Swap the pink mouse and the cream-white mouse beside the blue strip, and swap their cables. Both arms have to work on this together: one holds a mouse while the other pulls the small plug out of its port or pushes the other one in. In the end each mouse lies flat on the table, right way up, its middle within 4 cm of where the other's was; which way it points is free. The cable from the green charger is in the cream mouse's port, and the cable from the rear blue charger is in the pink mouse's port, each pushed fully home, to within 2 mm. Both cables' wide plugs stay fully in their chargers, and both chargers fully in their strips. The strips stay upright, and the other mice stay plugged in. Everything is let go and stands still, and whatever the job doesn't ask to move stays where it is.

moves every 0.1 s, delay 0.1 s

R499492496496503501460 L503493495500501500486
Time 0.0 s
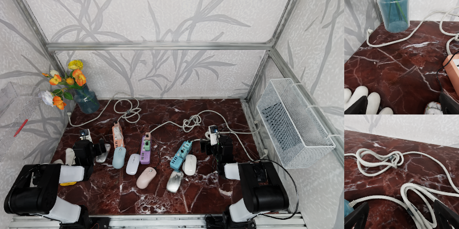C550 R550702380484540590597491522094 L394703376472546584596506529094

R498484493491505503460 L506486490499502500486
R497470489486509505460 L511470479499504500492
R495459488483512506472 L516460471498506500500
R493467482477514506482 L524459461495510500500
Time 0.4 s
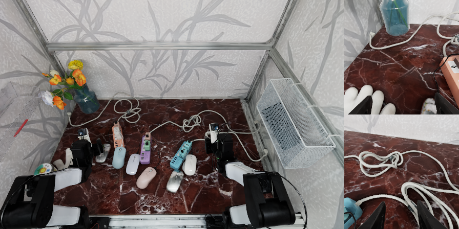C550 R549695378486545588598494518039 L396696373472544586596506528080

R492482474472516506500 L530467455490512501500
R486498469468517506500 L539485453484517501500
R481504466467517506500 L545495453482521502500
R473507467469518506500 L547510455481524503500
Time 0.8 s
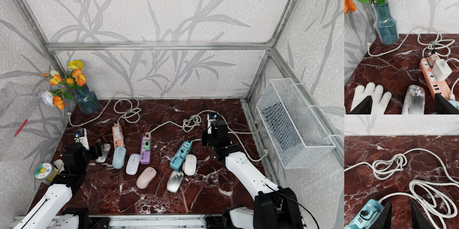C550 R542683375491561579600504508028 L406680361484543589599506515080

R468511469470519505500 L548518457481525503500
R465515469471520504500 L547518461483525503500
R466513470472520504500 L547512463486525502500
R467508471473521504500 L546507464488524502500
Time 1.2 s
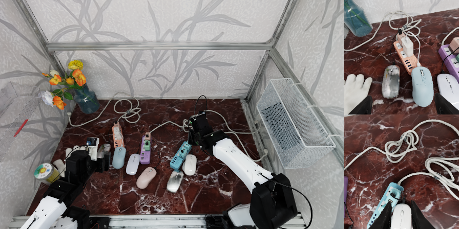C550 R527683368494580560599511495028 L422684349506556583599508487080

R467506472474521504500 L546504465489524502500
R465505472475521503500 L546502466490523501500
R463506470474520503500 L546502467491522500500
R462506469473519504500 L548508471491520499500
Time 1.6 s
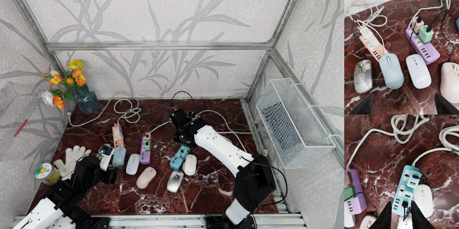C550 R513684363497591541596513476028 L438688338527565571591508458080

R462505468473518504500 L550514475491518499500
R462505467472518504500 L548520487494513499500
R460504466472517504500 L546521497497508497500
R459507465471517503500 L543523509501503495500
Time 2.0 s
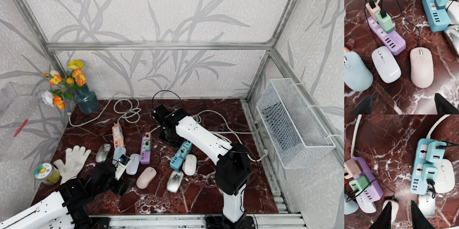C550 R497684358495598520590513459028 L454696329538575555579505438080

R458510464471516503500 L539525515503499494500
R466521466474514502500 L533517518505497493500
R474531469477512500500 L528507518506497492500
R488540475483509499500 L521493516507497491500
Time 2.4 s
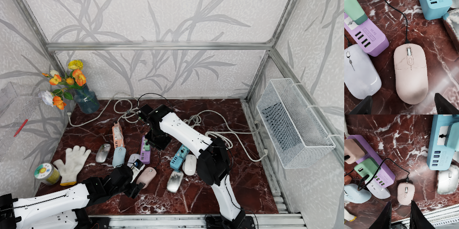C550 R482688353489599499584509446028 L463709329537579549576504436080

R494545483489506498500 L514490512506497493500
R499541488493504498500 L508491508505498495500
R497533494497502499500 L505493505504498497500
R496520497 L503495504503498498500
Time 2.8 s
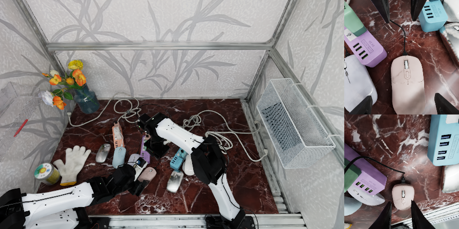C550 R480700349490599489580501440028 L467708332541575552577502436080

R497512496 L502496504503498498500
R499508495 L501497503
R501507493497500498500 L501499502
R503507492496500497500
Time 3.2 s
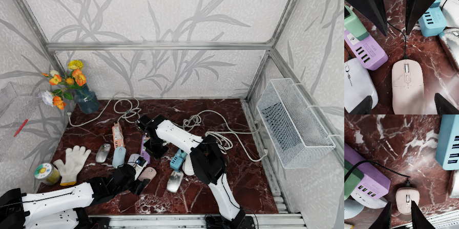C550 R479702350488599491580505440028 L467707333542573554578502437080

R504508491496500497500
R504507492496500497500
R504506493497500497500
R503503496498500498500
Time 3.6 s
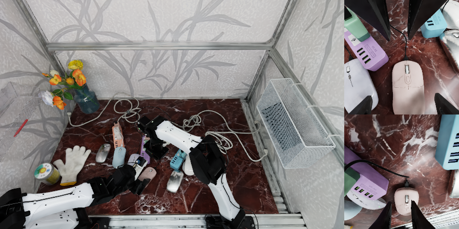C550 R479703349489599489580503440028 L467707333542572555578502438080

R503500498
R502499499
hold
hold
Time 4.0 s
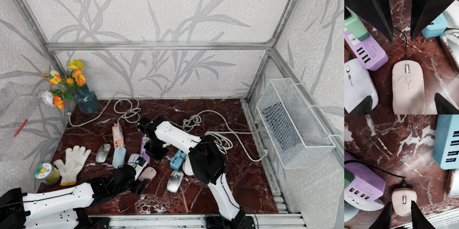C550 R479704348490599488580501440028 L467707333542572555578502438080

hold
hold
R499506497 L503504497
R498513493500499500500 L506508495
R497524491 L507518498
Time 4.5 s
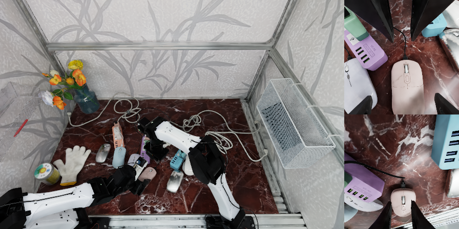C550 R480705347491599487580499440028 L468708332542573555578502437080

R493529494 L507525504
R491527499503499503500 L505524507
R491523505504500503500 L506517507502498496500
R491519507504500503500 L507502508504498494500
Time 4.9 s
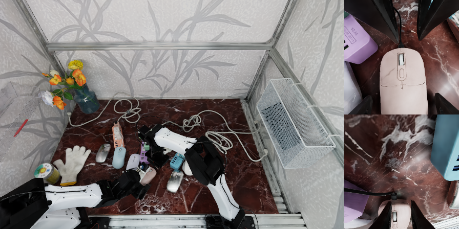C550 R481714343494599485581496441028 L468718331539576552577504437080

R493518507503500503500 L505497507503499496500
R494512505503500502500 L502497504
R495507505503500502500 L501497504
R495502504502500502500 L500497503501499499460
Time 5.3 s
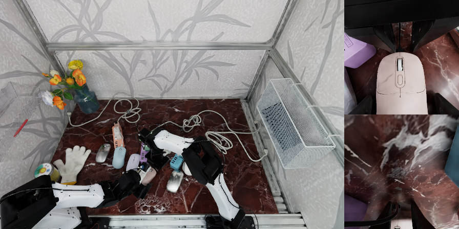C550 R480718343493599486580497441028 L470718332541573554578502437080

R496502504 L500497503501499499460
R496502504 L500498503501499499460
R495502504 L500498502501499499460
R495502504 L501498502501500499460
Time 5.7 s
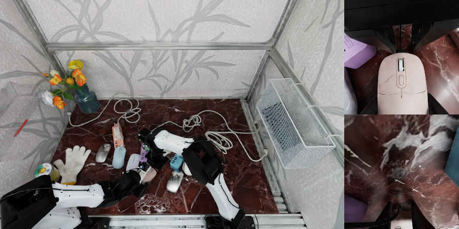C550 R480719343493599486580497441028 L470718332542573554578502437058

R495502504502500502500 L501498502501500499460
R496502504 L501498502
R496502503
R496502503
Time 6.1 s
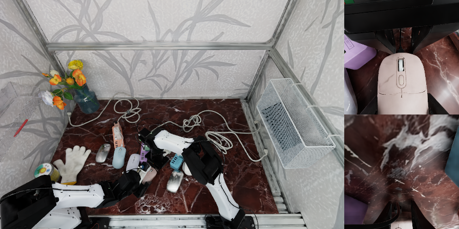C550 R480719343493599486580497441028 L470718332542573554578502437058

R496502503
R497502503
R497502503
R497502503
R498502502
hold
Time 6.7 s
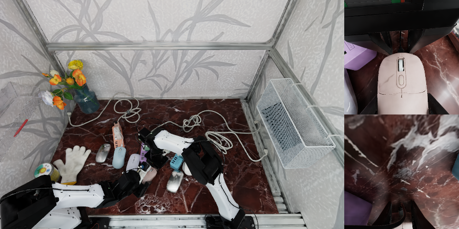C550 R479719344491599487580500441027 L470718332542572555578502438058

R501501499
R501501499
R501501499
R501501499
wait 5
R501497499
R500494499 L500500500
R500494499
R500494499
R500494500500500500473
R499494500500500500473
R499494499500500501490
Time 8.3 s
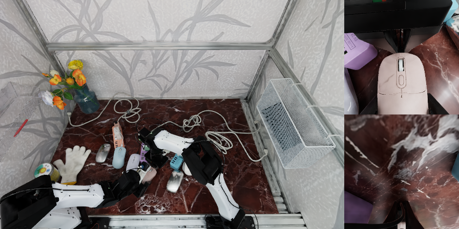C550 R479719345491599488580500440010 L470718332542573555578502438058

R499494499500500501492
R499494499500500501492
R499494499500500501492
R500494500 L499499498
R501494501501500500492 L498499496
R502494502503500499492 L495499492
R503494504504500498492 L493499490
R504494506505500497492 L491499489
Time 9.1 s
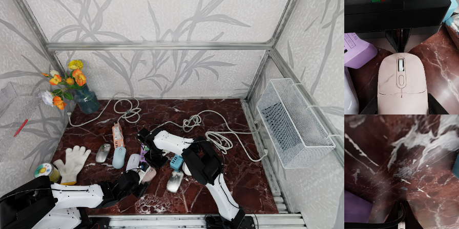C550 R478719344491599488581500441009 L469718332542573554578502437058

R508494510506501496492 L491499489
R509494512506501496492 L491499489
R510495513506501496492 L491500489
R513495515506501496492 L492500491
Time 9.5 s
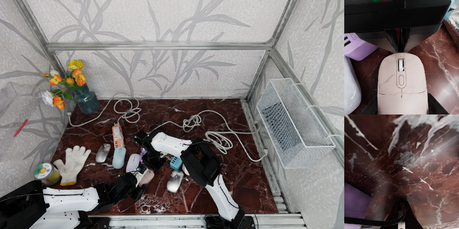C550 R476718341491599487582500442009 L467717329543572554578502437058

R514497517505502497492 L493501490
R516497519504502498492 L492501490
R516498519502502499492 L492502490
R516499520501502499492 L492503490
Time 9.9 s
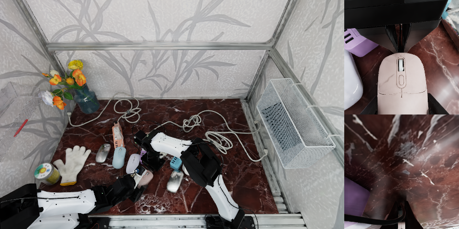C550 R475717340490598485582500442009 L466716328543571555578501437058

R516501521503502498492 L493504491
R516502521504501497492 L493506492
R510502514503500498492 L494506494
L495505496
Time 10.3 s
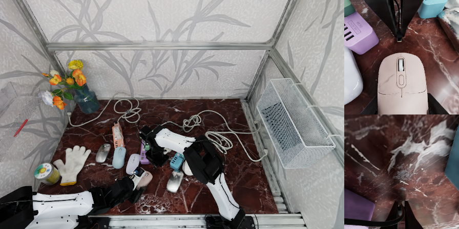C550 R481717347491599488579500439009 L465716326543571555578501437058

R494501495499497502492 L495504497
R494500494499498502492 L495503497
R494500495 L497501499
R495501496
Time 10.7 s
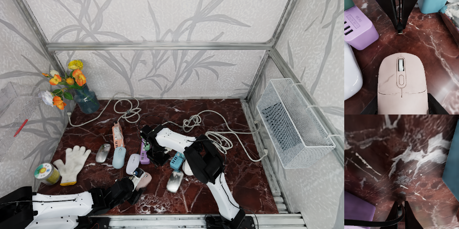C550 R481717347492599489580500440009 L464717325542572555578502437058

R497500498
hold
hold
hold
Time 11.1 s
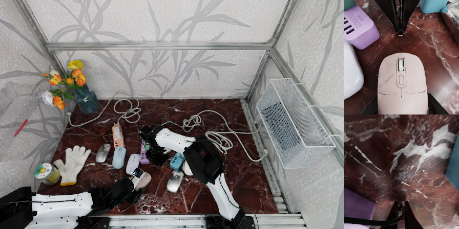C550 R480717346491599488580500441009 L464717325542572555578502438058

hold
hold
hold
R501501500500500499519 L500500500500500500519
R501501500500500499519 L500500500500500500519
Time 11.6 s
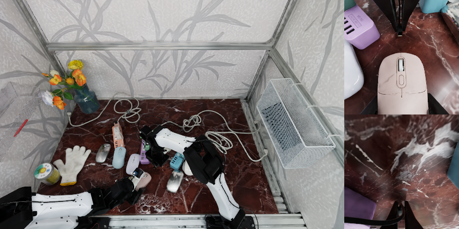C550 R480717346490599488580501441010 L464717325542572555578502438059

R501501500500500499515 L500500500500500500517
hold
hold
hold
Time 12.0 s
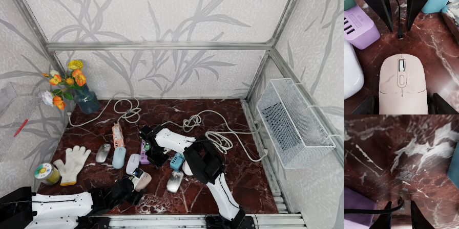C550 R480717346490599488580501441027 L464717325542572555578502438076

R501492500
R501483500
R503469501 L500491499
R504457502 L499482498
R510442502 L497465496
R516429502 L497453496
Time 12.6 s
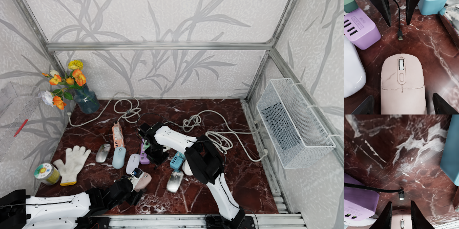C550 R479711346491599487580499441027 L464714325543572555578502438076

R526422503502498500500 L506451498498497502490
R537421505503498499500 L512459500496495505490
R557442507503496497500 L527475503494491508493
R570462508503495495500 L536487506493488508500
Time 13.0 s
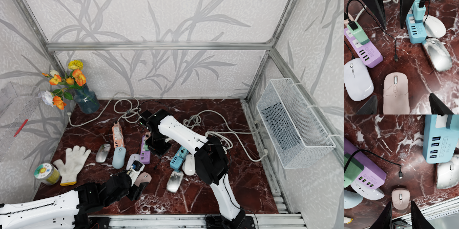C550 R484692349490599489581502442027 L470695325546568557579498438067

R578480509503494495500 L544496508493485507500
R578489511503493495500 L547499509494482504500
R574492513505491496500 L551495510496481501500
R571491514506490497500 L552496510496480501500
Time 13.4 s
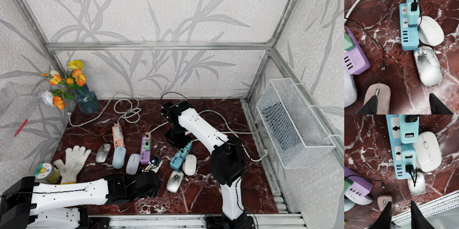C550 R507686353495599490582499443027 L486695326534576556585501447066

R570491515507490498500 L551499510496480502500
R569491517508490498500 L549501509496480503500
R569492518509489498500 L546504510496480504500
R568492518509489498500 L544507510495481505500
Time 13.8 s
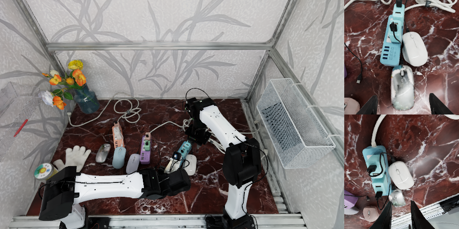C550 R530686358498600492585498447027 L507694329525578557592498462066

R563492516508489498500 L534514517496483506500
R557492515508490497500 L525522523496486507500
R542493511507490498500 L510530529497490508500
R531493508506491498500 L502535534498493508500
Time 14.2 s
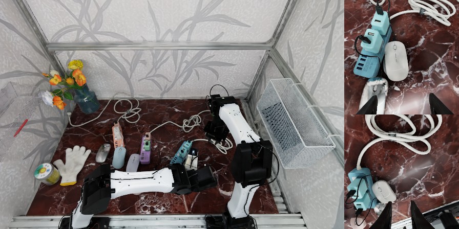C550 R550686363500600496587498451027 L524696333518580557597496475066

R517493505505493499500 L495532535499495507500
R509492503505496499500 L496526531499497505500
R504492502505497499500 L501515519
R503492502504499499500 L504507510
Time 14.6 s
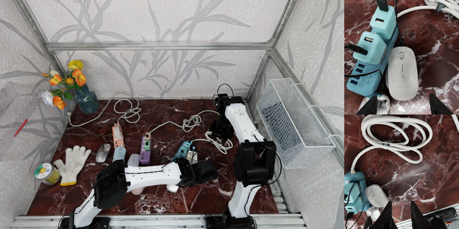C550 R555686364501600497590498456027 L523705342510582557598501481066

R503492502504499499500 L504504505
R503492501504500500500 L502505504
R502493501504500500500 L501506504
R502494501503500500500 L500507504
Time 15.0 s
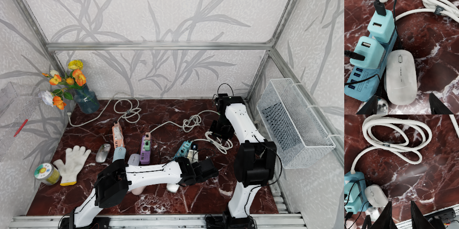C550 R556685364501600498590498457027 L524705343511581557598500480066

R502498500 L498506503
R502502501 L497504502
R501503500 L498501500
R500502500
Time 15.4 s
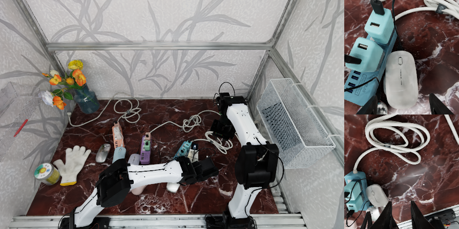C550 R556683364501600501590499457027 L524706344510582557598501480066

R499502500
hold
hold
hold
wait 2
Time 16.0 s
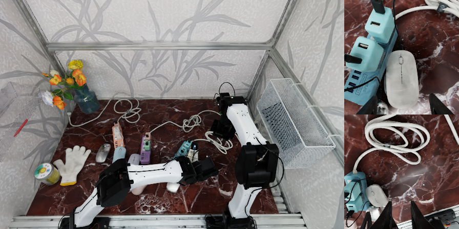C550 R556684364501600501590499457027 L524706344510582557598502480066

hold
L502505504
L503511508500499499500
L503521510
L503528511501498499500
L503527509
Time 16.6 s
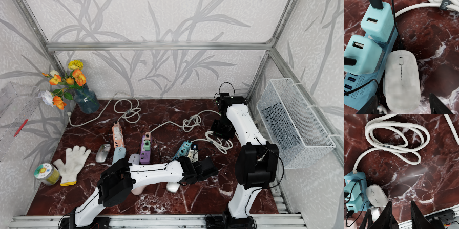C550 R556684364501600501590499457027 L524709345509582556598502481066

L501526505
L499519503
L498512503
L498507503
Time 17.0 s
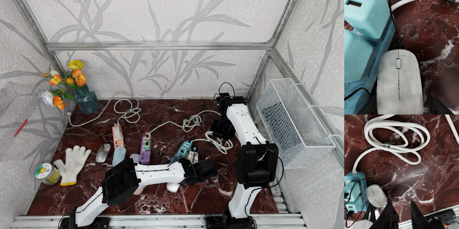C550 R556684364501600500590499457027 L525715347509582556598502481066

L498506503
L497507502
L497507502
L497506502500500500460
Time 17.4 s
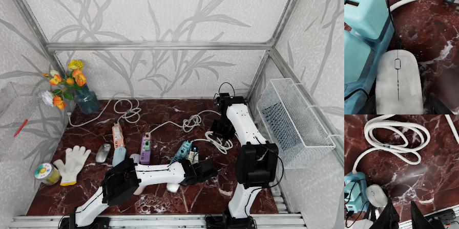C550 R556684364501600500590499457027 L525716347510582557598501481066

L497504502500500500460
L498502502500500500460
L497502501500500501460
L497502501500500501460
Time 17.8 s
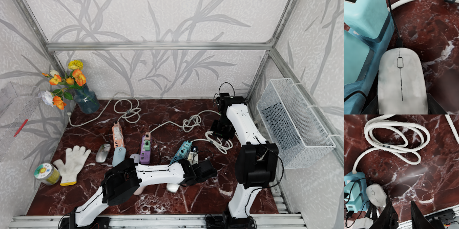C550 R556684364501600500590499457027 L525716347511581557598500481056

R493499497 L498495500
R485499494 L498488500
R473499488 L499478500
R461498481 L501468500
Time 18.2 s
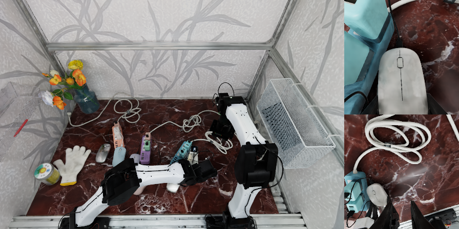C550 R554684364501600500590499457027 L525716347510581557598501481056

R457497477 L504460497503502499490
R458493477502501500500 L509454494506505496490
R468491482503503501500 L509457488512509495490
R477492485503503501500 L509454486516512493490
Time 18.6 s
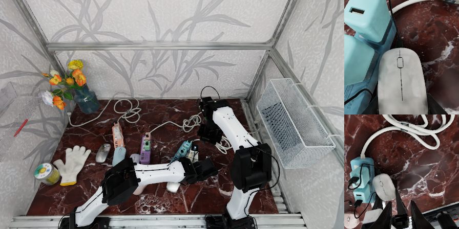C550 R540685358502600499592498461027 L524714347509582557598504480056

R489494490502504501500 L514452483521514490490
R496495492501503501500 L521451484523516487490
R499496494 L524451488523514485490
R499495495 L525450491523513485490
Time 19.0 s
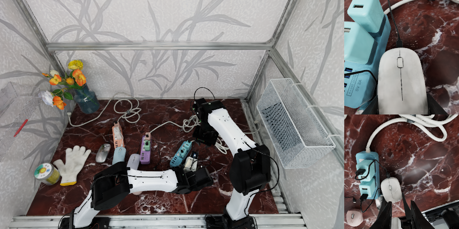C550 R536684356502600499591498459027 L522712340517576563593508465056

R499495495 L524450497518508485490
R499495495 L521451501514504486490
R499496495 L519453504510501487490
R499497497 L514456504509499489490
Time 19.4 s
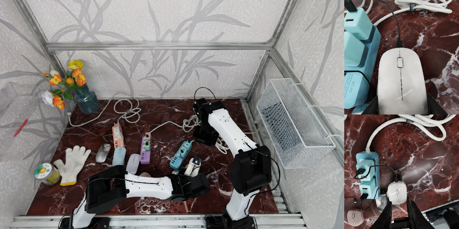C550 R536684356502600500591499458027 L526710338527568568590508456056

R498499498 L511460503507499490490
L510462502507499490490
L509466501505499491490
L507476500504499494490
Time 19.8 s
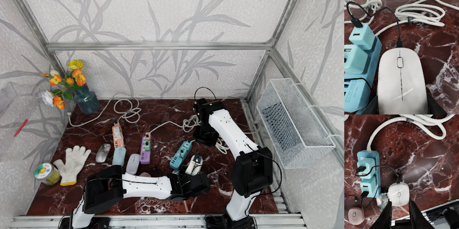C550 R536683355501600501591499458027 L527704339531563571590505457056

L504491500
L503500500
L503502500
L502503500
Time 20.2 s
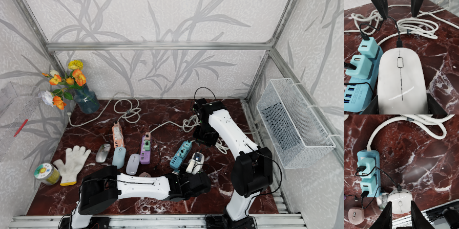C550 R536683355501600500591499458027 L528698339533559574591502458056

L501505499
L500507499
L500507499
L499507499
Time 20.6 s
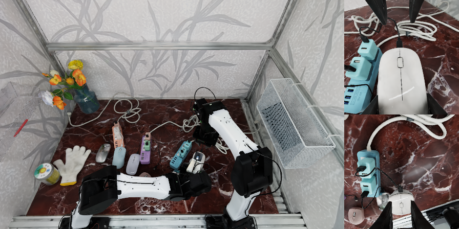C550 R536683355501600500591499458027 L529697339534559574591501458056

L499508499
L499508499
L499507499
L499504499
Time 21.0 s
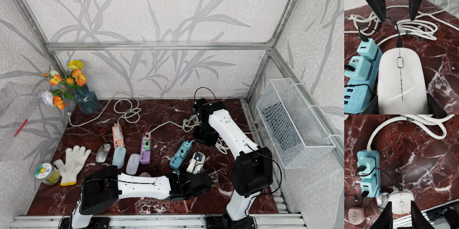C550 R536683355501600500591499458027 L529699339533559574591502458056

hold
hold
hold
R500507501
R500513502501499500500
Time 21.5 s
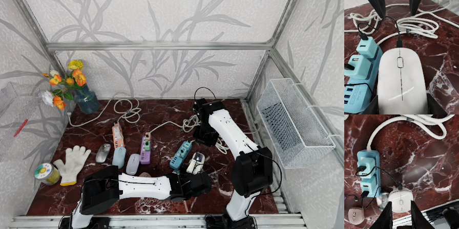C550 R536683355501600500591499458027 L529699339532560574591503458056

R499520502501498501500
R498522505503497502500
R497519506504497502500
R497515507504497502500
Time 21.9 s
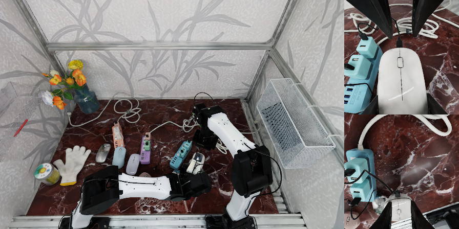C550 R536690354501600498591498459027 L529699339532560573591503458056

R497511507505498502500
R497510506504498502500
R497505505503498501500
R497500505503498501500
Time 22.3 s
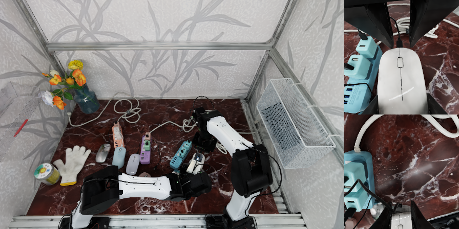C550 R536696354501600499591499459027 L529699339533560573590503457056

R498497505503498501500
R499497504502498501500
R499497502
R499497502
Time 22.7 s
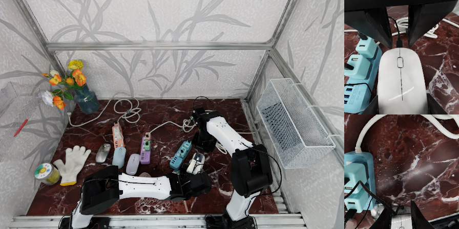C550 R536696355500600500592500460027 L529699339533560573590503457056

R499498502
R499498502
R500498502
R500498501
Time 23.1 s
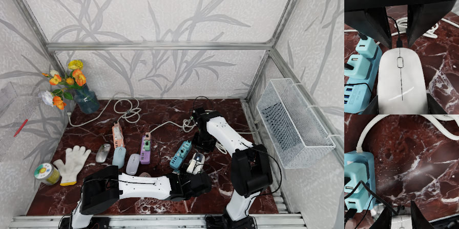C550 R536696355500600500592500461027 L529699339533560573590503457056

R500498501
hold
hold
hold
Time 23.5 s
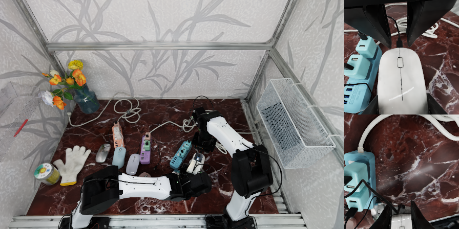C550 R535696355500600501592500461027 L529699339533560573590503457056

hold
L500500500
R500499501501501500474
R500499501501501500474
R500499501501501500490
R500499500500500500492
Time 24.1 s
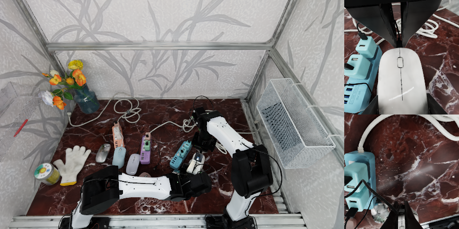C550 R535696355500600501592500461009 L529699339533560573590503457056

R500499500500500500492
R500499500500500500492
R501499502501500500492 L499500497
R501498503502501499492 L498502495
R502498504504501499492 L497503491
R502497505505500498493 L495504488
R503497507506500497492 L493504485
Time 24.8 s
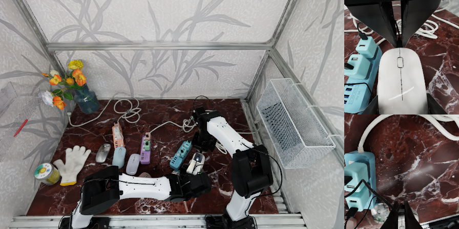C550 R535695355500600501592501461009 L529699339533559574591502458056

R504498509507500497492 L492507483
R505499511507501497492 L492508482
R506500513507501497493 L494509482497501502490
R506499515508501497493 L493509483497501502490
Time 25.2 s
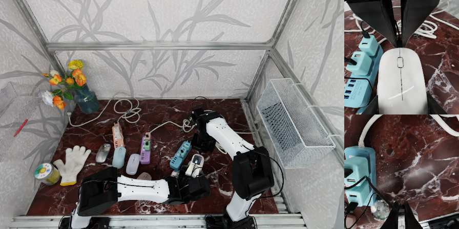C550 R534695353500600501593500462009 L528699337533557575591502458056

R506499517506501498493 L492510482497501503490
R506500518505501499493 L491511481497501503490
R507499519506501498493 L492511482497501503490
R506500521505501499493 L492511483497501503490
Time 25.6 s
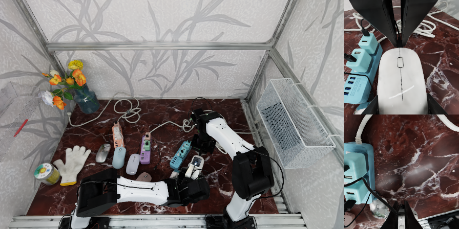C550 R534695351499600498593500462009 L527699335534556575591501458056

R507500522503501500493 L492511484497501504490
R504501516 L494507489497500503490
R500507504497499500492 L497500497
R499511497495498499492 L497498500
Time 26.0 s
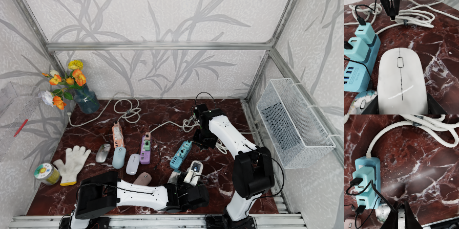C550 R536692358499600506592504460009 L526703330533559574590504457056

R499511496494498499492 L498497501
R499511496494498499492 L499497501
R499509496495499499492 L500496501
R499504496497499500492 L500496501
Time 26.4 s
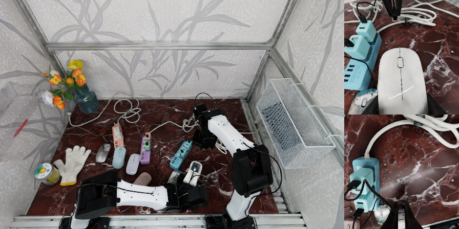C550 R536694358500600504592502461009 L525703330532560573590504457056

R499500497 L501495501
R500499497 L502495501
R500499497 L502495501
R499499498 L502497501
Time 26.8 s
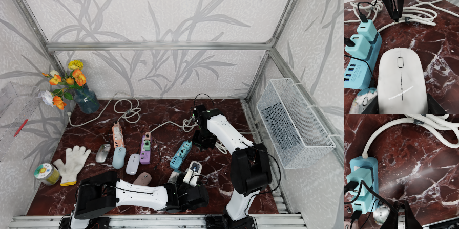C550 R536695358500600503592501461009 L525703330532560573590504457056

L502497500
L502498500
L502498500
hold
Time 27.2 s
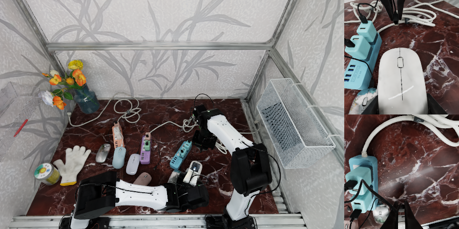C550 R536695357500600502592501461009 L525702330532560573590503457056

hold
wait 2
L508502498498505502490
L516504496496511504490
L524507494493516506490
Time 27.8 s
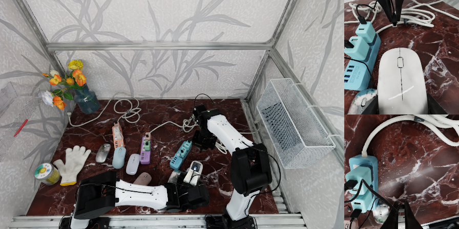C550 R536695357499600502592501461009 L527702329534561572590502456056

L528512492491520509490
L528520492490523512490
L527529491489524515490
L525537489489525517490
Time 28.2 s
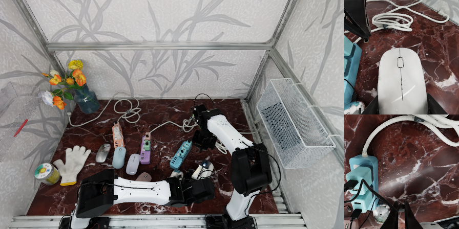C550 R536695357499600502592501461009 L537697328545565561581499441056

L525539487488526517490
L524540486489526516490
L523540486489525516490
L514547489491519513490
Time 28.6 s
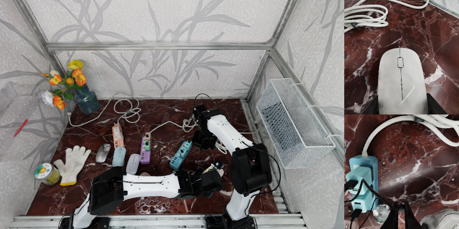C550 R536695357499600502592501461009 L547701326550575543566499424056

L505554491493513511490
L496554493495508510490
L495550495497505508490
L495541497498504506490
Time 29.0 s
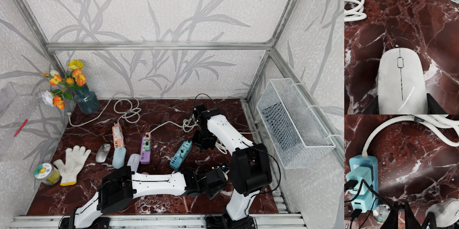C550 R536695357499600502592501461009 L551708323550580533556499417056

L495534499499503505490
L496530499499502504490
L496529500499502504490
L496529500499501504514
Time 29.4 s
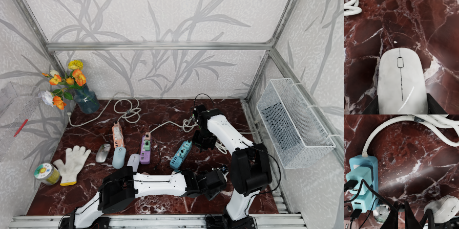C550 R536695357499600502592501461009 L550710323550581532555499417056

L496529500499501504513
L495527500499501504511
L495520500499501504500
L497510500
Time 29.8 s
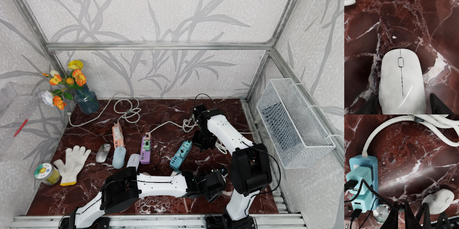C550 R536695357499600502592501461009 L550716323548582532555500416068

hold
L500489499
L499481498
L497465497
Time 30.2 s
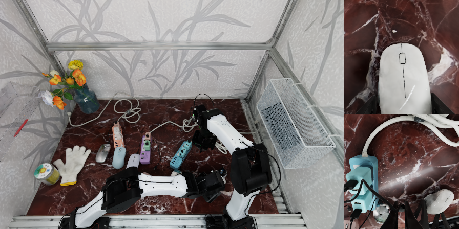C550 R536695357499600502592501461009 L549718323547583531554501416068

L495449496
L489435497500499497512
L483423498501498495512
L464431500502495494507
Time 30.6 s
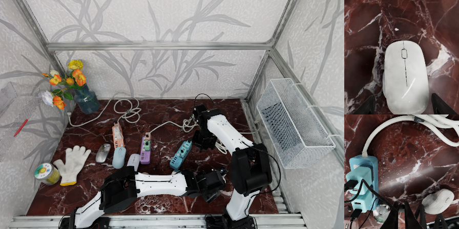C550 R536695357499600502592501461009 L547712322545584530554502416075

L445449501503493495500
L429473502503491498500
L430483504504489497500
L435483505505489494500
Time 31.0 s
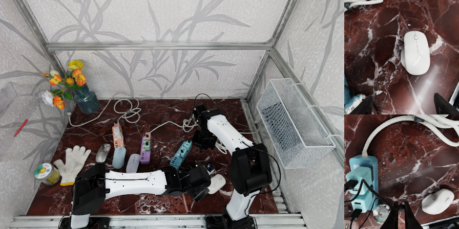C550 R536695357499600502592501461009 L529700321545583533557502418079

L438479504506488492500
L440477505506488491500
L440477506507488490500
L438480506506488491500
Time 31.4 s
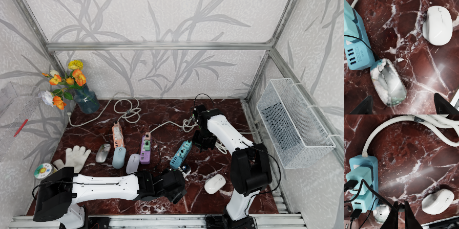C550 R536695357499600502592501461009 L506699320543582539564503423079

L436483506506488492500
L437486506506489493500
L438491505506489494500
L445499506505490495500
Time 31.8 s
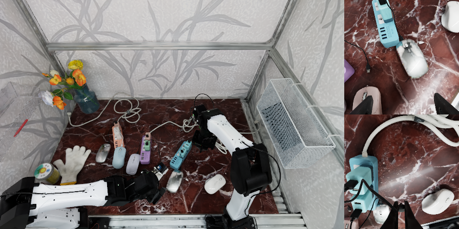C550 R536695357499600502592501461009 L485697320544577546570502429079

L451507506504491497500
L458516507504492498500
L463520507504493498500
L473515506504495498500
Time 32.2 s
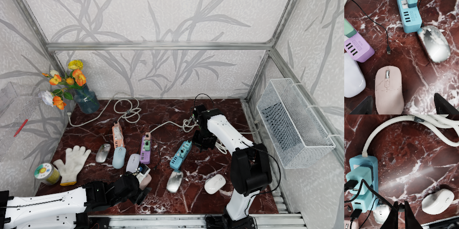C550 R536695357499600502592501461009 L469702321542576551576502435079

L482508506504496497500
L494499506504498496500
L499495505504499496500
L501493503503499497500
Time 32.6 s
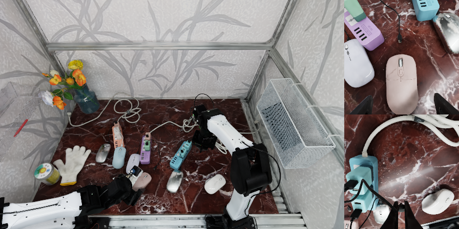C550 R536695357499600502592501461009 L462707322539575553578503438079

L501493502502499497500
L500494502502499498500
L500494502502499498500
L500495501
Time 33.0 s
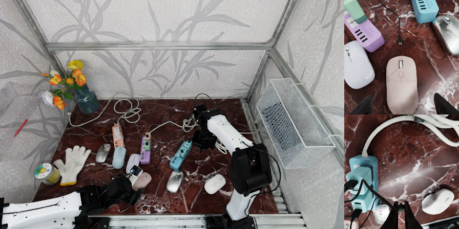C550 R536695357499600502592501461009 L463706323540574554578502438079

L500497501
hold
hold
hold
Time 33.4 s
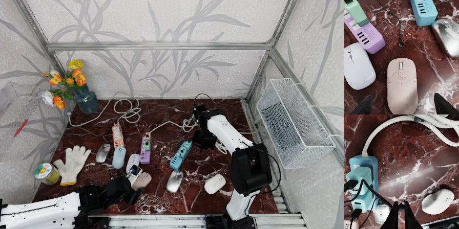C550 R536695357499600502592501461009 L463705323541573555579502438079

hold
hold
hold
L502508503
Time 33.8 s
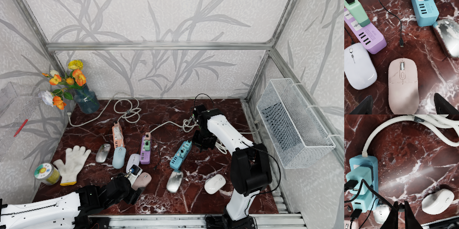C550 R536695357499600502592501461009 L462705323541573556579503439079

L504515505
L506525506500501500500
L507529507
L507524505501502497500
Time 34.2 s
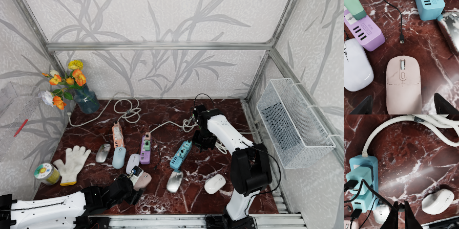C550 R536695357499600502592501461009 L462712324538574555580504440079

L510516504502503495500
L512504503502503494500
L511499503501503495500
L507498501500503497500
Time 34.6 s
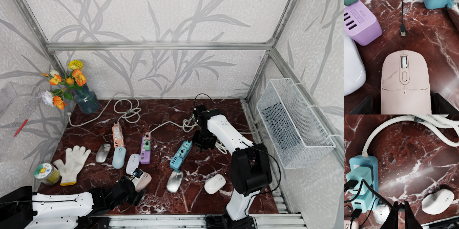C550 R536695357499600502592501461009 L463718325539573556580504440079

L504500499499503499500
L503502498499503500460
L502502497499503500460
L502502498499502500460
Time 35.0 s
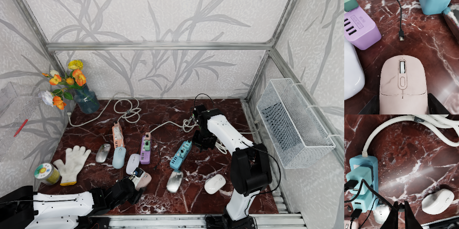C550 R536695357499600502592501461009 L464717326541572556579503439060

L501502498499501500460
L500502498499501500460
L499502498499501500460
L499493499
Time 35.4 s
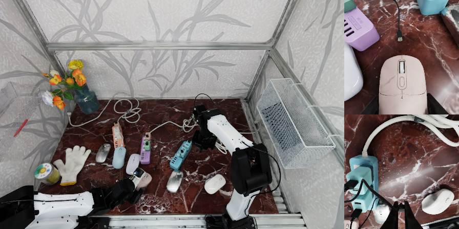C550 R536695357499600502592501461009 L465717326542572556579502438058

L499484499
L499469499
L501455501
L508447503502498500490
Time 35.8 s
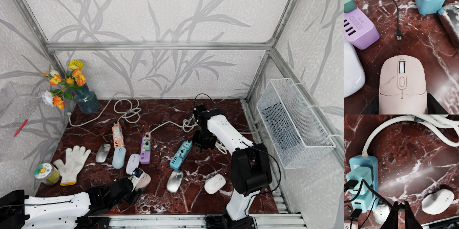C550 R536695357499600502592501461009 L464713324543573554578501437058

L509448502
L521461502503495502490
L532467502505493500490
L548480504508490498490
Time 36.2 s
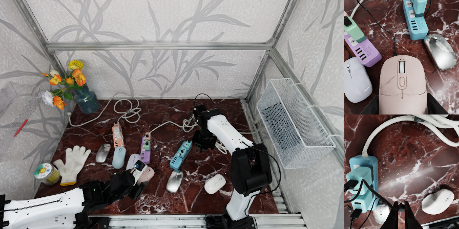C550 R536695357499600502592501461009 L471699325544571555577501437058

L557485509511487494490
L566483513515485490490
L572478516517484485490
L576473516518484482490
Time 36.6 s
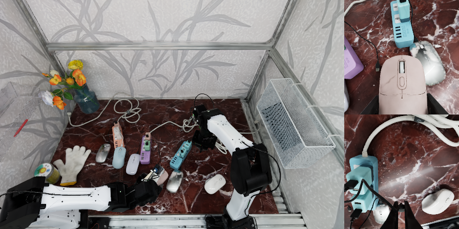C550 R536695357499600502592501461009 L487702324538570560580509440058

L577472516518484481490
L573473514517485483490
L568476513516486484490
L553479515514488487490
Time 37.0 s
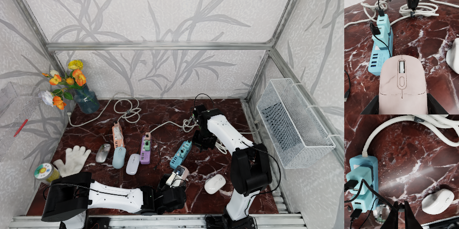C550 R536695357499600502592501461009 L511702327538558572585508449058

L541483518512489489490
L528486522509491492490
L522489525507493493490
L517490524506494495490
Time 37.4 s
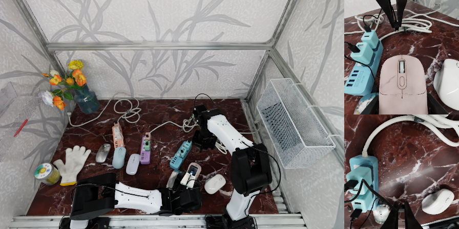C550 R536695357499600502592501461009 L525702331538550578588505454058

L513491526506495496490
L510490518505496496490
L508488510504497496490
L507487505504498496490
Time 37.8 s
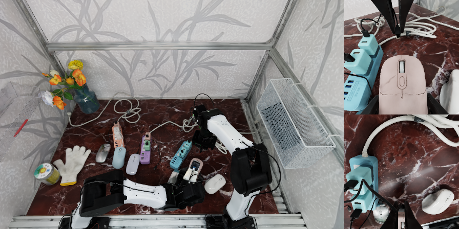C550 R536695357499600502592501461009 L527703336536548580590505456058

L507486504503498497490
L506487504503498497490
L506488504503497497490
L504490503503497498490
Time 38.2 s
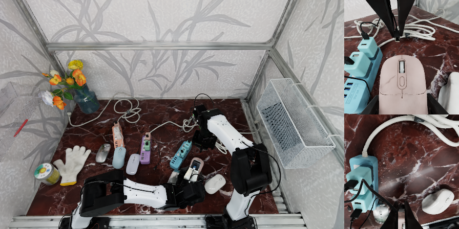C550 R536695357499600502592501461009 L528702337537546580590504456058

L501494503502498499490
L499498501
hold
hold
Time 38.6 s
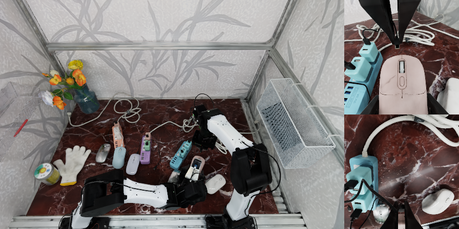C550 R536695357499600502592501461009 L529700338537544582591503458058

hold
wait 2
R501501497
R501502494499501501492
R501502493
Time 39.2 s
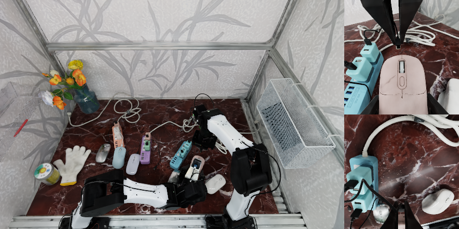C550 R536694357499600502592502461009 L529700338536544582591503458058

R501504489498502501492
R501506487497503501492
R501507488498503501492
R500506492498502501492
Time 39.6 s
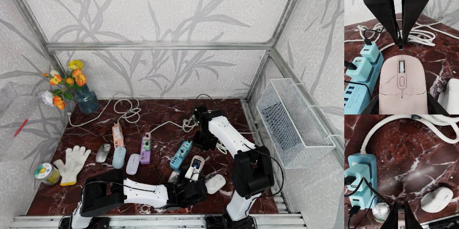C550 R536694355499600503592502460009 L529700338536544582591503458058

R499505495
R499505497
R499505497
R498505497
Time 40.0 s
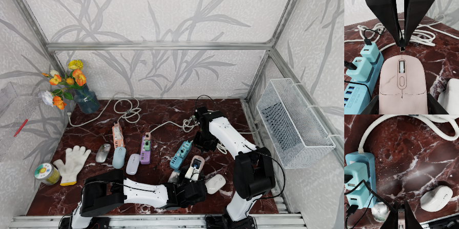C550 R537694355499600502591502460009 L529700338536544582591503458058

R498505497
R499504498
R500503499
hold
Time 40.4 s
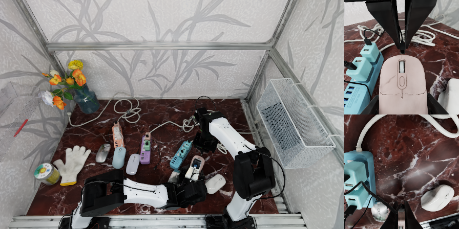C550 R536695354498600501591502459009 L529700338536544582591503458058

hold
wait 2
R500501499500500500507
R499500498
R498501497
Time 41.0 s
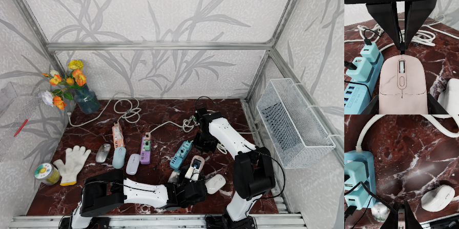C550 R536695354498600501591502459009 L529700338536544582591503458058

R498500497
R498500496
R497499495
R496498496
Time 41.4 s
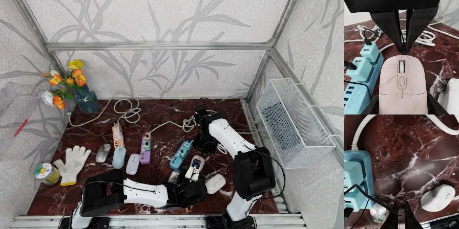C550 R537696353498600501591502458009 L529700338536544582591504458058

R497497496
R497497497
R498498496
R498498496
R498498496
R498498496
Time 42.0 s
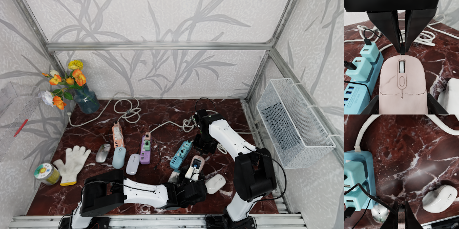C550 R536696353498600502591503458009 L529700338536544582591503458058

R499499496
R501500497
hold
hold
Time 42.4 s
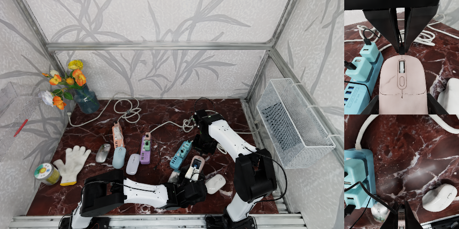C550 R536696352498600502591503458009 L529700338536544582591503458058

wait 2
R500501497499500499500 L500500501
R499502496498500498500 L500499502
R498502495497501497500 L500499502
R498502494496501496500 L501498502
R498502494495501497500 L501498502
R498503495495500499500 L501498502
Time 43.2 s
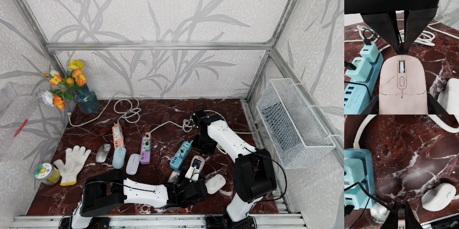C550 R535696352500600503591501458009 L529700338537544582591504458058

R498503494496500502500 L501498503
R498503494496499504500 L501498503
R497503493497498507500 L501498503
R497504493497498509500 L501498503
R496502493497498508500 L501497504
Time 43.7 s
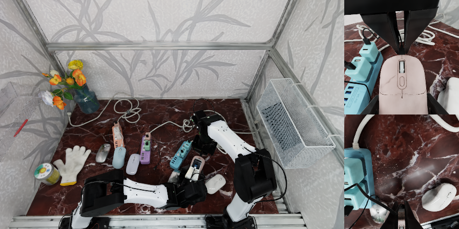C550 R535696352499600502591502458009 L529700338537545582590504457058

R495501493496497507500 L502495504
R495501493494497504500 L502495505501498497490
R495501492492497502500 L502495505501498497490
R495500492494498501500 L502495504501498497490
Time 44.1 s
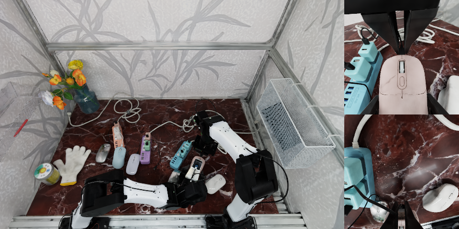C550 R536697351497600502591504458009 L529700338537545581590506456058

R495500492496499499500 L501495504501498497490
R495501492496499500500 L501496504500498497490
R495501492496499500500 L500496503
R495501492495499501500 L500496503
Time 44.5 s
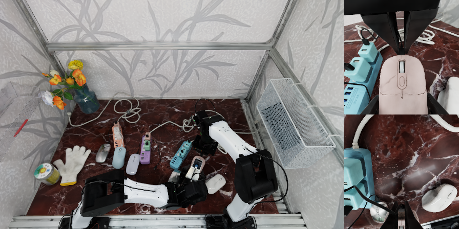C550 R536697352498600503591503458009 L529700338536545581590505457058

R495501491495499501500 L500496503
R494501491495499501500 L500496503
R495501491495499501500 L500496502
R495501491495499502500 L500496502
R495502491495499502500 L500497502
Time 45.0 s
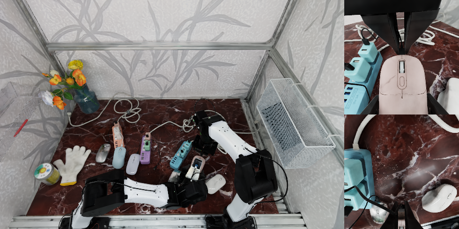C550 R536696352499600503591502458009 L529700338536545582590504457058

R495502491495499502500 L500497502
R496502491495499502500 L500497501
R496502491495500502500 L500497501
R497502492495500502500 L500498501
R498502495497500501500
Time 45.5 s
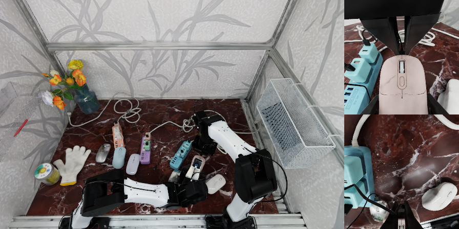C550 R535696351498600501591502458009 L529700338536545582591504458058

R498502495497500501500
R498502495
R498501495
R498501495
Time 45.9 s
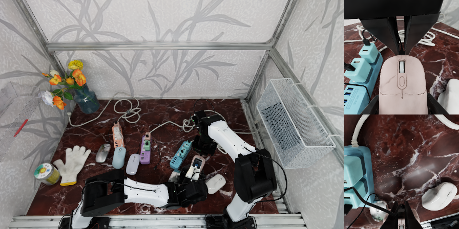C550 R535696351499600501591502458009 L529700338536545582591504458058

R498501495
R498501495
R498501495
R498501496
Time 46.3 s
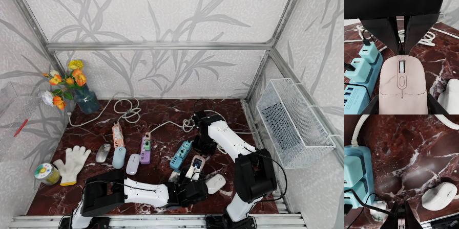C550 R535696351499600501591502458009 L529700338536545582591504458058

R498501495
R498501495
R498501496
R498501495
R498501495
R498501495
R498501496
R498501496
R498501495
R499501498499500501490 L500499500
R501500501501500500492 L500500499
R501500501501500500520
R500500501500500500520
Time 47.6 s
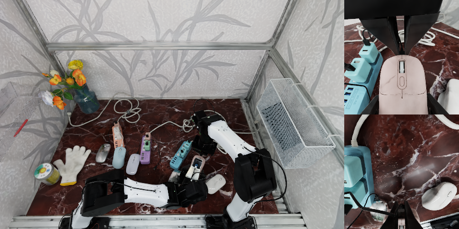C550 R535696351498600500591502458010 L529700338536545582591504458058

R501500502501500500515
R503500503
R503500503
R503500503
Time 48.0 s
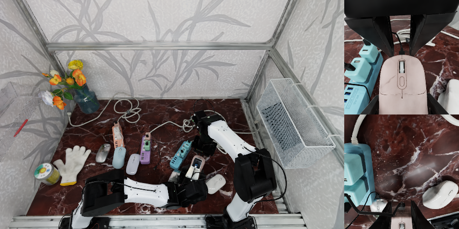C550 R535696350497600500591502458027 L529700338536545582591503458058

R503492505
R504485506
R512476511
R520471516502500498500 L500502499
R538476527503501496500 L499504498
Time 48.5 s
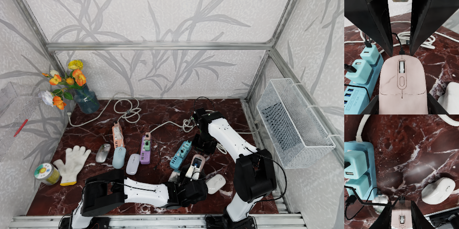C550 R534692350495600497591503459027 L529698339536543583591502459058

R555481540506501494500 L499506495499502504490
R562487548509501492500 L499512497494497506490
R560490547511499491500 L499516501489491507490
R549492541512498490500 L497520507485485507490
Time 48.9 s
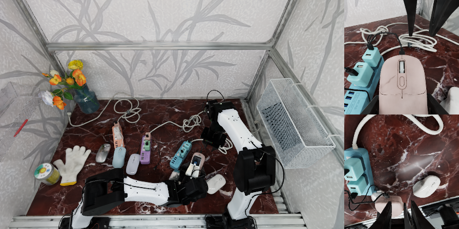C550 R544686354492599491590503456027 L530697341535543583592500462058

R542493537512497490500 L490529509482482509490
R534495532512498490500 L481538511480480512490
R529496530512499490500 L477542511479479514490
R526498527512500489500 L476545508478480514490
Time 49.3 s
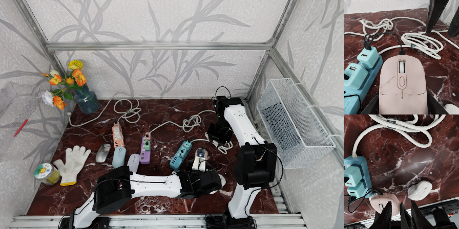C550 R550684358492599491591503458027 L534697346522553582597493478058

R525498528512500489500 L475546505477480514490
R525498528512501489500 L474551498480485514490
R525498528512501490500 L473555493484490513490
R522498527512501490500 L472552489488495513490
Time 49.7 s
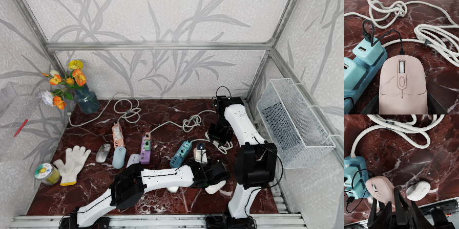C550 R551684358493599491591502459027 L534705352507565575600493497058

R518499523510500492500 L478544488491498511490
R512500518508500493500 L481534490493499510490
R508500513506500495500 L483527491494499509490
R504501508504500497500 L485523492495499508490
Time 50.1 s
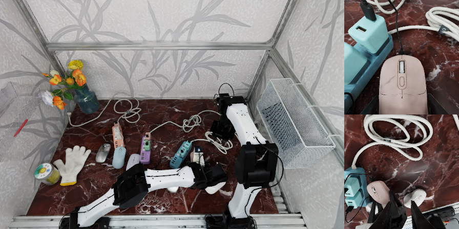C550 R555684363499600498591500459027 L531712351503569572600496499058

R502500504 L485523492495500508490
L485523492495500509519
L485523492495500509519
R499500498 L487519493495500508518
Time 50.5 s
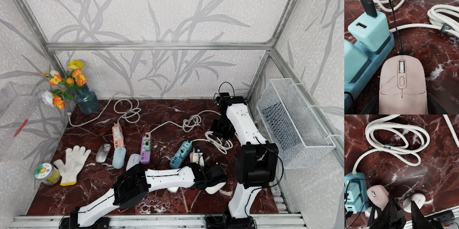C550 R556684365502600501591499459027 L530713350502569572600497500067

R499500498 L489516493496500507500
R499500498 L492512494497500505500
R499500498 L495507496498500503500
R499500498 L498503497
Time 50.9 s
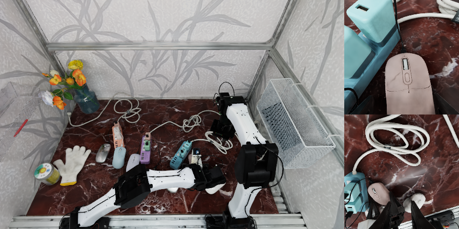C550 R556684365502600501591499459027 L528717349497571570600503501076

R499500498 L500492497
L501483497
L502467495
L504451495
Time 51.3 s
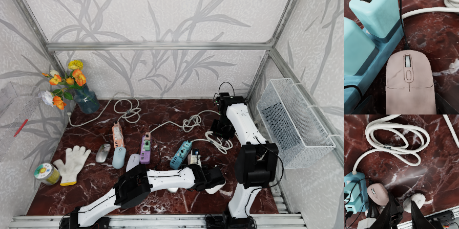C550 R556684365502600501591499459027 L526718348495573569600507501076

L509436495501504496495
L511429493501508495495
L515435487501516495500
L521440483501523494500
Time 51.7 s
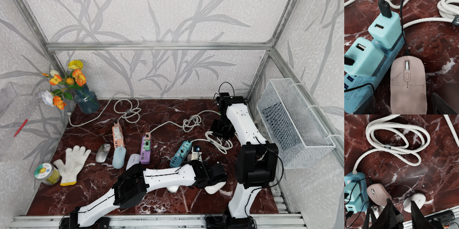C550 R556684365501600501591499459027 L526709348495573568600508498072

L525453477501528494500
L530466474501531494500
L534474472501532493500
L536475472501533492500
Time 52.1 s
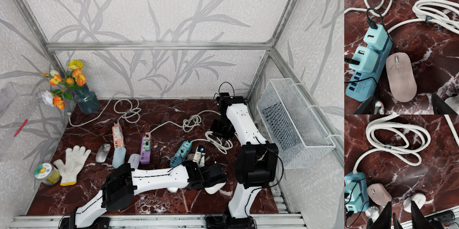C550 R556684365501600501591499459027 L529702342509576565596509475072

L538471473501533490500
L539466473501533488500
L540466472501533487500
L540468471501533488500
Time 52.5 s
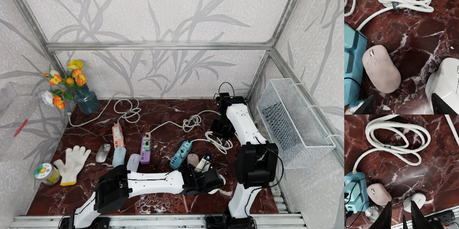C550 R556684364501600501591499459027 L534704334526579556585509448072

L539479471501532488500
L537489471501531488500
L531493477502525488500
L529490482502519487500
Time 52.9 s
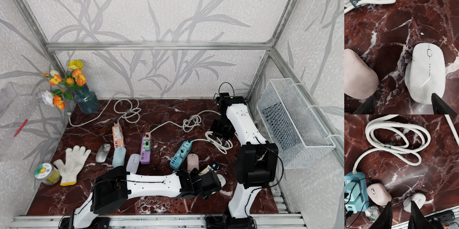C550 R556684364501600501591499459027 L540710326540581543568506427072

L528479489503513487500
L526474493503508487500
L522474495503506488500
L519475496503504490500
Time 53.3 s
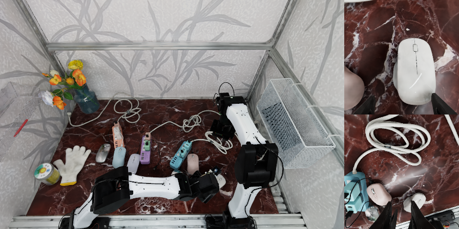C550 R556684364501600501591499459027 L543712323547580538560503420072

L517476496503504491500
L516477496503503491500
L514478497502503492500
L511480499501502493500
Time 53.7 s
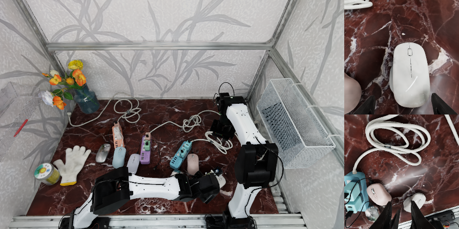C550 R556684364501600501591499459027 L545711322550578538558502419072

L507483501501501495500
L504485502501500496500
L503488502501499497500
L501493501
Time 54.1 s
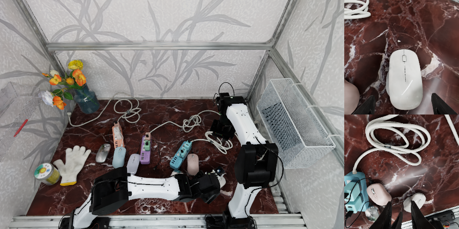C550 R556684364501600501591499459027 L547707322554575538557501418072

L500498501
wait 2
L505507503
L511514504500500500500
L513526504
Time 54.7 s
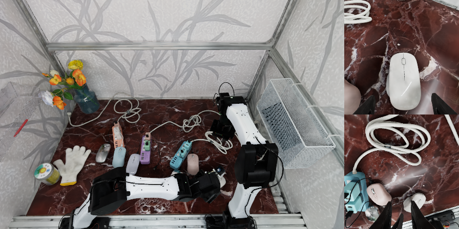C550 R556684364501600501591499459027 L548705322556574538557500418072

L510543504
L503554503499500505500
L499553502499500506500
L497539501499500504500
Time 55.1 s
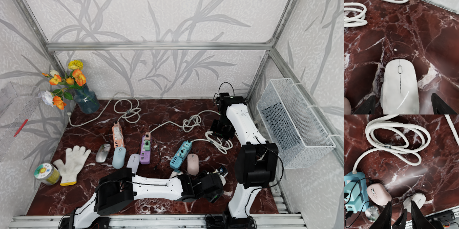C550 R556684364501600501591499459027 L552709323557572538557499418072

L496530501499500503500
L495527501499500504500
L493528501499500505500
L492529500499500506500
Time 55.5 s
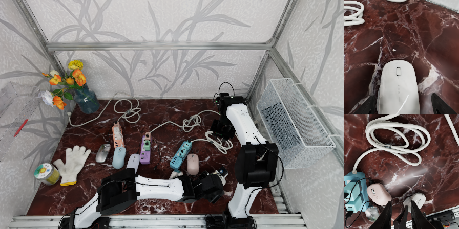C550 R556684364501600501591499459027 L553711323558571539557498418072

L492529500499500506500
L492528500499500506460
L493522500499500505460
L496511500499500503460
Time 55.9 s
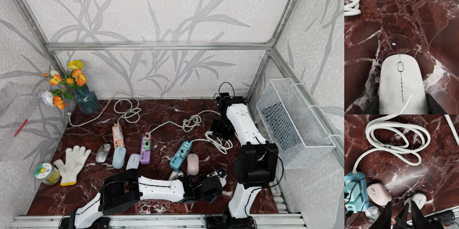C550 R556684364501600501591499459027 L552715323557573538557499418056

L496511499499501503460
L496510499499501503460
L496501498499501503490
L495492498499500503490
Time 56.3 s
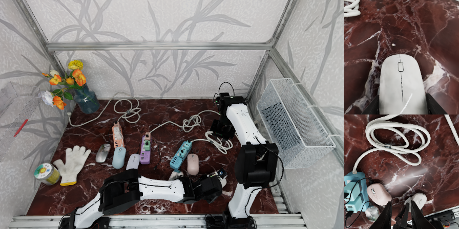C550 R556684364501600501591499459027 L553715323557573538556499417056

L495477498499500503490
L495462498499500503490
L493447499
L492434499
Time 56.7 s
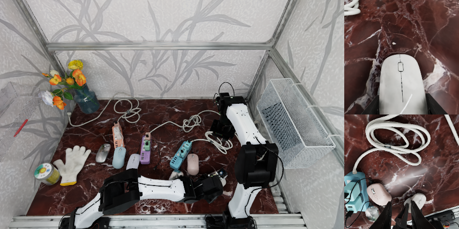C550 R556684364501600501591499459027 L552715323554575538556501417056

L479426500500498497490
L470418500502496493490
L456423501502494490490
L446436502503492490490
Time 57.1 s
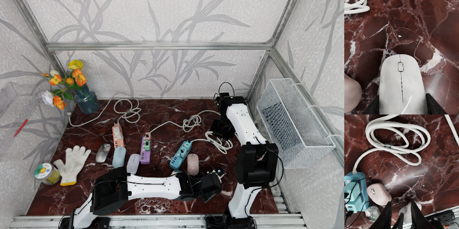C550 R556684364501600501591499459027 L543706321549579537556503417056

R492500498500501500500 L438453504503490491490
R484500496 L437462507504489490490
R468500492499503501500 L439464508504488488490
R454500489498504501500 L442461509505488486490
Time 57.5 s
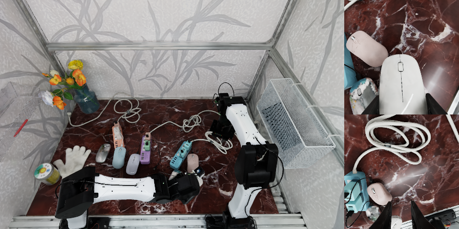C550 R555684364501600501591499458027 L520702319545581539560505420056

R441501486498505502500 L444459510506488485490
R436501484497507502500 L444461510506488485490
R435501482496509502500 L442464509506488486490
R435501482496511502500 L441468508506488487490
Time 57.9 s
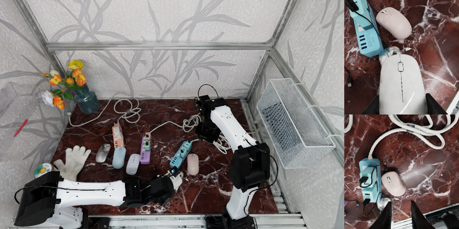C550 R536684360500600500591500458027 L497700318544579543567504426056

R434501484496512501500 L440472507505488489490
R433504486495512501500 L439477507505488491490
R433506485494512500500 L446488508504489493490
R434507484494512500500 L454499509504490494490
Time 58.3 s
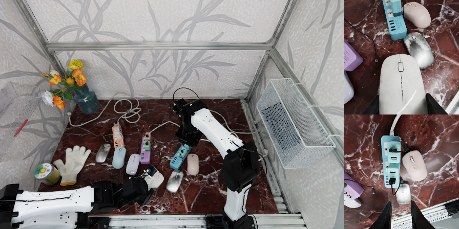C550 R514682354497600500588502453027 L477697318545575549573501432056

R435507483494511500500 L466510511503492495490
R435507483494511500500 L475515512503493495490
R439513483494510499500 L487509512504496493490
R444521484494510498500 L498500511505498490490
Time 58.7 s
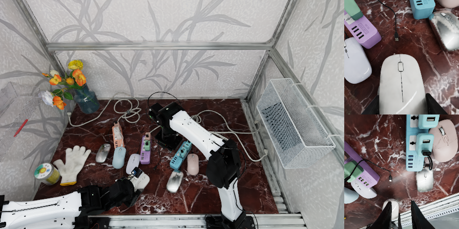C550 R492682350494600498585504448027 L462707320537577552579504438056

R462537487494509497500 L508486510506499488490
R476548491495507497500 L513478509506500488490
R489555496496505498500 L515475509506500488490
R492558500498503499500 L513476508505500489490
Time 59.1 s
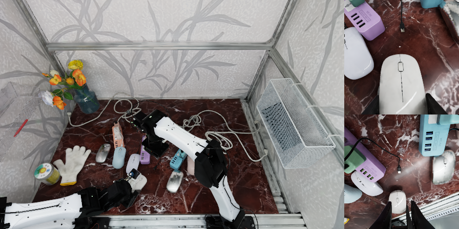C550 R481691345496600494582500443027 L460711320537577552579504439056

R492548504 L511477507505499490490
R490538506 L510478507505499491490
R490525506 L509481506504499492490
R493519503 L507486505503499495490
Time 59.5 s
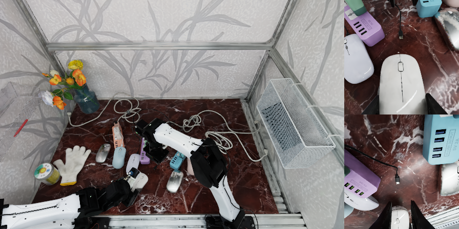C550 R481702345495600494581500441027 L461709321541574554579501439056

R496516501 L505491504502499497490
R498515500498501498500 L503492503
R499515498497501497500 L503493503
R500515498497501497500 L502495502
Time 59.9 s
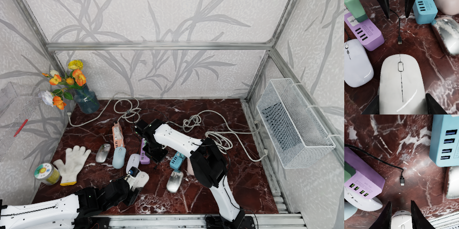C550 R479703346494600495581502441027 L462707322543572555579500439056

R500513498497501497500 L500498502
R500507498
hold
hold
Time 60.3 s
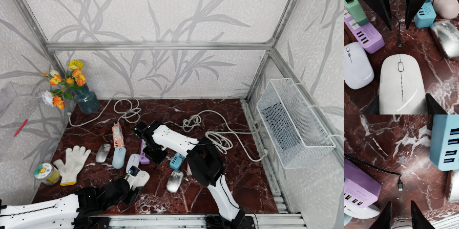C550 R480707346496600493580499440027 L463706322543571556579499439056

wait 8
R499505501
R499512501500498500500
R499522501
R500531501
R501534500
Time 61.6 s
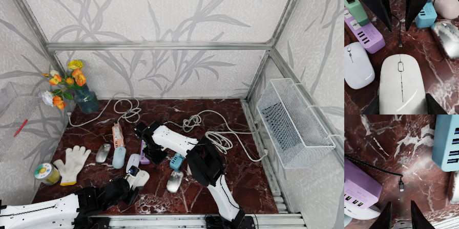C550 R479709346496600493580499440027 L463706323543571556580500439056

R499530501
R498523503
R498519503
R499515502
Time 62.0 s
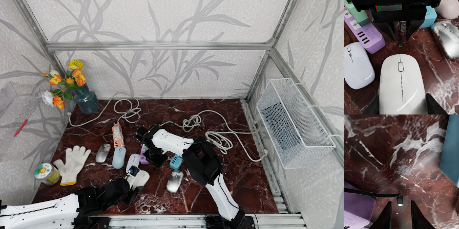C550 R479716346497600492580498440027 L463706323543571556580500439056

R500512501
R501509500
R501508500
R502507499500498500473
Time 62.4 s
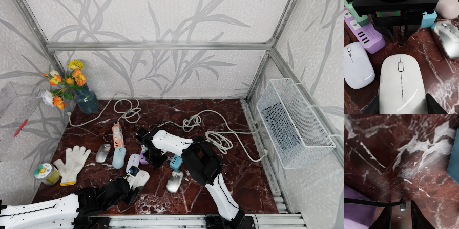C550 R479718346496600493580499441027 L463706323543571556580500439056

R501505500500499500473
R501502500500499500490
R501501500500500500492
R501501500500500500492
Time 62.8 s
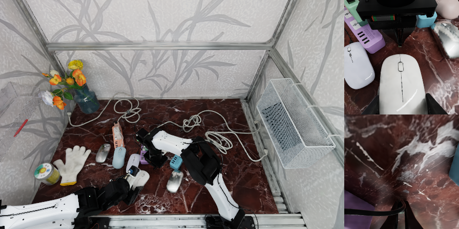C550 R479719346496600493581499442009 L463706323543571556580500439056

R501501500500500500492
R501494500 L503499505500501500490
R501487500 L506498511500502499490
R501476500502500499492 L510497514499503499490
R501465500503500498492 L515493513500505498490
R500460501504500498492 L517489507500506497490
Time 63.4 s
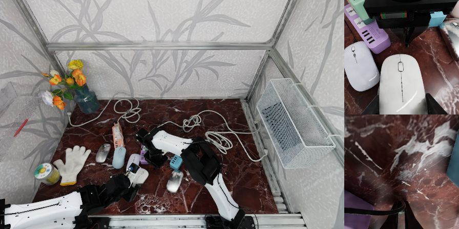C550 R479718346497600492581498442009 L462707326540572556581501442056

R500458502505501498492 L515488503501506496490
R502466501505501498492 L512490500501505496490
R504473501504502498492 L509493499500504497490
R504478501504502499492 L508494499500503497490
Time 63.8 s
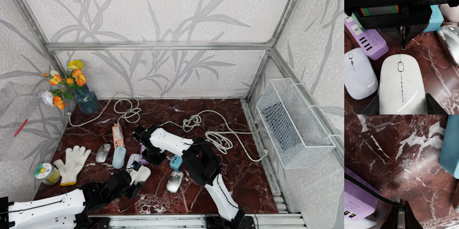C550 R478712345499600493582497443009 L464706328542572556580500439056

R502478503504502501492 L507494499500503498490
R501478504505502502492 L506495500
R500479504505502502492 L505495500
R500480504504502502492 L503498500
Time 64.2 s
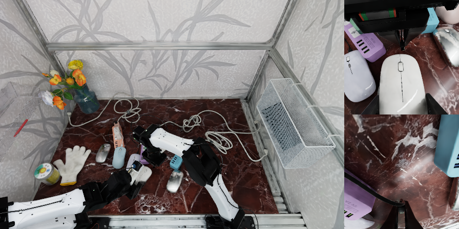C550 R479711345501600494582496443009 L465705328544571555578499438056

R500487503503501501492
R500495502
hold
R500502500
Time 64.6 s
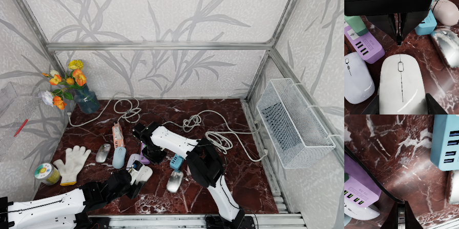C550 R479706346499600497581499442009 L466705328545571554578498437056

R499502500
R499502500
R499502500
R499502500
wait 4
R498502497498500501492
R496502495
R496502495
R495502493497501502492
R494502492496501503492
R495502493496501502492
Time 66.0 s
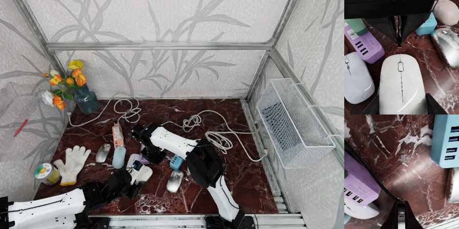C550 R478706345499600497582499442009 L466705328545571554578498437056

R496502495497501502492
R497502496497501502492
R498502497
R498503497
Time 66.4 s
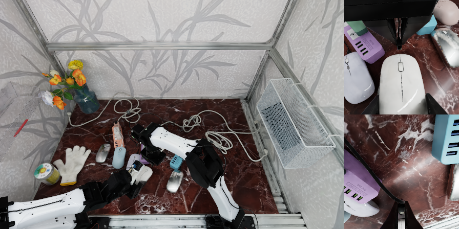C550 R478706344498600495581499442009 L466705328545571554578498437056

R499503498
R499503499
R500503499
R501503500
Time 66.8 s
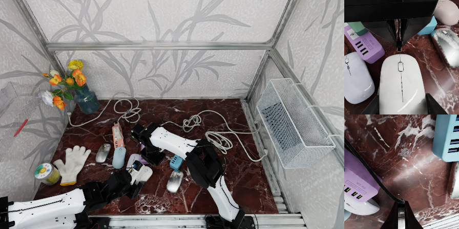C550 R477706343496600494581499442009 L466705328545571554578498437056

R501503500
R502503500
R502502500
R502502499
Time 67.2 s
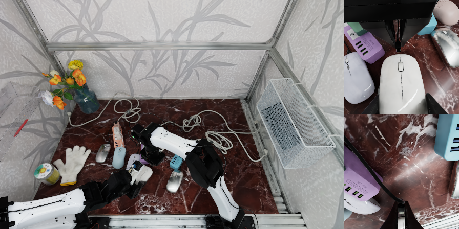C550 R477706343495600494581500441009 L466705328545571554578498437056

R502502499
R502502499
hold
hold
hold
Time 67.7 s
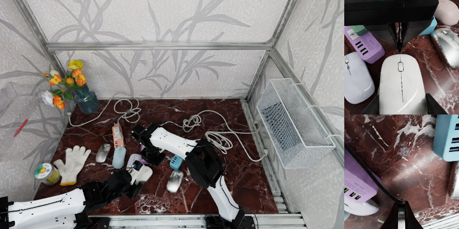C550 R477707343496600493581499441009 L466705328545571554578498437056

R500500500501500499507
R499500499501501500500
R499501498
R498501497
R497499496
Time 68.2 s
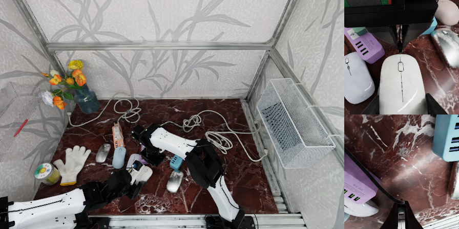C550 R477707343496600493580499440009 L466705328545571554578499437056

R495497495
R495497495
R496497496
R496497497
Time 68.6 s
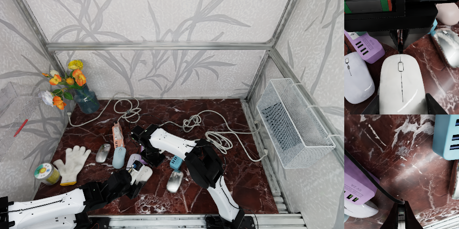C550 R477708343497600494580499440009 L466705328545571554578499437056

R496497496
R496497496
R497497497
R497497497
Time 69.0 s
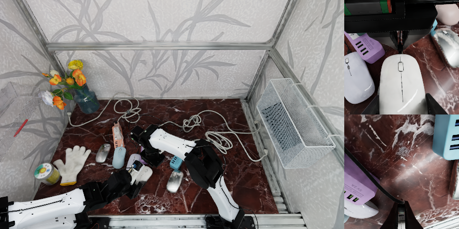C550 R477708343497600495580499440009 L466705328545571554578499437056

R498497497
R498497497
R498497497
R498497498
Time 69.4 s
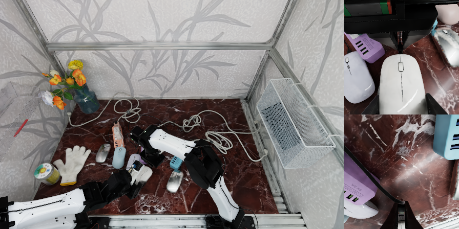C550 R477708342498600495580499440009 L466705327545571554578499437056

R499497498
R499497498
R499497498
R498497498
R498498498
hold
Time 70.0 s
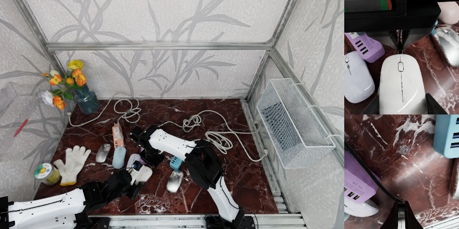C550 R476707342497600495580500440009 L466705327545571554578499437056

hold
R502500501
R502500501
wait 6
R500500499498500499500 L501498501
R498501497 L501498502
R497501496497500498500 L502498503
R496502494496500498500 L502498503
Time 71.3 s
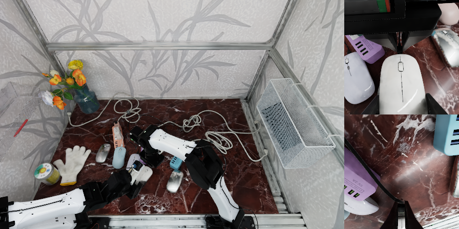C550 R476707342497600495580500440009 L466705328545571554578499437056

R495503494495500499500 L501499503
R493505493495500500500 L500500502
R492507492496499502500 L500501502
R492507491496499504500 L500501502
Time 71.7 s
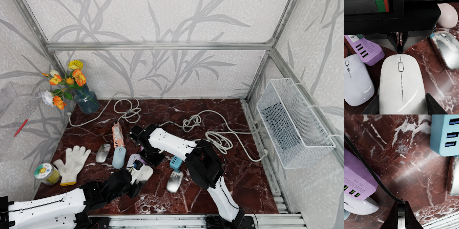C550 R477706342498600495580498440009 L467704328546570555578498437056

R491507490497499505500 L500501502
R491506490497499506500 L500500502
R491503491497499507500 L500497503
R491501491496499506500 L501495504
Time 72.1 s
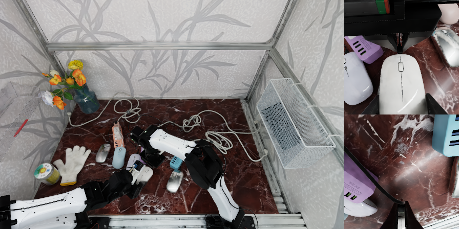C550 R477708341496600494580499440009 L466705327545572553577498437056

R490500491494498505500 L501495505
R490500491493498504500 L502495505
R491499491495498502500 L502495504
R491500489497499500500 L502496503
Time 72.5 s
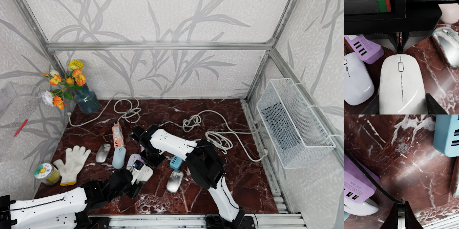C550 R477707342495600493579500439009 L466705328545572553577499436056

R490502488497498500500 L501498502
R490503488497498500500 L501499502
R490503488497498501500
R489504488497498501500
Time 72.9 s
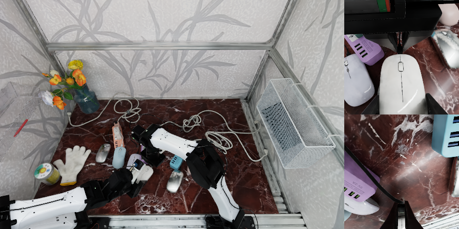C550 R477707342495600493579500439009 L467704328545572553577499437056

R489504488496498501500
R489504488496498501500
R489504488496498501500
R490504488496498501500
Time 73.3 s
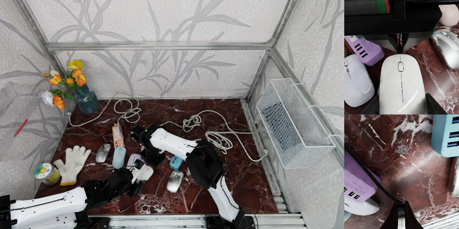C550 R477707342496600493579499439009 L467704329545571554577499437056

R492503491497499501500
R494502492496500502500 L501498501
R494501492496500502500 L501498501
R494501492496500502500 L501498501
R494501492496500502500 L501498501
R494501492496500502500 L501498501
R494501492497500502500 L501498501
R494501492497500502500 L501498501
R494501492496500502500 L501498501
R494501492496500502500 L501498501
R494501492497500502500 L501498501
R497501497498500501490 L500499500
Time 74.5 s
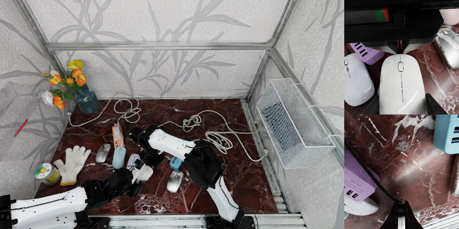C550 R476707341497600494580499440009 L466705328544572553578499437056

R501500501500500500491 L500500500500500500490
R501500501500500500519
R500500500500500500519
R501500501500500500515
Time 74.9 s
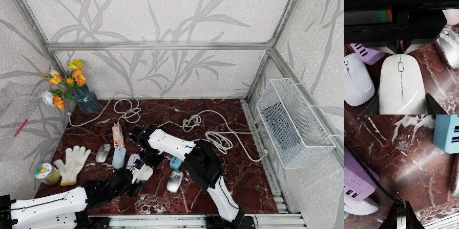C550 R476707341497600493580498440019 L466705329544572554578499438056

R499500503 L502499498
R499500503 L502499498
R499500503 L502499498
R500492504 L502499498
R501484505 L502499498
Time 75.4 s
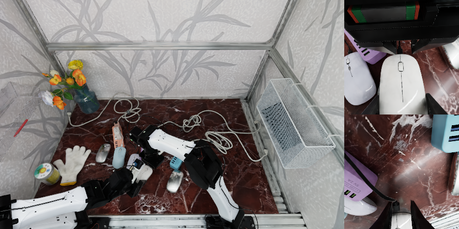C550 R476707341497600493580498440026 L466705329543572554579499438056

R504470506 L502499498
R510461507 L501499498
R527452511503499497500 L505507500498503501490
R543447517505499494500 L508519501496504505490
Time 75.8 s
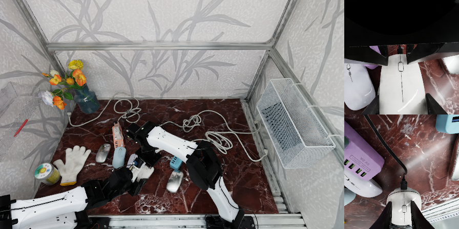C550 R472699339492599489581500441026 L468702330547568556579497438056

R561453523506498494500 L505537498494504507490
R573459527507497495500 L500547495493504507490
R583473529508496494500 L495544492493503506490
R591489534508496492500 L492539491494503505490
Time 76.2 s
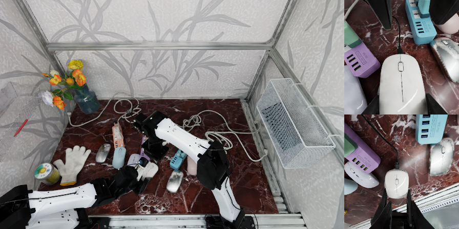C550 R483686340491599488583501444026 L472707333547569555577498437056

R591499536509495491500 L491531490495502505490
R589502536510494491500 L489525489495502505490
R587499537511493492500 L487523488494502506490
R587497538512492492500 L486524487493502507490
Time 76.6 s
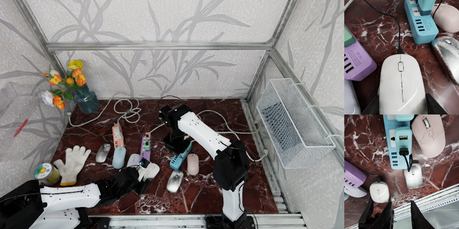C550 R505685346492599487584500446027 L474709333549567556577497436056

R588498537512492492500 L485526487493502508490
R589499534511492491500 L484526486492502508490
R589499532511492490500 L486524488493501507490
R589499530510492489500 L489518491494501506490
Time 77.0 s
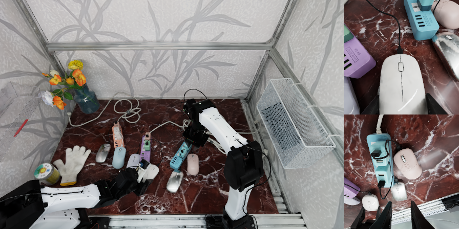C550 R526684355491599491586503450027 L472712332548569554576497435056

R584499526509492489500 L493512494496501505490
R579499523508492489500 L496506496498500503490
R566499517507493489500 L498503498
R556499514506494489500 L498502499
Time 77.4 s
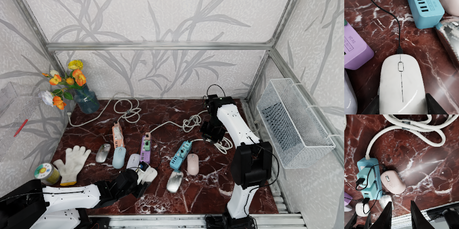C550 R544684361491600495589506455027 L470715331546572551576498435056

R543498511506496489500 L498502499499500501514
R535498509505498489500 L498502499499500501513
R531498509505500489500 L499502499499500501512
R531498508505502489500
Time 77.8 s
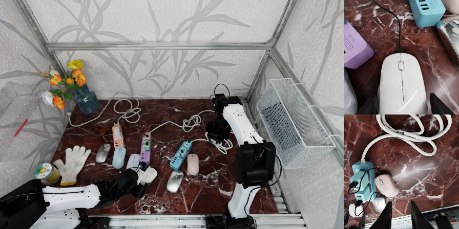C550 R549684362492600496591506460027 L470716330546573551576498435068

R531498508505503489500
R530498508504503489500
R527498506504503490500 L500490499
R521498504503501492500 L499481498
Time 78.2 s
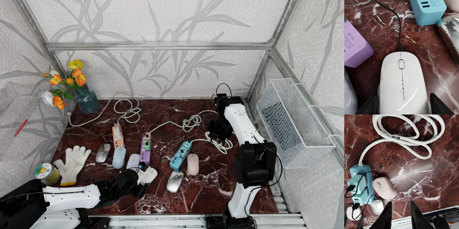C550 R552685363495600498591504459027 L470716330545574550576498435068

R513498503502500494500 L499464497
R508498501501500496500 L501449498
R504498500 L494444495
R502498499 L483449489
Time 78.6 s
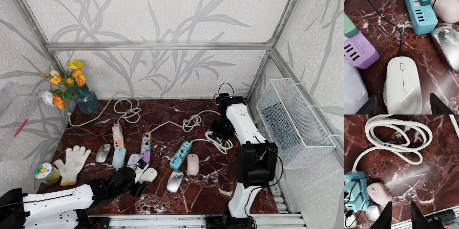C550 R556685364500600499591499459027 L469705330547572552576498435068

R500498499 L469462482498499503500
R500498499 L461470478497499504500
L464480480497500505500
L471485484497500504500
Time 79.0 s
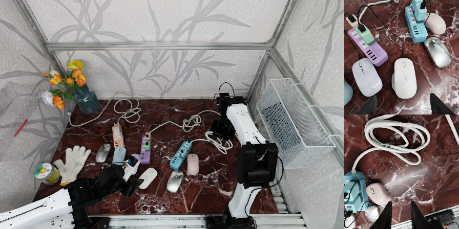C550 R556684364501600500591499459027 L462691326548570553576497435068

L483492491497500504500
L491496495498501503500
L497496498
L500493500
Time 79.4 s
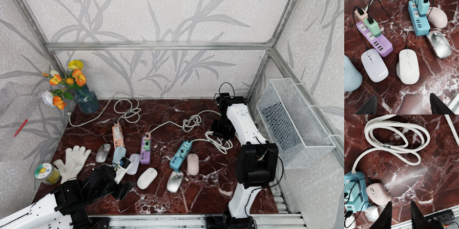C550 R556684364501600500591499458027 L456689323545573552577498436068

L502491501
L502490502
L503490502
L502493502
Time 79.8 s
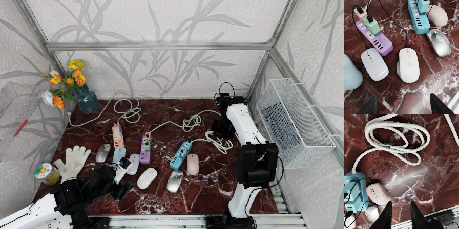C550 R556684364501600500591499458027 L456689322545573551576498435068

L501496501
hold
hold
hold
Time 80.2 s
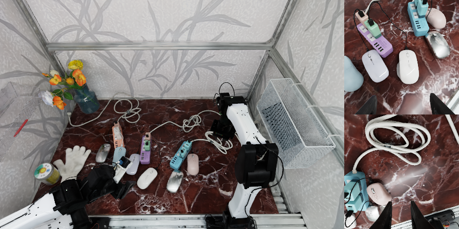C550 R556684364501600500591499458027 L456688323546573551576498435068

hold
hold
hold
hold
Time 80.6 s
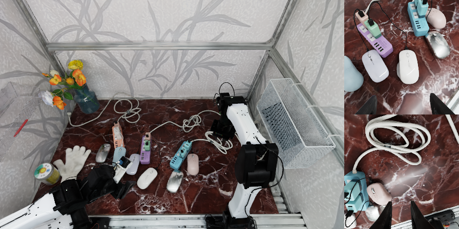C550 R556684364501600500591500458027 L456688323546573551576498435068

hold
hold
hold
hold
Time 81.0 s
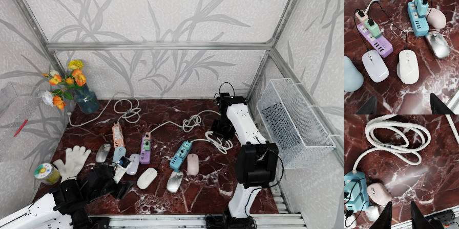C550 R556684364501600500591500458027 L456688323546573551576498435068

hold
hold
hold
hold
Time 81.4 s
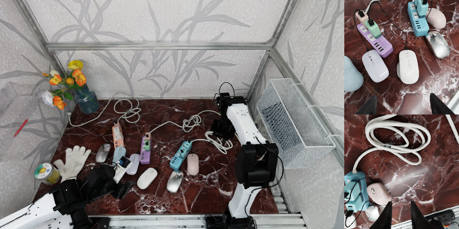C550 R556684364501600500591500458027 L456688323546573551576498435068

done
